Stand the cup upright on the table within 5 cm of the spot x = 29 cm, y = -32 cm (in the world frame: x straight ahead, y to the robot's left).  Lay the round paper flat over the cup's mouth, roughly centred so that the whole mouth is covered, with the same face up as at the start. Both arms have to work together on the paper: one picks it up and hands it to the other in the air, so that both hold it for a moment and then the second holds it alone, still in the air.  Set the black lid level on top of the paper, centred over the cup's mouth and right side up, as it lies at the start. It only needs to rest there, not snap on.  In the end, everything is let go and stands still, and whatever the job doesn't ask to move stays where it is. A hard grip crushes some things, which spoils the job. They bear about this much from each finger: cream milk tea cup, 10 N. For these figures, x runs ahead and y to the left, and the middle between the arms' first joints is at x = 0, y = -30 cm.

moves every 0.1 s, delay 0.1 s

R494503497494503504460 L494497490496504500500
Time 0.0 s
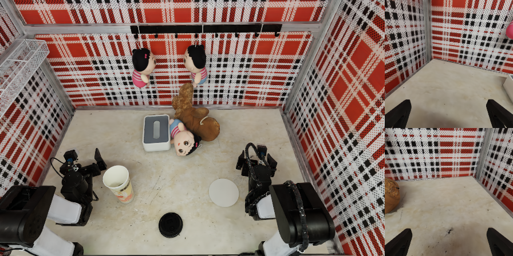C550 R563684376519520596598498481094 L394678373471505596595493529094

R488505494489507508460 L488493480492508499500
R484505492485510511460 L490489472489512498500
R485505492483513513481 L498493472486515497500
R489515489479515513489 L514507474480519496500
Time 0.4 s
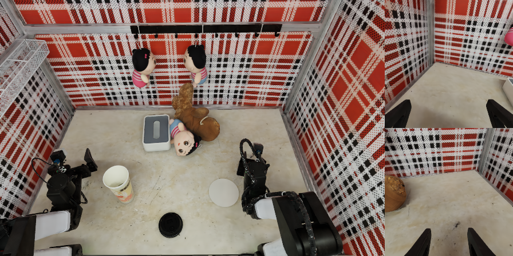C550 R558684375520529594598503478042 L389669367474504597596492526094

R491521485476516513500 L522517475475519495500
R491522482476516513500 L529510473476519494500
R492519481477516513500 L533501471478518494500
R497514483483513509500 L525506477482513495500
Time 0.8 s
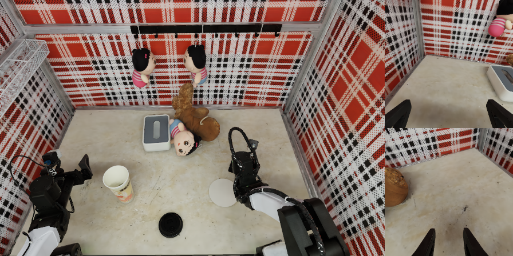C550 R551687374524549584594510467036 L394665359490517598599492511094

R497512483483513508500 L526509475482512496500
R495513483482513508500 L528508472483512497500
R494509487485511507500 L525502474487510498500
R492510486485511508500 L528493471491511499500
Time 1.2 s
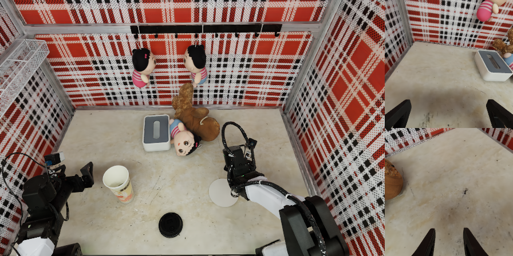C550 R548689371526564573589514456036 L400665352501532595599489502094

R491513483482512509500 L529494469490511499500
R492510486485510507500 L524498475491509500500
R489509486485510509500 L524500472490510501500
R488510482483510510500 L525503468490511503500
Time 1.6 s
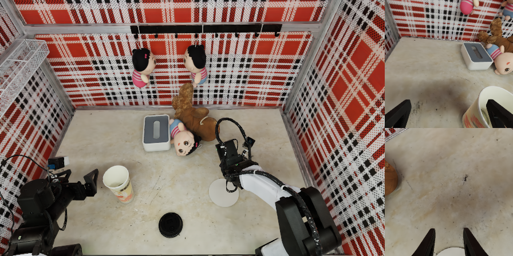C550 R545691369527574561583515446036 L409662344512538592599488492094

R490509485485508508500 L519501473492509503500
R488509484484509509500 L518502474493509505500
R487510482482510510500 L516506475492509506500
R483510481479512511500 L519510475493511508500
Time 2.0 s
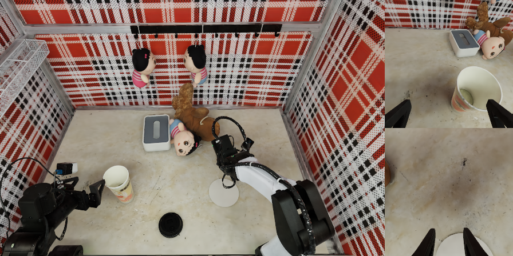C550 R541693367523584549577515438036 L417664336522546586597489481094

R481510480478512512500 L519511476494512509500
R481510477477512512500 L515514481495511511500
R483510476478512511500 L511514487496509511500
R488508478482510508500 L505509493499505509500
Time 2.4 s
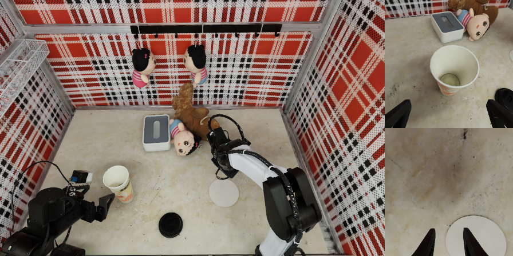C550 R534695366516593533568514428036 L425669329533555577593494465094

R489507478482509508500 L499505497500501506500
R489506479483508508500 L495504500500499504500
R489505482483508507500 L495503500500498503500
R493503485487506505500 L496503500
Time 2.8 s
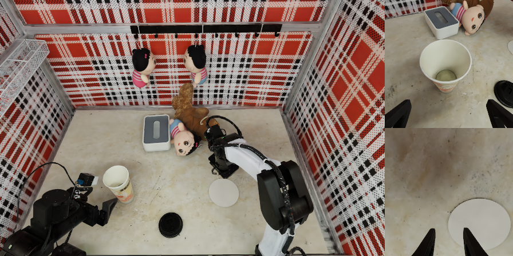C550 R530697363508598519562510422036 L427670327533557575592498460094

R495503485488506504500 L497502500
R496502485488506504500 L497502500
R495502486488506504500 L498502500
R495502487487506504500 L499502500
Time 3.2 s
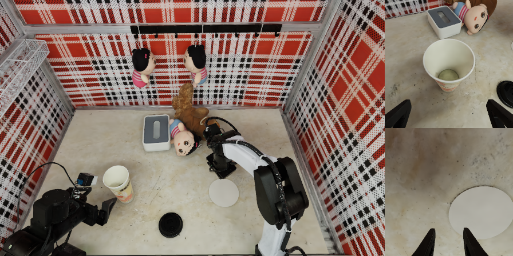C550 R526698361503599511558507419036 L426670327531557576592500462094

R496502486488506503500
R499501487490505502500
R501500488492503500500
R503500490493502499500
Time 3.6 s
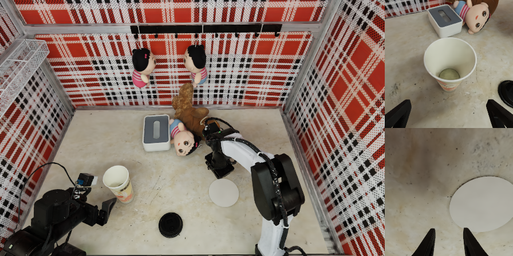C550 R524699360498600504554504416036 L425671327531558576593500462094

R504500491494502499500
R504500492495502498500
R505499492495502498500
R504499493496502498500
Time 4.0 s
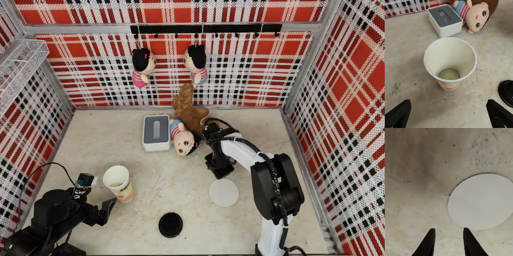C550 R524699359498600502554503416036 L425671327531558576593500462094

R503500495497501499500
R502500497
hold
hold
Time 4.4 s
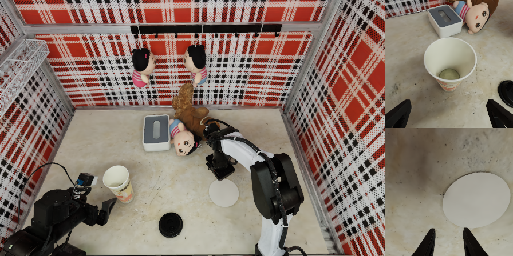C550 R525699357499600499553499415036 L425671327531558576593500462094

hold
hold
R498515503 L505508511503500498500
R497530505 L510516521507500497500
R496536506 L512517526509500496500
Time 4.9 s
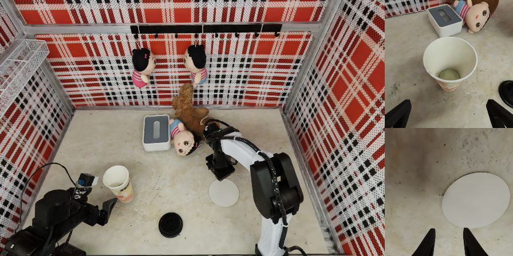C550 R525700358499600498553499415036 L426674328531558576593500462094

R497537504 L513509530511500495500
R497528505 L513498533513500494500
R497522505503500501500 L512495532513500494500
R497516504503500501500 L510491524511500495500
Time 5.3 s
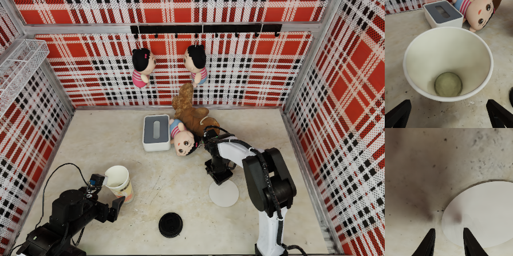C550 R525710358500600497553497415036 L429683335532555577592500461094

R498511502 L509488522511500495500
R499507501 L507488520510500496500
R499505500 L507493518508500496500
R500505499 L506495515506500497500
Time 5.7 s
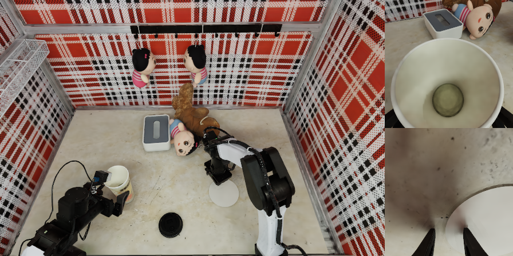C550 R524712359499600498552499415036 L431683339534550580592500461094

R500505498 L505494514507500497500
R500504498 L505493514507500497500
R500503498 L505494513506500497500
R501503498 L504494512506500497500
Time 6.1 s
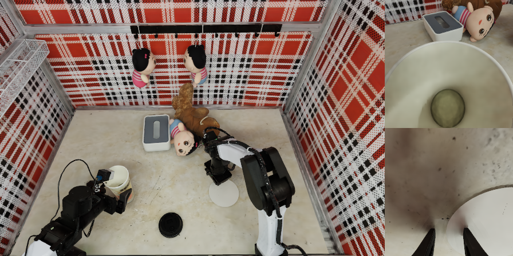C550 R524713359499600499552500415036 L433685343534547581592500461094

R501503498 L503493510505500497500
R501503498 L502492507505500498500
R501503498 L501491506504499498500
R501503498 L501492505503499498500
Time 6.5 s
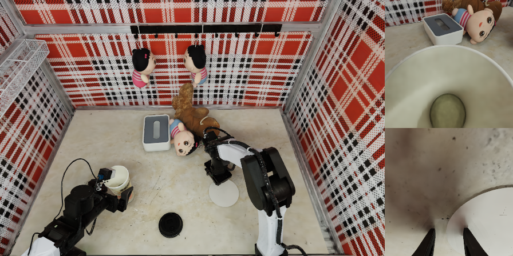C550 R524713359499600499552500415036 L433685345535545582592500461094

R502503498 L501494504
R502503498 L501495503
R501503498 L501495503
R501503498 L501496502
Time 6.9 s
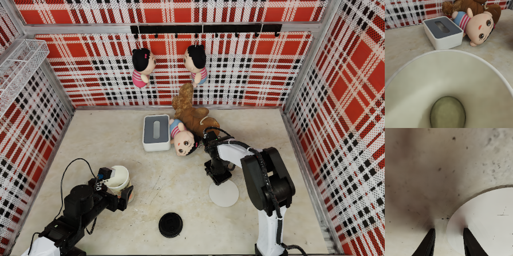C550 R524713359499600499552500415036 L434684345535544583592500461094

R501503498 L500498501
R501503498 L500498501
R501503498
R501503498
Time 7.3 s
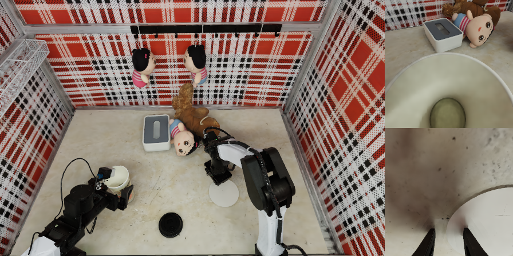C550 R524713359499600499552500415036 L434684345535543583592500461094

R501503498
R501503498499500499495
R502503498499500499495
R501503499500500500494
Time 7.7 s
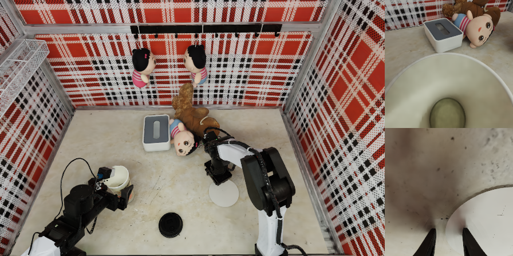C550 R524713359499600499552499415033 L434684345535543583592500461094

R501503500500500500494
R500503500500500500494
R499503500500500500494
R499503501500499500494
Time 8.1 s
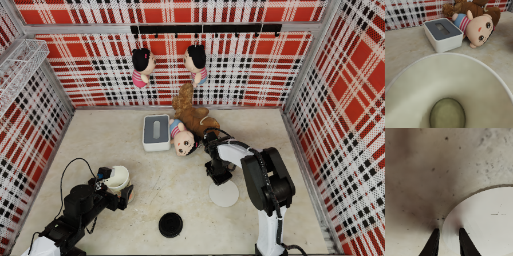C550 R525713358500600498552498415025 L434684345535543583592500461094

R499502502501500501494
R499502503501500501494
R498503502501499501494
R498503501501499501494
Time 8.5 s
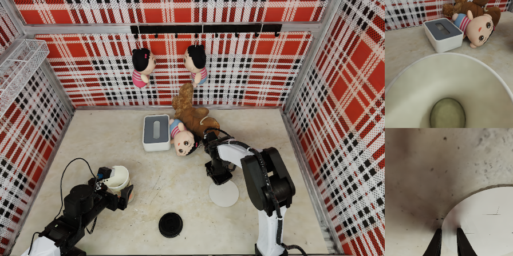C550 R525713358500600498552498415020 L434684345535543583592500461094

R499503501501499500494
R499503501500499500494
R500503501500500500494
R500503501500500500494
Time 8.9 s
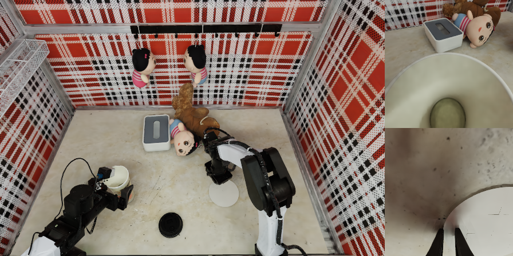C550 R524713359499600499552499415015 L434684345535543583592500461094

R500503501500500500495
R500503500500499500495
R500503500500499500495
R500503500500499500495
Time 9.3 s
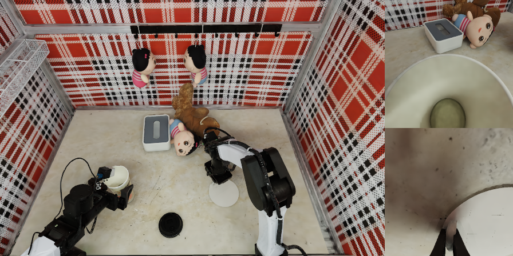C550 R524713359499600499552500415010 L434683346535543583592500461094

R500503500500499500495
R500503500500499500507
R500503499
R500503499
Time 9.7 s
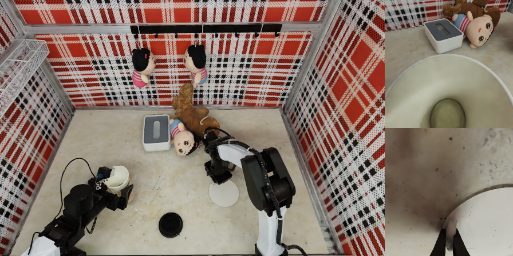C550 R524713359499600499552500415010 L434683346535542583592500461094

R500503499
R500503499
R500503499
R500503499
R501503499
R501503499
R501503499
R500503499
R500503499
R500503499
R500503499 L500500500500500500495
R500503499 L500501500500500500495
R501503499 L500501500500500500495
R501503499 L500500500500500500495
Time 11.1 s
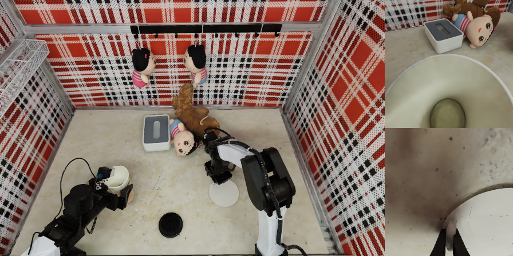C550 R524713359499600499552500415010 L434683346535543583592500461090

R500503499 L500500500500500500495
R500503499 L500500500500500500495
R500503499 L500500500500500500495
R501503499 L500500500500500500495
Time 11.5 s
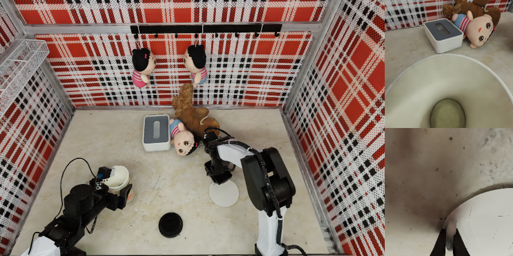C550 R524713359499600499552500415010 L434684346535543583592500461083

R500503499 L500500500500500500495
R500503499 L500500500500500500495
R500503499
R501503499
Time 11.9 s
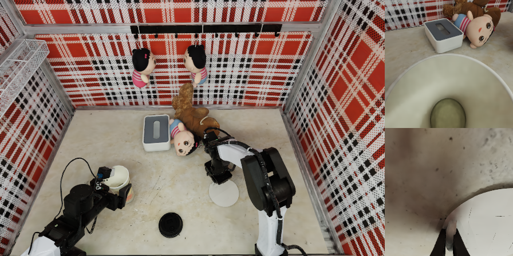C550 R524713359499600499552500415010 L434684346535543583592500462078

R501503499
R500503499 L500500500500501500509
R500503499
R500503499
R501503499
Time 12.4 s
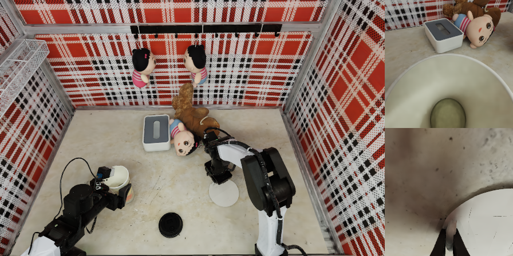C550 R524713359499600499552500415010 L434684346535543583592499462078

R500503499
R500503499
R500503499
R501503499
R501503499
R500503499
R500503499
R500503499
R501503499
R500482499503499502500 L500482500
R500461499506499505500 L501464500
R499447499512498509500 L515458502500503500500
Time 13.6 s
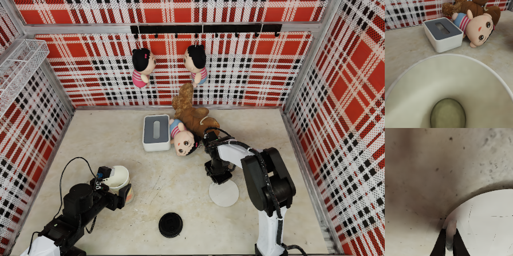C550 R524712359499600500552500415010 L434683346535544582592500461078

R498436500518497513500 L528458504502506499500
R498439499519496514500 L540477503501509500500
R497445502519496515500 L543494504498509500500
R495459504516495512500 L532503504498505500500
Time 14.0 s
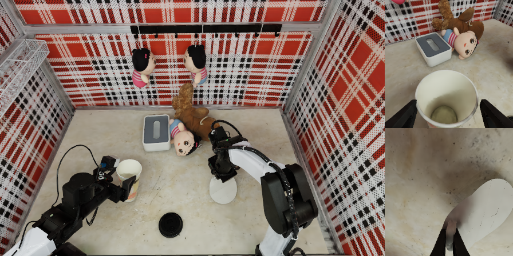C550 R524697357488598515551519416010 L443670347543542580588501452078

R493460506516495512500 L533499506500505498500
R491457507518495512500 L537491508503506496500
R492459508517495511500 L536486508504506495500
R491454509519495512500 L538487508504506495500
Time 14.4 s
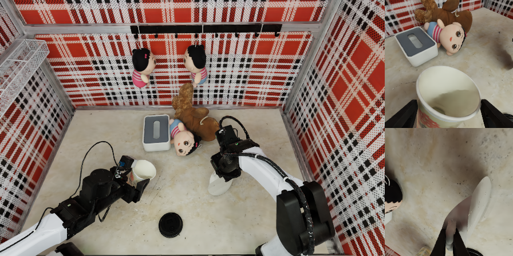C550 R524688357478594527550534420010 L454674347548548573583502444078

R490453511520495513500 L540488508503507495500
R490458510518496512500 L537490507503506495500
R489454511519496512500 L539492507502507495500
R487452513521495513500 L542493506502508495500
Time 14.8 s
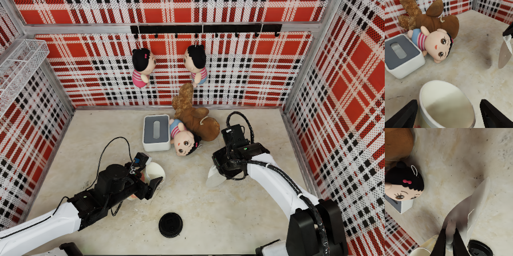C550 R522679359468586539547550427010 L465673349554547570578502438078

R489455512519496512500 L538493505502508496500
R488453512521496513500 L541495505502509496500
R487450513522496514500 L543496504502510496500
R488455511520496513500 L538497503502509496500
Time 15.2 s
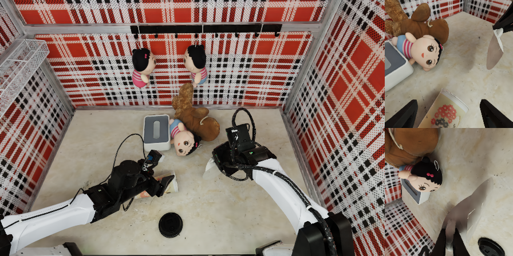C550 R520672361460578548543562434010 L475674351559547566574502433078

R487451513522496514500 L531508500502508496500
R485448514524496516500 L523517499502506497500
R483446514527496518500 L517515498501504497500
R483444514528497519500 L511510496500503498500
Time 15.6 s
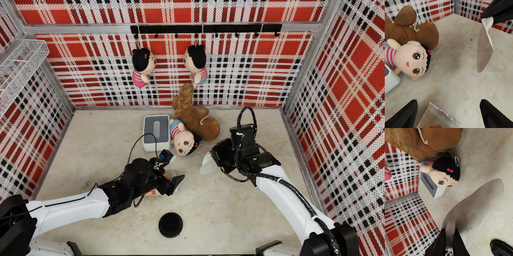C550 R516664364450564558536576447010 L485677354564545562569501427078

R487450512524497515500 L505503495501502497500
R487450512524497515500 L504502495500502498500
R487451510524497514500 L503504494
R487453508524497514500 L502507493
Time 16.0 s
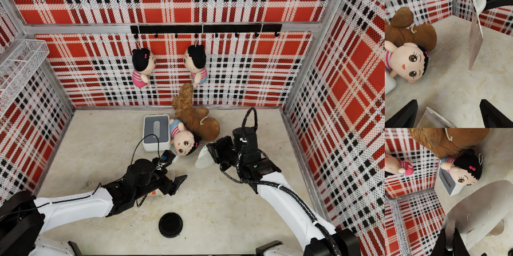C550 R513659367442549566527587459010 L487677354566543562568501427078

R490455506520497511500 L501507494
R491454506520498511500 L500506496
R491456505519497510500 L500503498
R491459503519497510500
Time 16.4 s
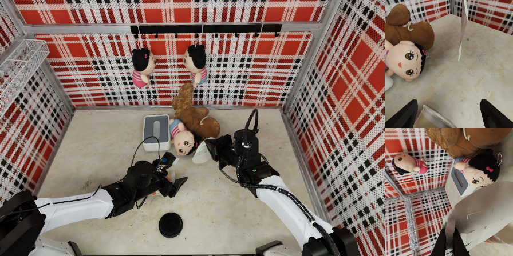C550 R511655369439537570520593469010 L487678353567544560567501426078

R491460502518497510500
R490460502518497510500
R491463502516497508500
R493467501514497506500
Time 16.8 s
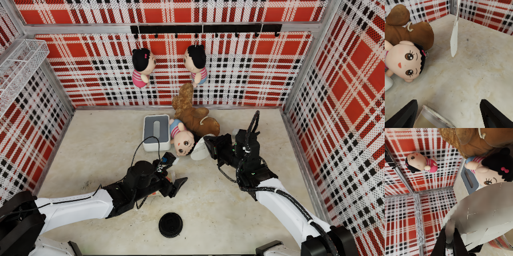C550 R510652370437526573514596477010 L487678352567544560567501426078

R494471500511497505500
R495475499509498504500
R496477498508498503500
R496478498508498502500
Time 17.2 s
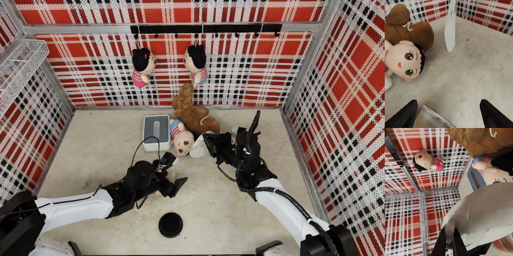C550 R509650371436522574512598482010 L487678352567544560567500426078

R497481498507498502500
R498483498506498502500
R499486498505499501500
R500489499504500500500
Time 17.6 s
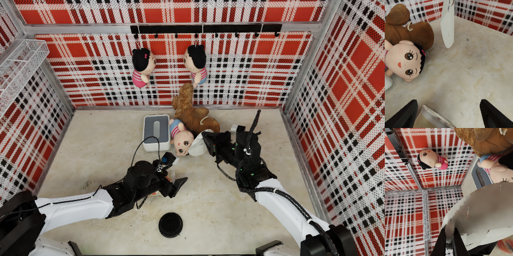C550 R508647371434518573510598485010 L487678352567544560567500426078

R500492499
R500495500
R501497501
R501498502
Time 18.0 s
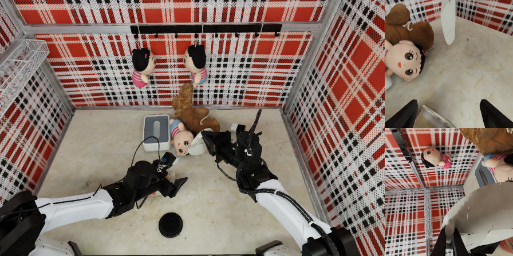C550 R508645370434516573510599488010 L487678352567544560567500426078

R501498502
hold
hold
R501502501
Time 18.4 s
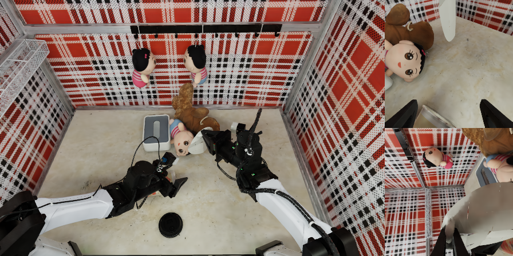C550 R508644370434515574510599489010 L487678352567544560567500426078

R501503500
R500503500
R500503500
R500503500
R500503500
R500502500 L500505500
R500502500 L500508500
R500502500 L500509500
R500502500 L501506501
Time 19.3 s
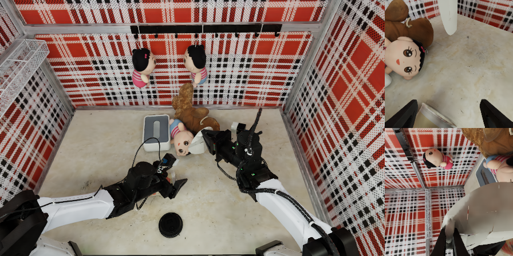C550 R508644371434515574510599489010 L487681352566546559567500426078

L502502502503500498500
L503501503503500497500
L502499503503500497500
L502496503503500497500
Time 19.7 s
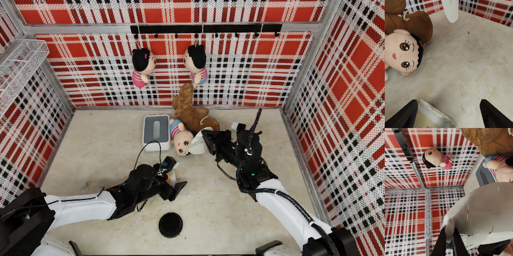C550 R508644371434515574510599489010 L486684352566547559567500426078

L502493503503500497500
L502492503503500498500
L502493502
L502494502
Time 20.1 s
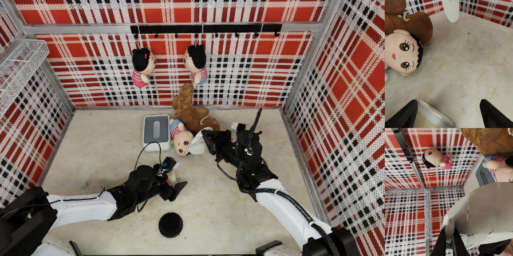C550 R508644370434515574510599489010 L487685352566546560567500426078

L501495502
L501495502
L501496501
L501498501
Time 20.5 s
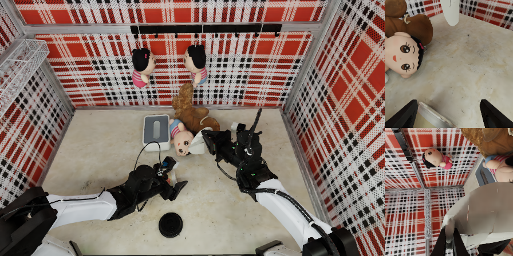C550 R508644370434515574510599489010 L487684352567544560567500426078

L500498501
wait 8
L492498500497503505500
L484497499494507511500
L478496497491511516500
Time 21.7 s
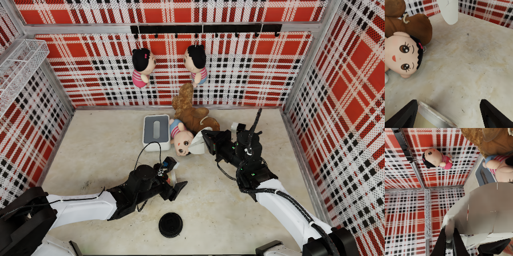C550 R508644370434515574510599489010 L487684352567545560566501425077

L474495496490512519500
L473503490487514522500
L471513485485516524500
L470518482484516525500
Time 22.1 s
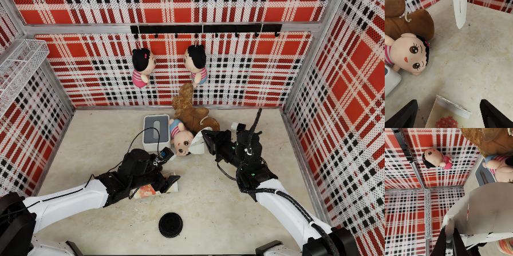C550 R508644371434515574510599489010 L480679355563559551559507419077

L469519481484516525500
L470520481483516524500
L470523482482516525500
L469527482482515525500
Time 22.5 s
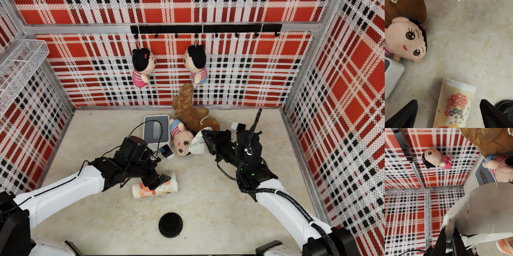C550 R508644371434515574510599489010 L473679355556573539547511413077

L469527480482515525500
L470524480483514523500
L472521482484512520500
L474518484486510518500
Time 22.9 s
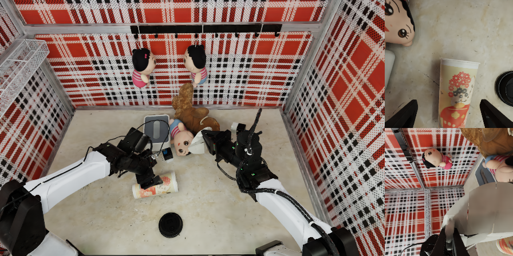C550 R508644371434515574510599489010 L466684354541589522532509405077

L479514485489507514500
L481512486490505512500
L482511488491505511500
L482510490491504511500
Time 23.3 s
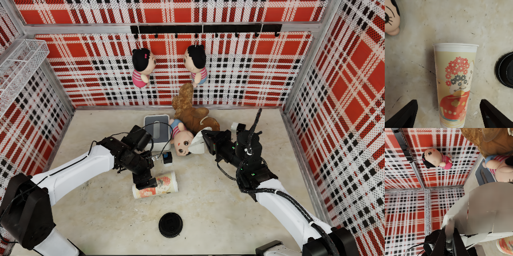C550 R508644371434515574510599489010 L462686352532594513523506403077

L482511491491504512500
L482511490491504512500
L484509490491503510500
L487507490492502507500
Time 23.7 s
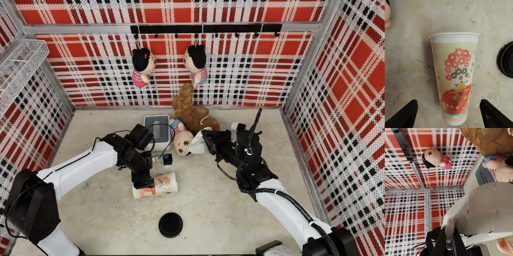C550 R508644371434515574510599489010 L460688352525596509518504402077

L489505491493500505500
L490505491494500504500
L491505492494499504500
L492505492494499504500
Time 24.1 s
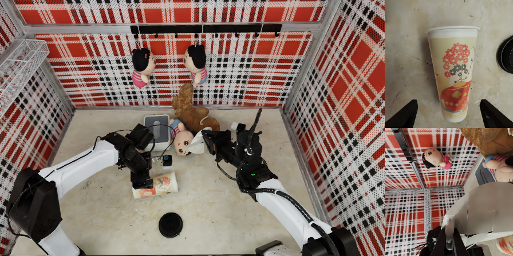C550 R508644371434515574510599489010 L459688352523597507516504401077

L493504493495499503500
L495503495497499502500
L497501497
L499501498
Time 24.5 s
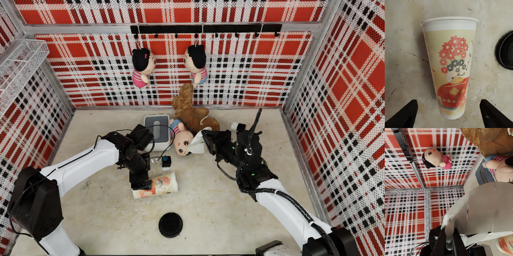C550 R508644371434515574510599489009 L457689350520598504517500401077

hold
hold
hold
L510511502498499507517
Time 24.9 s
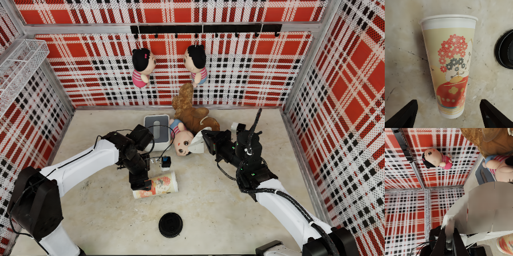C550 R508644371434515574510599489009 L457689350520598503517500401077

L519522503497498515517
L518521504497498514510
L518522501497498514500
L512517501498496514500
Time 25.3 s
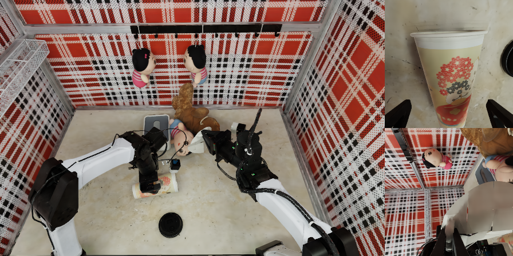C550 R508644371434515574510599489009 L462696351509600500516499401094

L513515505499496514500
L510515502499497512500
L507514497498498510500
L504510498499498508500
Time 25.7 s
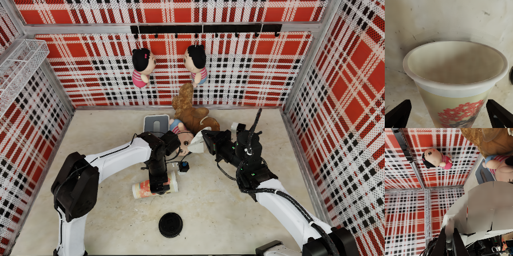C550 R508644371434515574510599489009 L467701353497600499519499402094

L505508499499498506500
L505508500499498505500
L505508498499499505500
L505509497499499505500
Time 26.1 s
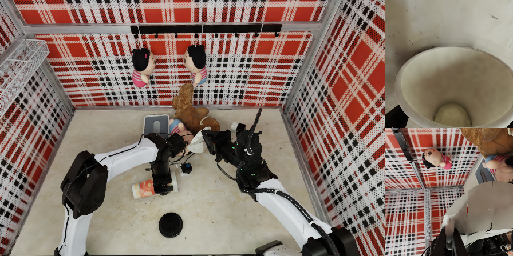C550 R508644371434515574510599489009 L469704353493600498521500402094

L505508497499500504500
L504507497499500504500
L503505498499500503500
L501503498
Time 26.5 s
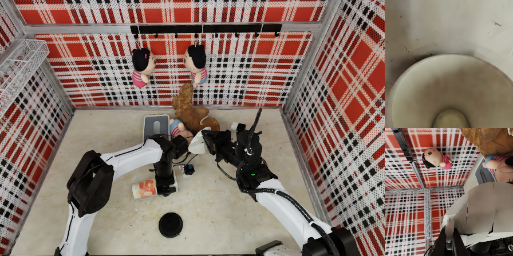C550 R508644371434515574510599489009 L470706353490599498521500402094

L501502497
L500501497
L501501497
L501501497
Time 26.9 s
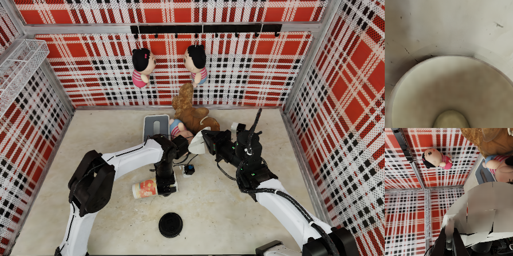C550 R508644371434515574510599489009 L470706353490599497522500402094

L501502497
L500502497
L499501498
hold
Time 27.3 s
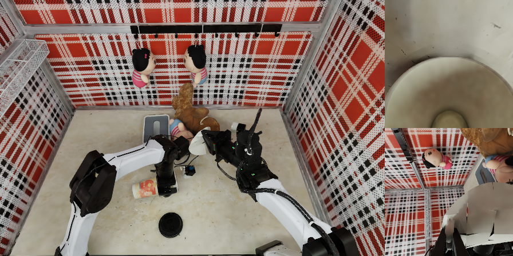C550 R508644371434515574510599489009 L470706353488599497521499402094

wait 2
L500500500500500500495
L500500500500500500495
L500500500500500500495
L500500500500500500495
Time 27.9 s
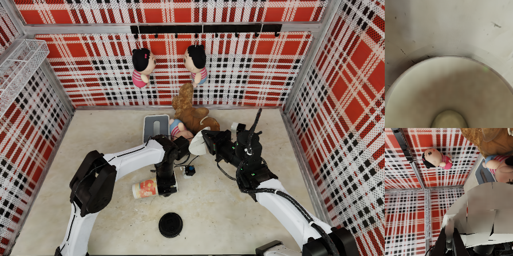C550 R508644371434515574510599489009 L470706353488599497521500402090

L500500500500500500495
L500500500500500500495
L499500500500500500495
L499500500500500500495
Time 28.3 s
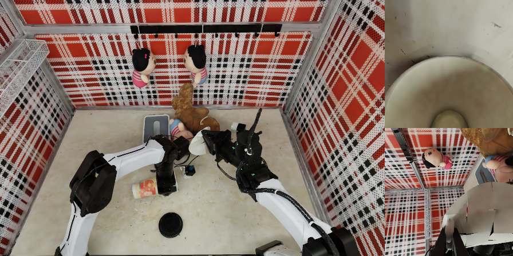C550 R508644371434515574510599489009 L470706353488599497521500402083

L500500500500500500495
L500500500500500500495
hold
hold
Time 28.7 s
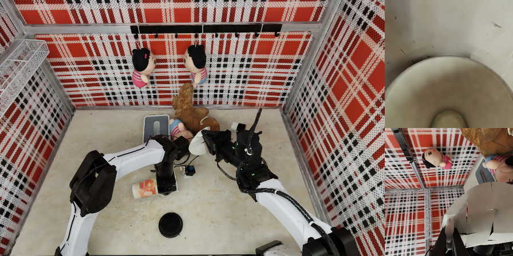C550 R508644371434515574510599489009 L470706353488599497521499402078

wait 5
L496487499502497493500
L491473497504495485500
L491463495507493479500
L494454498509491474500
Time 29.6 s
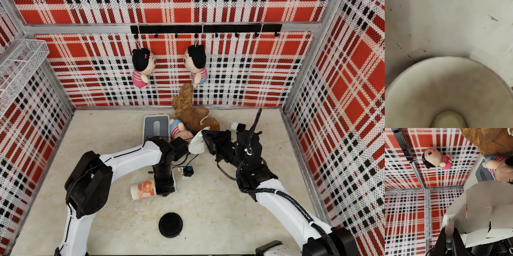C550 R508644371434515574510599489009 L468705351492600497523499403078

L502451504512491471500
L506455503512491470500
L508461502512492470500
L510463502512492470500
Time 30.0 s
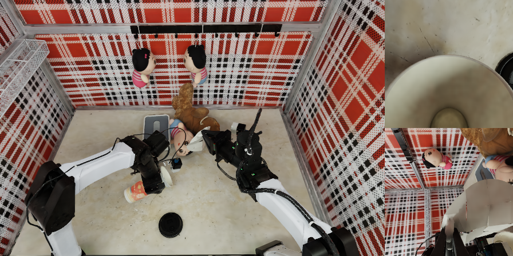C550 R508644371434515574510599489009 L464694349514599505533500405078

L514463504514492470500
L518462506515491469500
L522464507516491469500
L523465509517491469500
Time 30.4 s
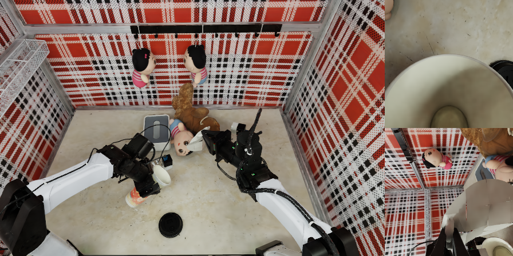C550 R508644371434515574510599489009 L464688346535593515541500409078

L526466511518491469500
L529465513520492468500
L532464515522492468500
L535462516523492467500
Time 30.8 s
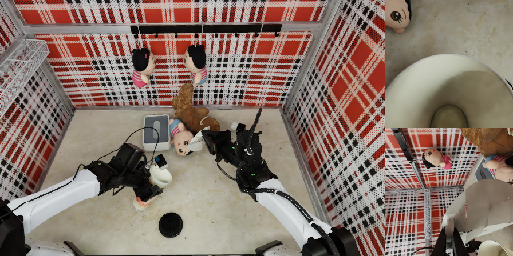C550 R508644371434515574510599489009 L466686345550582529551499414078

L538460518524492467500
L538461520525491467500
L537463522525491469500
L534465522523491471500
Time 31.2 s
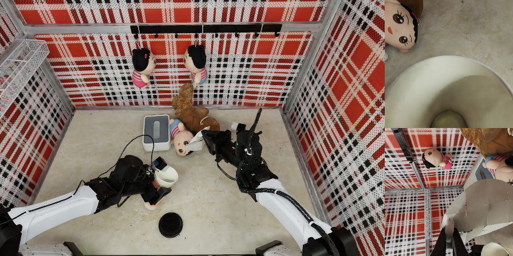C550 R508644371434515574510599489009 L474685346563564544557500418078

L530467522521492474500
L524469520519493477500
L519469516517494480509
L516469514516495482500
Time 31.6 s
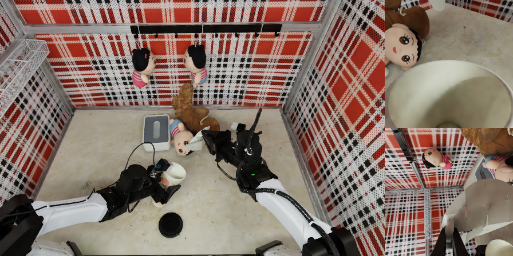C550 R508644371434515574510599489009 L481685349569549554562500422078

L515471511514496483500
L514472510514496484500
L513473509513497485500
L511473508512497486500
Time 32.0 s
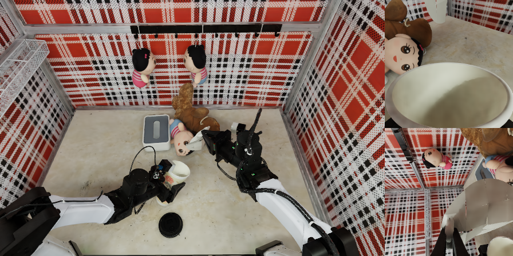C550 R508644371434515574510599489009 L486685351570538560565500424078

L508473506511498488500
L505473504509499489500
L503474503508499491500
L503475503508499491500
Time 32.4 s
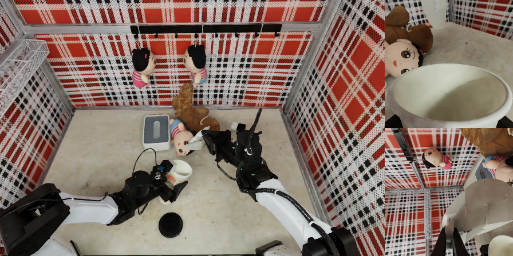C550 R508644371434515574510599489009 L487684352571533562566500425078

L503475503508500492500
L503476503508500492500
L503478503507500493500
L503481502506500494500
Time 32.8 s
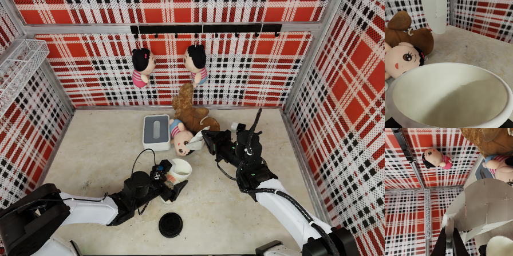C550 R508644371434515574510599489009 L487683352571530564567500425078

L502486502504500496500
L501490501503500497500
L501494500
L500496500
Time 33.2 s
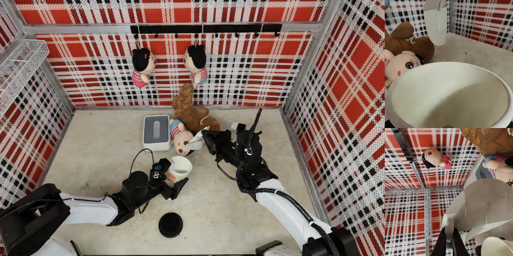C550 R508644371434515574510599489009 L488679353572524565567500426078

hold
hold
hold
hold
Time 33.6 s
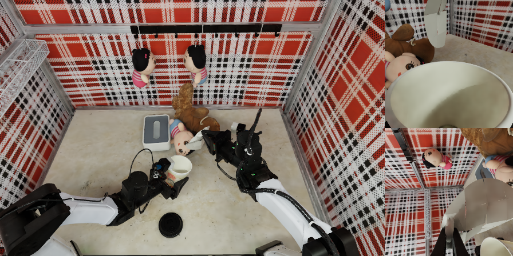C550 R508644371434515574510599489009 L488679353572523565567500426078

hold
hold
hold
hold
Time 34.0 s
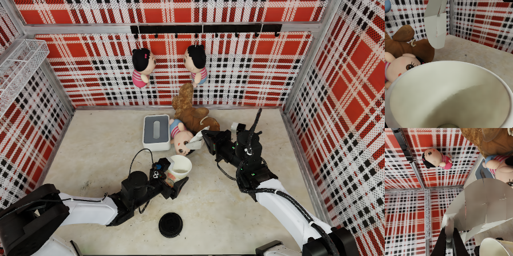C550 R508644371434515574510599489009 L488678353573523565567500426078

hold
L500502500
hold
L501503500503500496500
L501505501507500492500
L503507502511500489500
L504506503512500487500
L504498503512500487500
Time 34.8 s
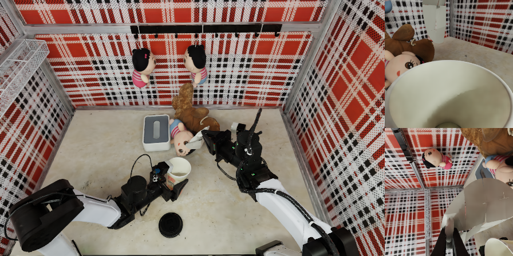C550 R508644371434515574510599489009 L488682353573517566567500426078

L502496501509500490500
L501500500506500494500
L501503500504501497500
L501503500502500498500
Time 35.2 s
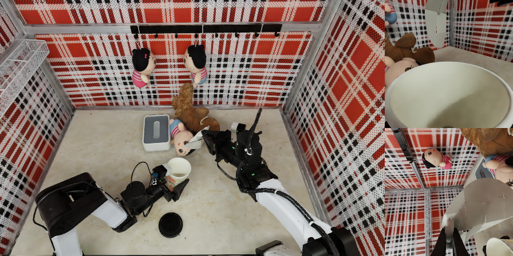C550 R508644371434515574510599489009 L489682354574506567567500426078

L501503500
L500504500
L500505500
L500506500
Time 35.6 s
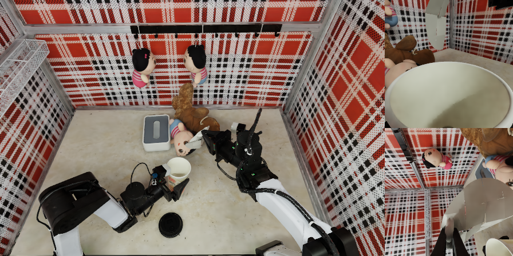C550 R508644371434515574510599489009 L489681354574503567567500426078

L500506500
L500504500
L500503499
L500503499
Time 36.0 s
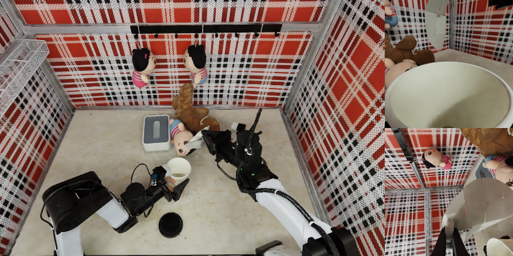C550 R508644371434515574510599489009 L489682354574502567567499426078

L500503500
L500503500
L500503500
L500503500
L500503500
L500503500
L500503500
L500503500500501501517
L500503500500501501517
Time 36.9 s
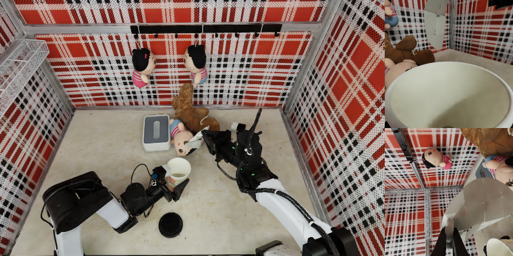C550 R508644371434515574510599489009 L489682354574502567567500426081

L500503500500500501510
hold
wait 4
L491493492497500502500
L483485484495500505500
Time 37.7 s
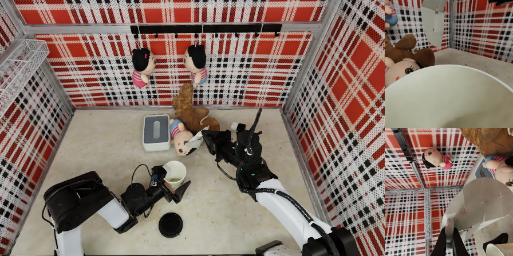C550 R508644371434515574510599489009 L489683354574503567567500426094

L476474478492500508500
L475465477491500509500
L481469483485500515500
L485483487479500523500
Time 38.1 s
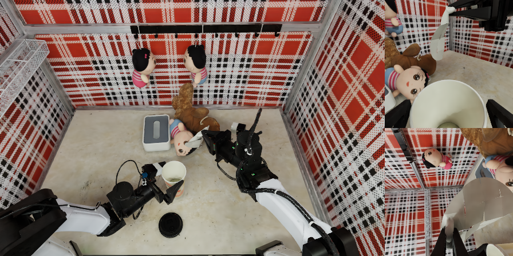C550 R508644371434515574510599489009 L482668347574505567567501426094

L491490492474500528500
L491491492472500530500
L490505490476500525500
L488517489482500518500
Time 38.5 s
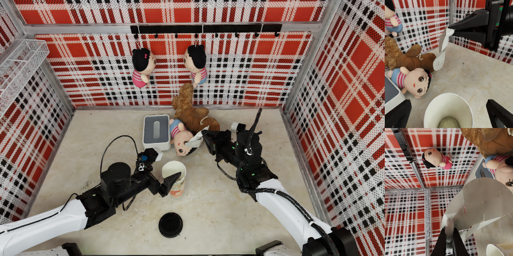C550 R508644371434515574510599489009 L481654347572526564567501425094

L487527488487500513500
L490519491491500508500
L494506494496500503500
L496500496
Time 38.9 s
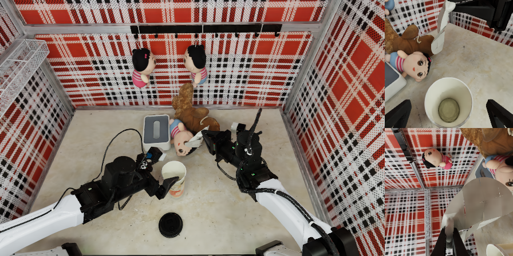C550 R508644371434515574510599489009 L479660345568542561566501425094

L498495497
L499493499
L500494500
L500496501
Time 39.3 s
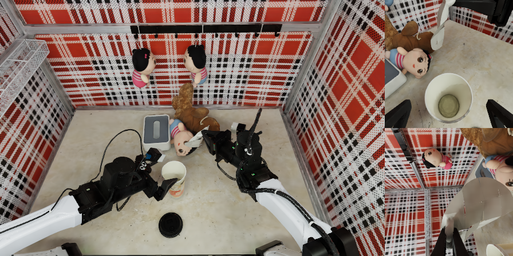C550 R508644371434515574510599489009 L478660344567544560566501425094

L501497501
L501497500
L501497500
L501497501
L500497501
L501497501
L501497500
L501498500
L501497501
L500498501
L507493513502506500495
L515488525504513501495
L515490524504513502495
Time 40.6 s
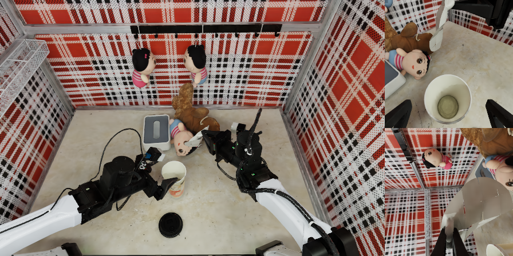C550 R508644371434515574510599489009 L479659346568543559565500424091

L518493525505517503495
L521495523505521504495
L517497520504518503495
L519499519504517504495
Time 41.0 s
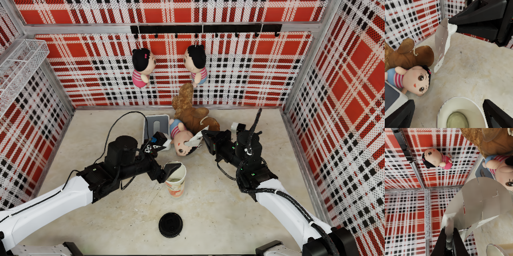C550 R508644371434515574510599489009 L484653356575541552555505417084

L520503513503517504495
L522502517502516504495
L515507512500512504495
L513512507499508504495
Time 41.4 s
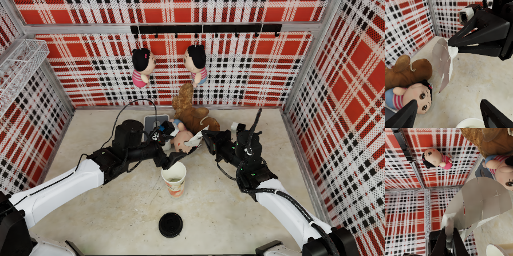C550 R508644371434515574510599489009 L489650362581539545544510411078

L512514503498506504495
L513514504497504503495
L513514504497503503495
L511515503497502503495
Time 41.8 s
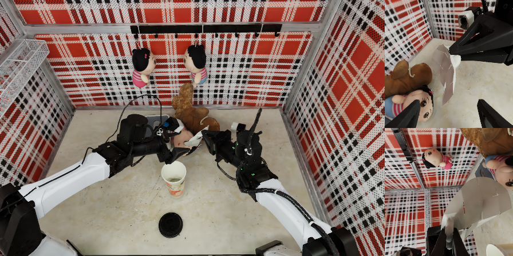C550 R508644371434515574510599489009 L493649366582539541540512409070

L511514502497502503495
L511514503497502503495
L510513505497501503495
L508514504497501503495
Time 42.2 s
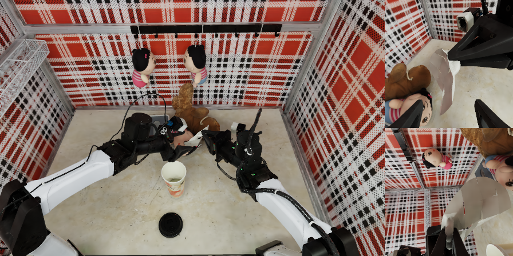C550 R508644371434515574510599489009 L496649366583539540539512409064

L506515502497501503495
L503515501497501504495
L503515501497501503495
L503514501497501503495
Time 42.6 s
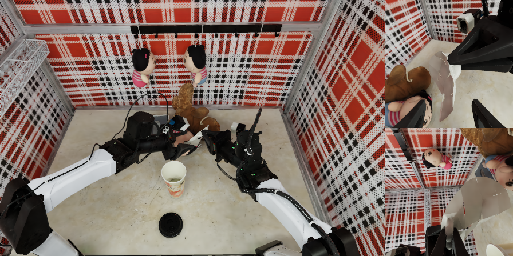C550 R508644371434515574510599489009 L497649367583539540538512408056

L502515500497500503495
L502514500497500503495
L501509499498500502495
L500504500499500501495
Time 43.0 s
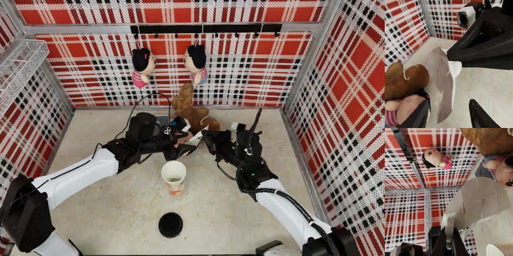C550 R508644371434515574510599489009 L498652367583541539538510408050

L499502500
hold
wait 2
L499500500500500501495
L499501500500500501495
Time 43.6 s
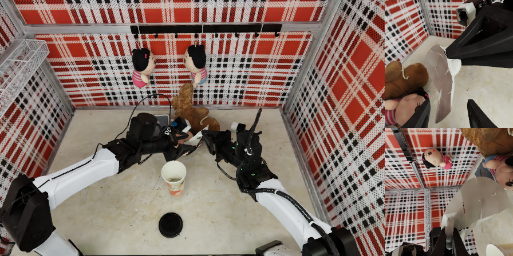C550 R508644371434515574510599489009 L498653367582542538538510408045

L500500500500500500494
L500499501500500500494
L500499501500500500494
L500499501500500500494
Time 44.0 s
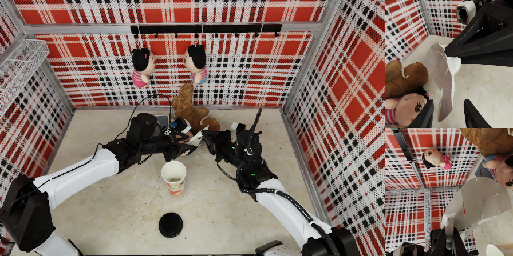C550 R508644371434515574510599489009 L498653367582542538538510408036

L501498500500500500494
L501499500501500500494
L500499500500500500494
L500500500500500500494
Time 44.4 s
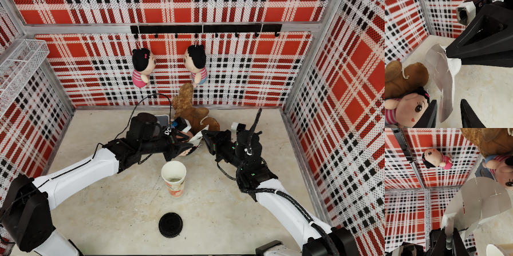C550 R508644371434515574510599489009 L498653367582542538538510408028

L500500500500500500494
L500500500500500500494
L500500500500500500494
L500500500500500500494
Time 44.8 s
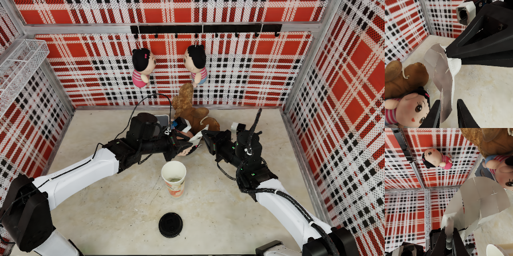C550 R508644371434515574510599489009 L498653367582542538538510408019

L500500500500500500494
L500500500500500500494
L500500500500500500495
L500500500500500500495
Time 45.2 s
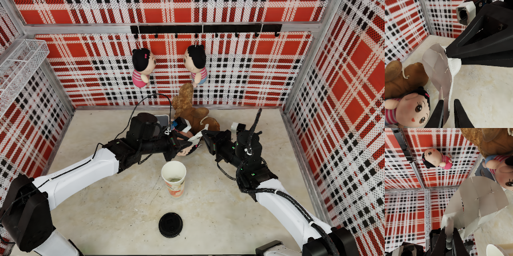C550 R508644371434515574510599489009 L498653367582542538538510408012

L500500500500500500495
L500500500500500500495
L500500500500500500507
hold
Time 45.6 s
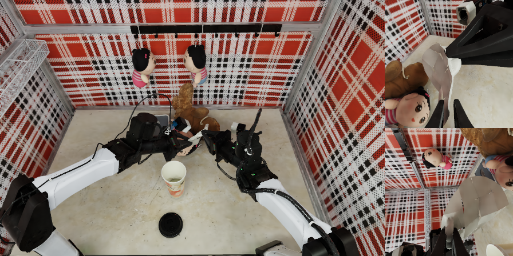C550 R508644371434515574510599489009 L498653367582542538538510408012

hold
hold
L500500500500500500490
hold
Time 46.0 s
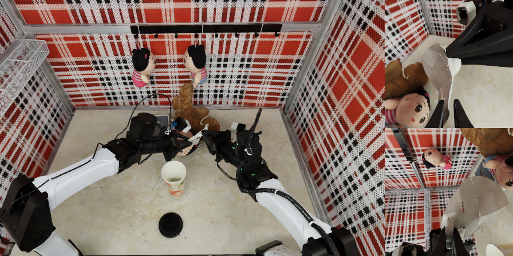C550 R508644371434515574510599489009 L498653367582542538538510408012

hold
hold
L500500500500500500504
hold
L500500500500500500490
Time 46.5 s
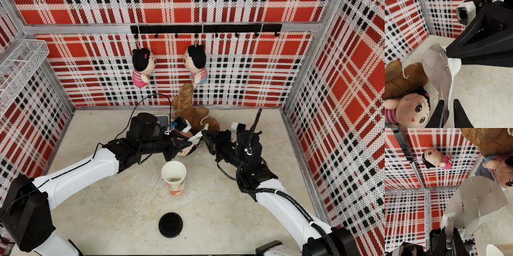C550 R508644371434515574510599489009 L498653367582542538538510408011

hold
L500500500500500500504
R500500500500500500531
R500500500500500500531
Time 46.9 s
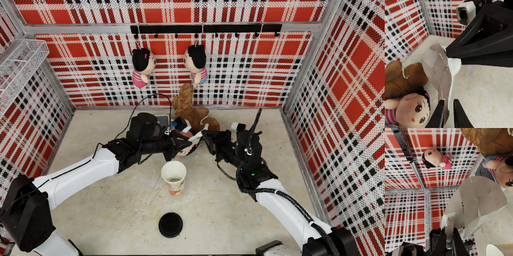C550 R508644371434515574510599489015 L498653367582542538538510408011

R500500500500500500518 L500500500500500500490
hold
L500500500500500500504
hold
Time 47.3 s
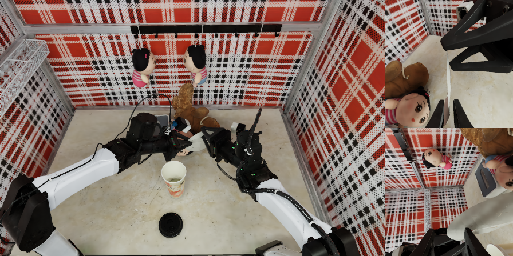C550 R508644371434515574510599489039 L498653367582542538538510408011

hold
hold
R510498489
R520496478
R520496475
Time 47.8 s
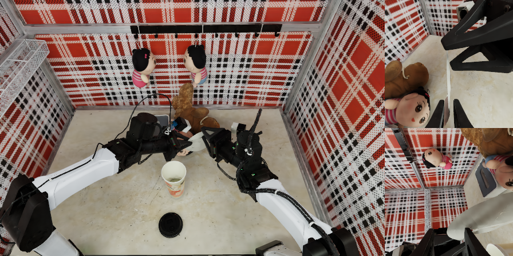C550 R508644370434515574510599489039 L498653367582542538538510408011

R522496470 L499501498495496496500
R521501468497497499500 L498501496490493493500
R518508473496497499500 L498502496489492492500
R519507470496496498500 L497502493487491491500
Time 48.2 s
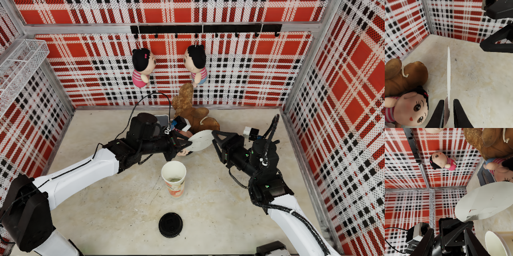C550 R518639362436511576508599492039 L498653367582542539541505409011

R519508468496496498500 L495499492486489489500
R516509472496496498500 L495495493489490489500
R506509479496496498500 L494491492488489487500
R498513489495495498500 L495488492486487486500
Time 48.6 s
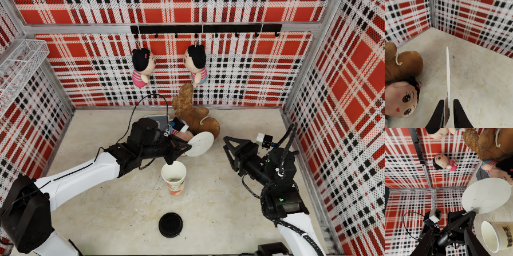C550 R525637354437511577507599492039 L497657366580544540549490413011

R497515494495496498500 L494489490484486484500
R497511496497497498500 L494490490483485484500
R498509497498498498500 L493492491482484483500
R499508497498498498500 L493492492482484483500
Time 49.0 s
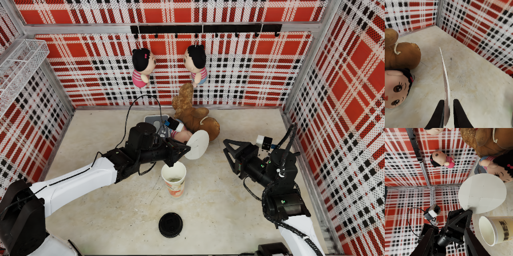C550 R525638353435513575508599490039 L496657364580542544557470424011

R499507497 L493493492481484483500
R499505498 L492492491481484483500
R500502499 L492492492481483483500
L492492491482483483500
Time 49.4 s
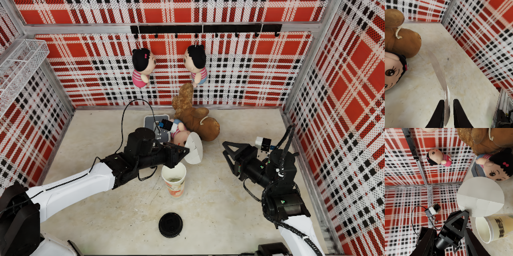C550 R524641352434515573510599488039 L495658361578541547562449441011

L492493492482483483500
L491494492481483484500
L491495493481483484500
L491496492481483484500
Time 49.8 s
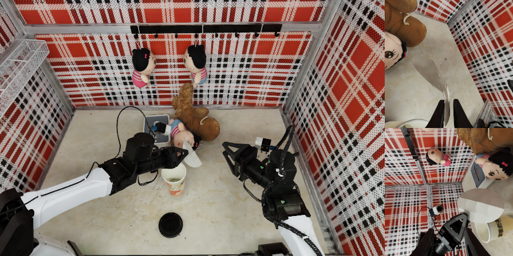C550 R524641352434516573510599488039 L494657359576541551562432462011

L490498491480483484500
L490499491480483484500
L489499491480483484500
L489501491480483485500
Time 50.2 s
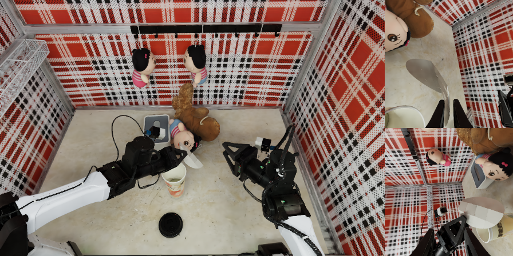C550 R524641352434516573510599488039 L493657357573541555556418485011

L488503490479483485500
L487506489479483486500
L484509487478483486500
L481512484478483486500
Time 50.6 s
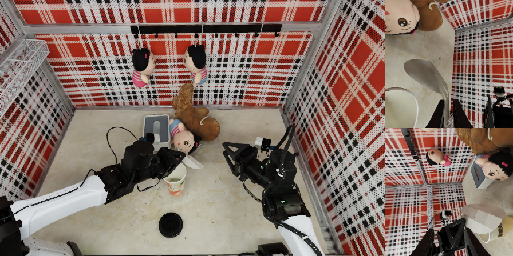C550 R524641352434516573510599488039 L492657355571541557546412506010

L476517480484487490500
L472521477489491494500
L477516483494494496500
L479510484497496497500
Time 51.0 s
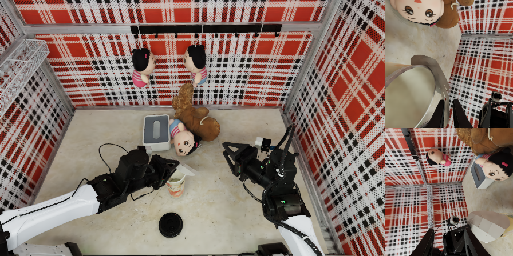C550 R524641352434516573510599488039 L487661350568545558536411527010

L481507485499497498500
L482506486
L483505487
L485505488
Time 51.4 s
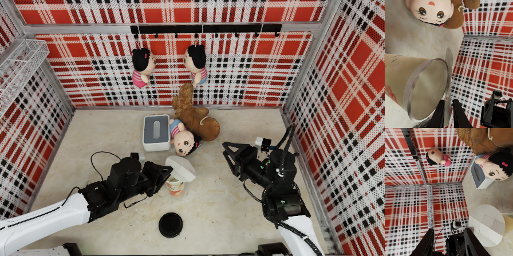C550 R524641352434516573510599488039 L482663345567545559534411529010

L485508488
L486507489
L488508490
L489510491
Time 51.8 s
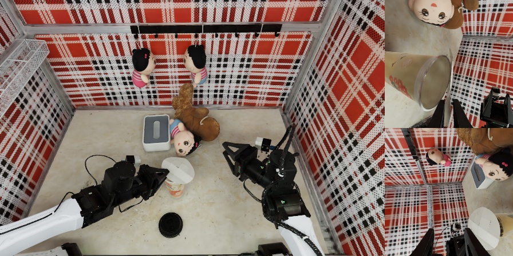C550 R524641352434516573510599488039 L479663342568543559533410529010

L489513492
L489514492
L491512493
L493508495
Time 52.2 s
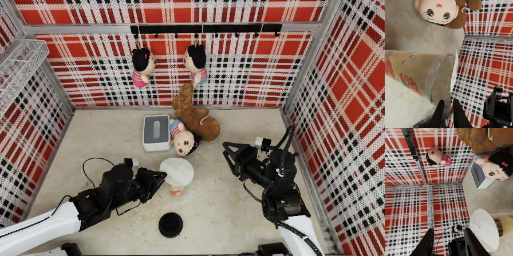C550 R524641352434516573510599488039 L477665341567544559533410529010

L494505496
L495504497
L495503497
L495503497
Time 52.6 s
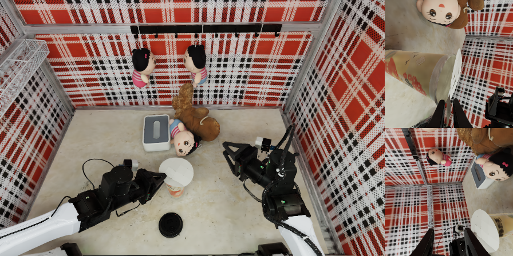C550 R524641352434515573510599488039 L476666340567545559534411530010

L496502498
L498501499
hold
hold
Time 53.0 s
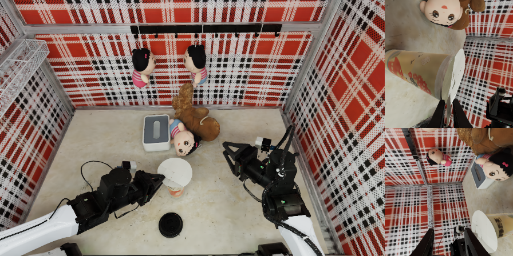C550 R524641352434515573510599488039 L475667340567545559533411530010

hold
hold
hold
hold
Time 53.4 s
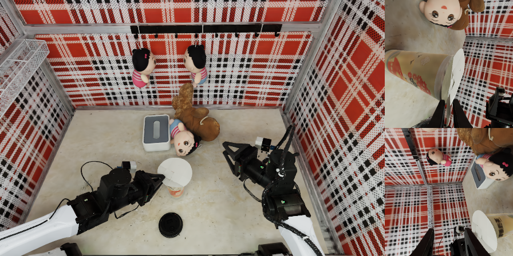C550 R524641352434515573510599488039 L475667340567545560533410530010

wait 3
L500500500500501500540
L500500500500501500540
L500500500500501500540
L501500499500501500540
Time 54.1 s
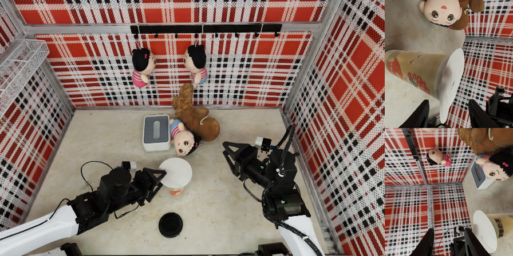C550 R524640352434515573510599488039 L475667340567545560533410530048

L501500499500501500538
L501500499500501500519
hold
hold
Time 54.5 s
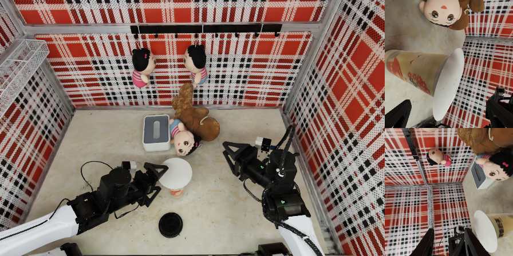C550 R524640352434515573510599488039 L475667340567545560533410530094

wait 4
L489500490
L478500481
L473503474503503503500
L475509472504506507500
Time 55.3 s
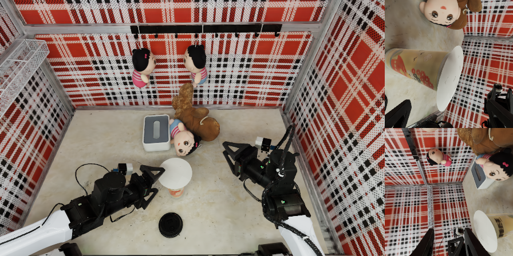C550 R524640352434515573510599488039 L472666336568541560531409527094

L485520477506511514500
L493527482508514518500
L499528486510516520500
L501526487511517520500
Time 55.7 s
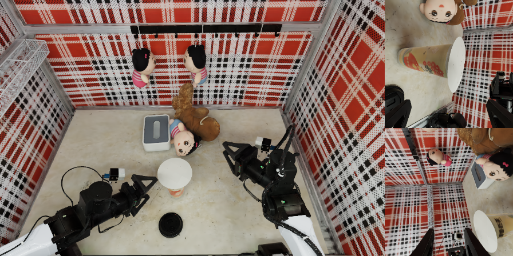C550 R524640352434515573510599488039 L467667331570541559538409517094

L502522488512518519500
L502520488513518518500
L502522488513518518500
L502523487513518519500
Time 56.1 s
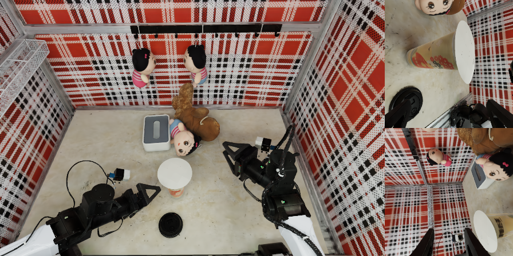C550 R524640352434515573510599488039 L467673327572546552555417496094

L503522488514518519500
L503521487514519519500
L502522488513519519500
L501522488513518519500
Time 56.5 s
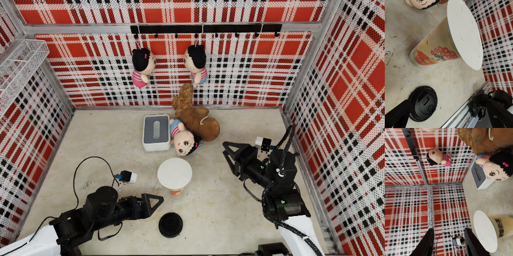C550 R524640352434515573510599488039 L468677324573549547564427476094

L501523488513518519500
L501523487513518519500
L500523488513518519500
L500523488513518519500
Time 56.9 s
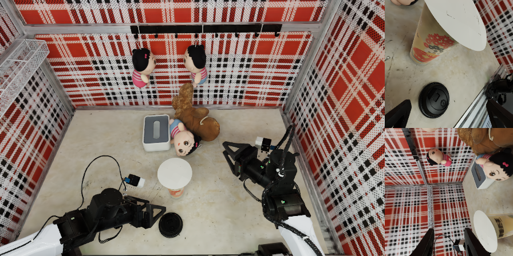C550 R524640352434515573510599488039 L469682321573555541568445452094

L499523488514518519500
L499523488514518519500
L498523489514517519500
L498523491514516519500
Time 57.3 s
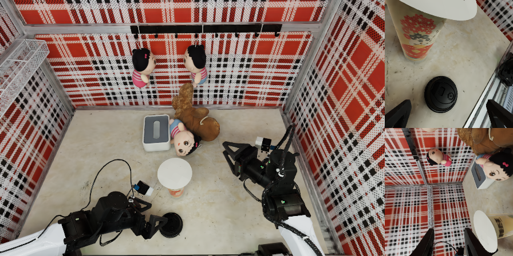C550 R524640352434515573510599488039 L470686317572559536565460435094

L496519495510511515500
L496518496509510514500
L495516496509509513500
L496517494509509513500
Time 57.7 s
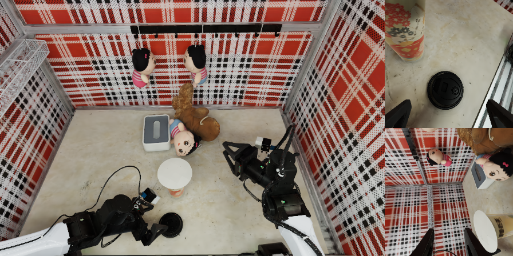C550 R524640352434515573510599488039 L471690315570564533558477422094

L496514496506506510500
L495514497505505510500
L496514498506506511500
L496515496507507512500
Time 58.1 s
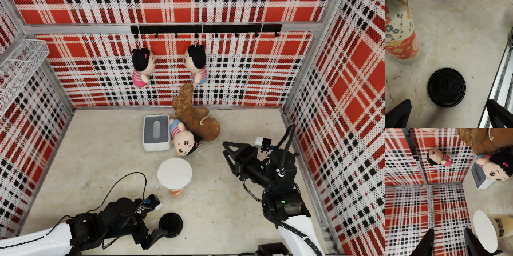C550 R524640352434515573510599488039 L471692313567567532551489415094

L496514496506507511500
L496510499504504509500
L495508501502501507500
L495507501501500505500
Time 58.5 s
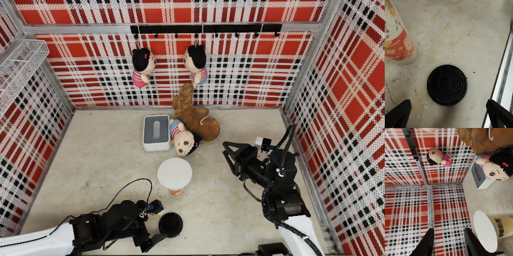C550 R524640352434515573510599488039 L471694312565569531545498411094

L496505500500499504500
L497505500500499503500
L497505500499499503500
L498503500
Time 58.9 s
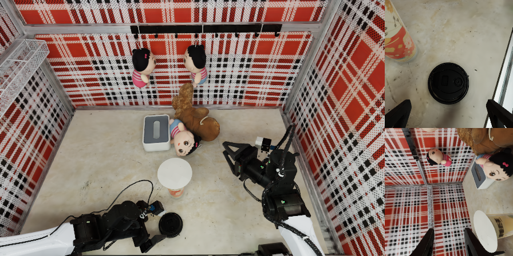C550 R524640352434515573510599488039 L470695312564570532545500411094

hold
hold
L501498501
L502497501
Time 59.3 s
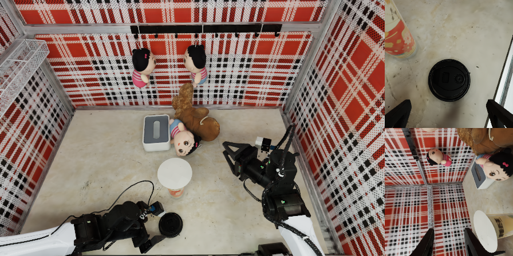C550 R524640352434515573510599488039 L470697312562572531545500411094

L502497501
L502497501
L502497501
L502497501
L502497501
L501498500
hold
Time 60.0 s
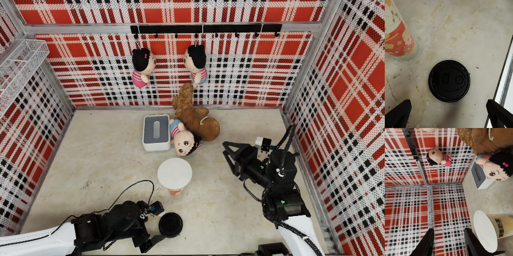C550 R524640352434515573510599488039 L470696312562572531545500411094

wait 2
L509509504
L516516508
L521519511
L521513511502500497500
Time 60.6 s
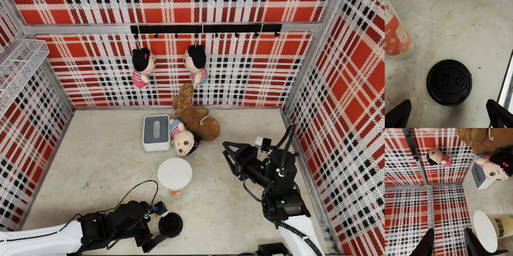C550 R524640352434515573510599488039 L471701313559575530545500411094

L522502511504500493500
L519500510504500493500
L515501508503500494500
L512501507503500495500
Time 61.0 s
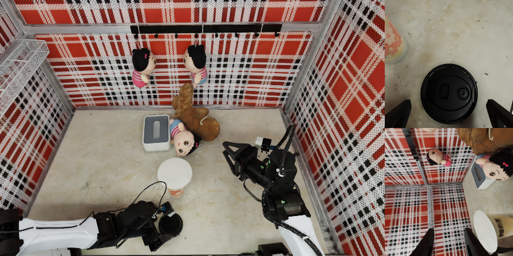C550 R524640352434515573510599488039 L476706315559575530545500411094

L510502505502500496500
L508504504502500497500
L507505503
L505505503
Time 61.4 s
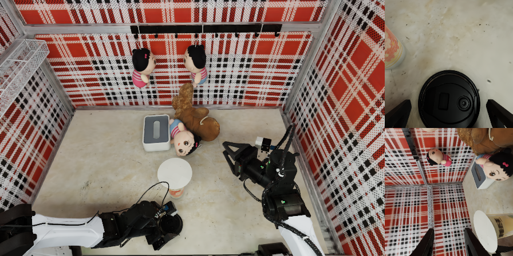C550 R524640352434515573510599488039 L478707316561573531545500411094

L504503503
L502501502
hold
hold
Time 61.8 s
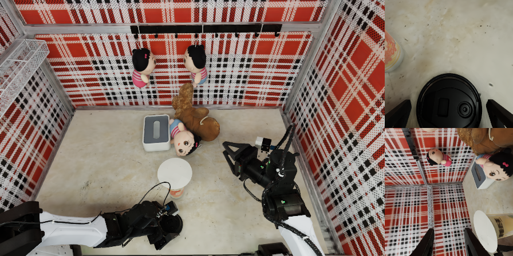C550 R524640352434515573510599488039 L479708317561573531545500411094

hold
hold
L499502500
L498503499
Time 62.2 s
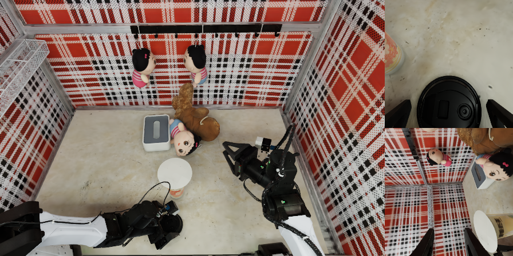C550 R524640352434515573510599488039 L480708317563571531545500411094

L497504499
L496504499
L497504499
L498502499
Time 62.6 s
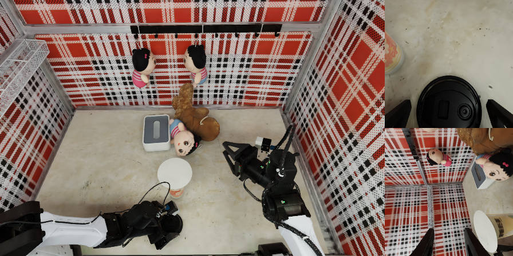C550 R524640352434515573510599488039 L480708317563571531545500411094

hold
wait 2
L499500500500500500495
L500500500500500500495
L500500500500500500495
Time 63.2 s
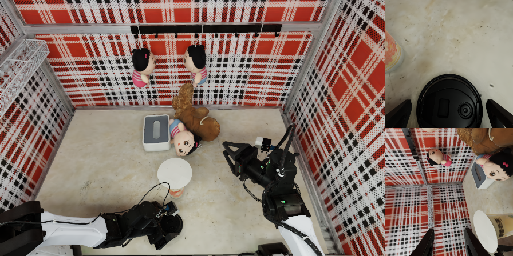C550 R524640352434515573510599488039 L479709317562572532545500411091

L500500500500500500495
L500500500500500500495
L500500500500500500495
L500500500500500500495
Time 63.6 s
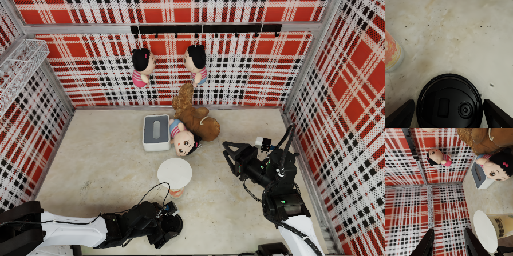C550 R524640352434515573510599488039 L479709317562572532545500411084

L500500500500500500495
L500500500500500500495
L500500500500500500495
L500500500500500500495
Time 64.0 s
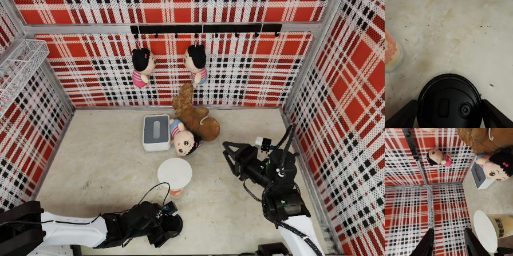C550 R524640352434515573510599488039 L479709317562572532545500411077

L500500500500500500495
L500500500500500500495
L500500500500500500495
L500500500500500500495
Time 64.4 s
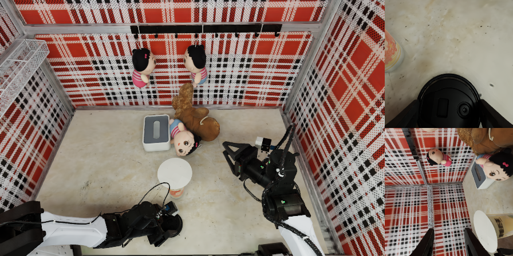C550 R524640352434515573510599488039 L479709317562572532545500411072

L500500500500500500495
L500500500500500500508
hold
hold
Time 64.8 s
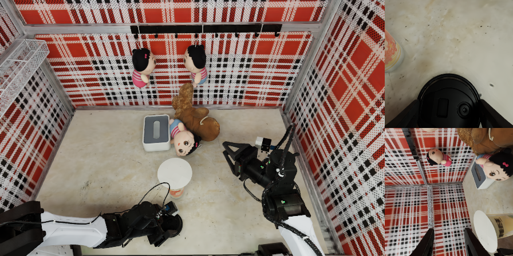C550 R524640352434515573510599488039 L479709317562572532545500411072

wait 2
L500478495
L499457490500499500500
L499436490500497500500
L501427494500494499500
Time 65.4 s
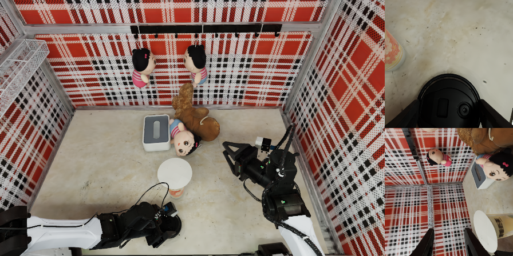C550 R524640352434515573510599488039 L479702315563571532545500411072

L494434496498491503500
L488445495496490507500
L485447495495490508500
L485443495496490507500
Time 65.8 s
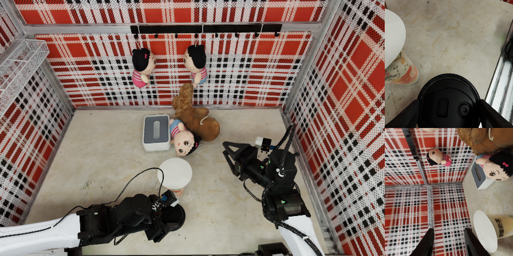C550 R524640352434515573510599488039 L482677314565567536549500413072

L487445507497490506500
L488448519498489505500
L491470532498490506500
L493491541497492506500
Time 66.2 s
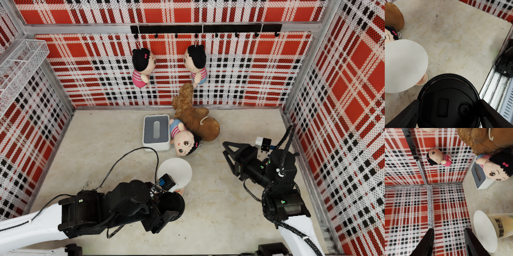C550 R524640352434515573510599488039 L483657317561568541556499417072

L495504542497495506500
L500503540498498504500
L506495537499500500500
L509490534501501498500
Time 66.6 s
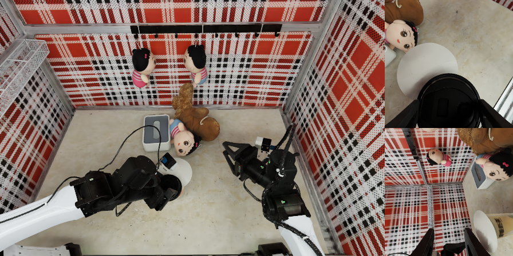C550 R524640352434515573510599488039 L480659332551573545565501424072

L509488527501501497500
L510490522502502497500
L509492519502502496500
L508494519502501496500
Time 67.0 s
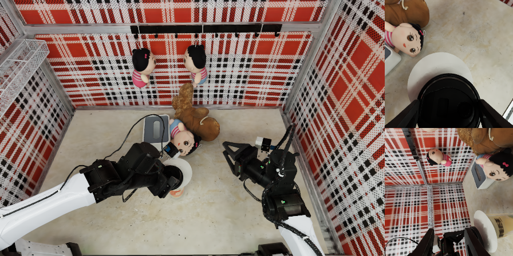C550 R524640352434515573510599488039 L481660339549574545566501425072

L507493517502501496500
L508493515502501496500
L508491513502501496500
L508491513502501496500
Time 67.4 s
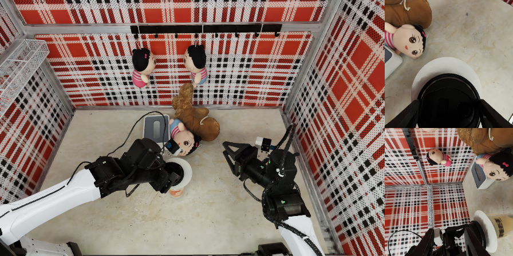C550 R524640352434515573510599488039 L482662344549574546567501426072

L507491513502501497500
L507490513502501497500
L507489510502501497500
L506488508502501496500
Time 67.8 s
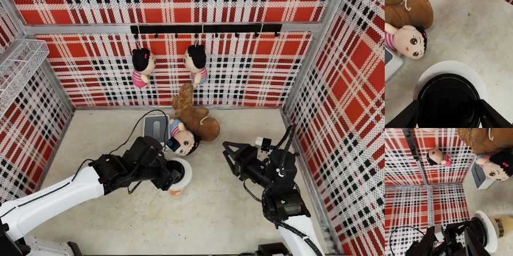C550 R524640352434515573510599488039 L482663347549574546567501426072

L505488505502501496500
L505488505502501496500
L505489504501501497500
L504489504501501497500
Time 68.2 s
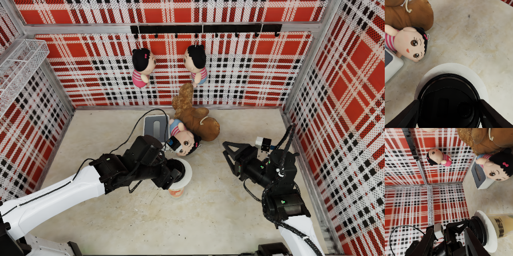C550 R524640352434515573510599488039 L483663347550574546567501426072

L504490504
L502495502
L502499501
hold
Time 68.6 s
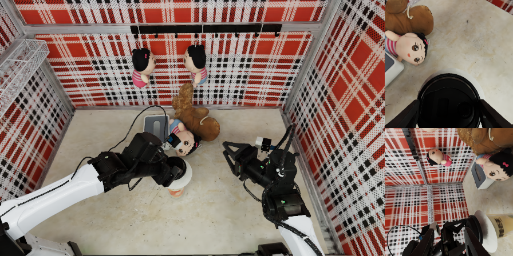C550 R524640352434515573510599488039 L484660348552572546567500425072

hold
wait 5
L499504500
L499507501
L499510501
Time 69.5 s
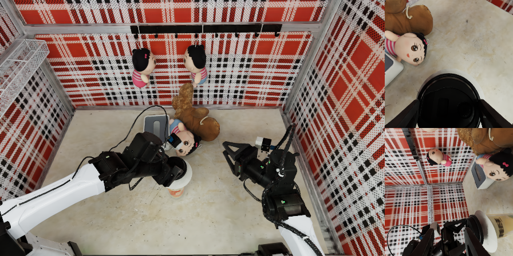C550 R524640352434515573510599488039 L484661349552572546566500425072

L499513500
L498518498
L498520497
L498521497
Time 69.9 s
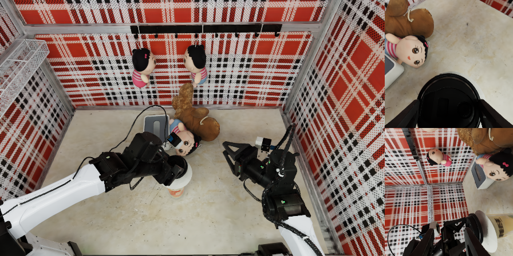C550 R524640352434515573510599488039 L484661350553570547567500426072

L498517497
L498514497
L497513497
L497513497
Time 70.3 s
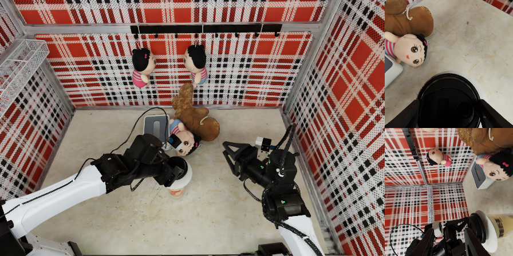C550 R524640352434515573510599488039 L484662350553570548567500426072

L497513496
L497511497
L498506498
L499503499
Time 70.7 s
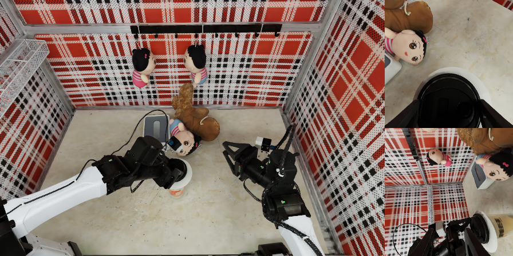C550 R524640352434515573510599488039 L484665349552572547567500425072

hold
hold
hold
L500501499500500500523
L500500499500500500523
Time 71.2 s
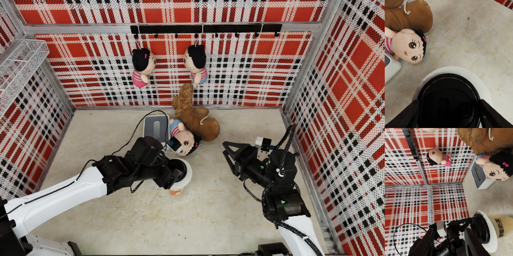C550 R524640352434515573510599488039 L484666349552572546567500425076

L500500500500500500514
hold
hold
L501498500
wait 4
L495489496
L491479491
L481471483
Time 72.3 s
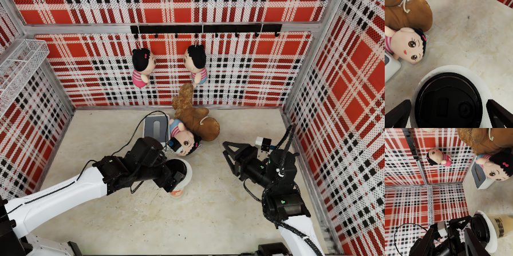C550 R524640352434515573510599488039 L483666349551572546567500425094

L474463476
L468464470
L467473470
L469485472
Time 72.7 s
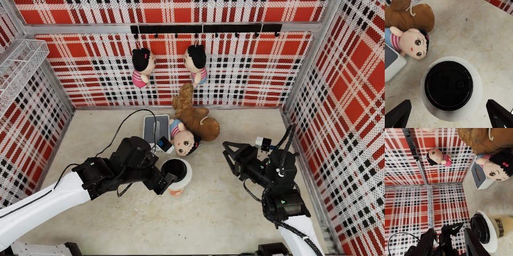C550 R524640352434515573510599488039 L477656343553570548567500425094

L478498479497500503500
L480506481496500504500
L482507483496500504500
L482505483497500503500
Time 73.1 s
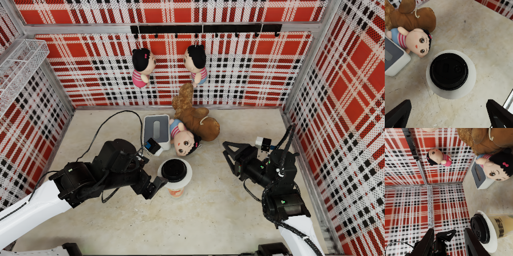C550 R524640352434515573510599488039 L471652338553570548567500425094

L483500484
L486500486
L487502488
L488504489498500502500
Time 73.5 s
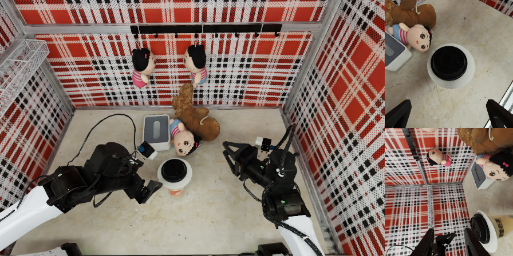C550 R524640352434515573510599488039 L467651335553570548567500425094

L488504488498500502500
L488503488
L490502490
L492503492
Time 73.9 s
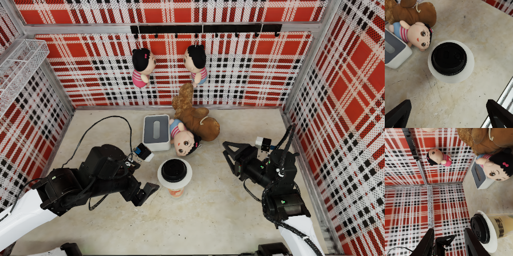C550 R524640352434515573510599488039 L465650332553570548567500425094

L494505494
L495505495
L495504495
L495504495
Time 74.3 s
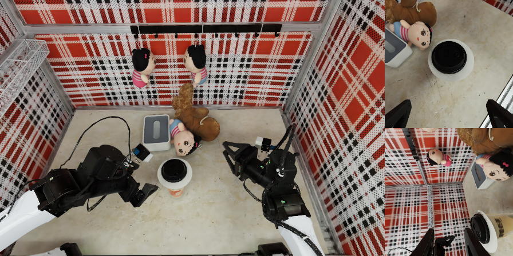C550 R524640352434515573510599488039 L464650332553570548567500425094

L496503496
L497502497
L499501498
hold
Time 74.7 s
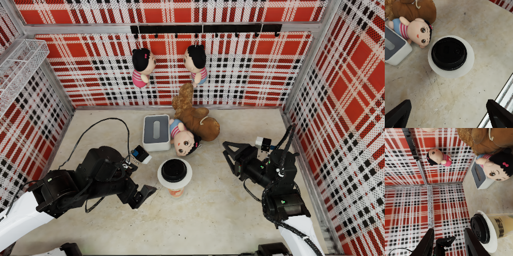C550 R524640352434515573510599488039 L463651331552571547567500425094

hold
hold
hold
hold
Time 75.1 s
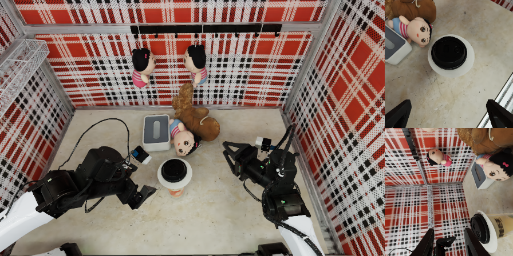C550 R524640352434515573510599488039 L463651331552572547567500425094

hold
hold
hold
hold
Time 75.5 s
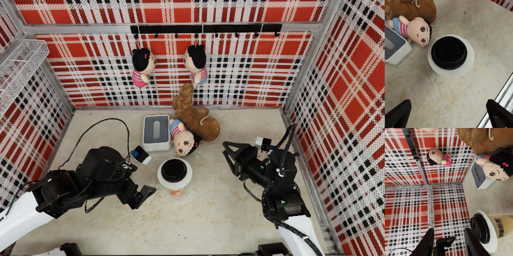C550 R524640352434515573510599488039 L463651331552572547567500425094

hold
hold
hold
hold
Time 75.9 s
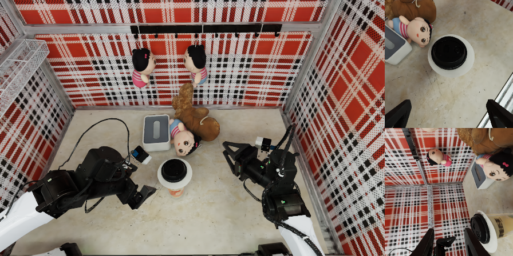C550 R524640352434515573510599488039 L463651331552572547567500425094

done
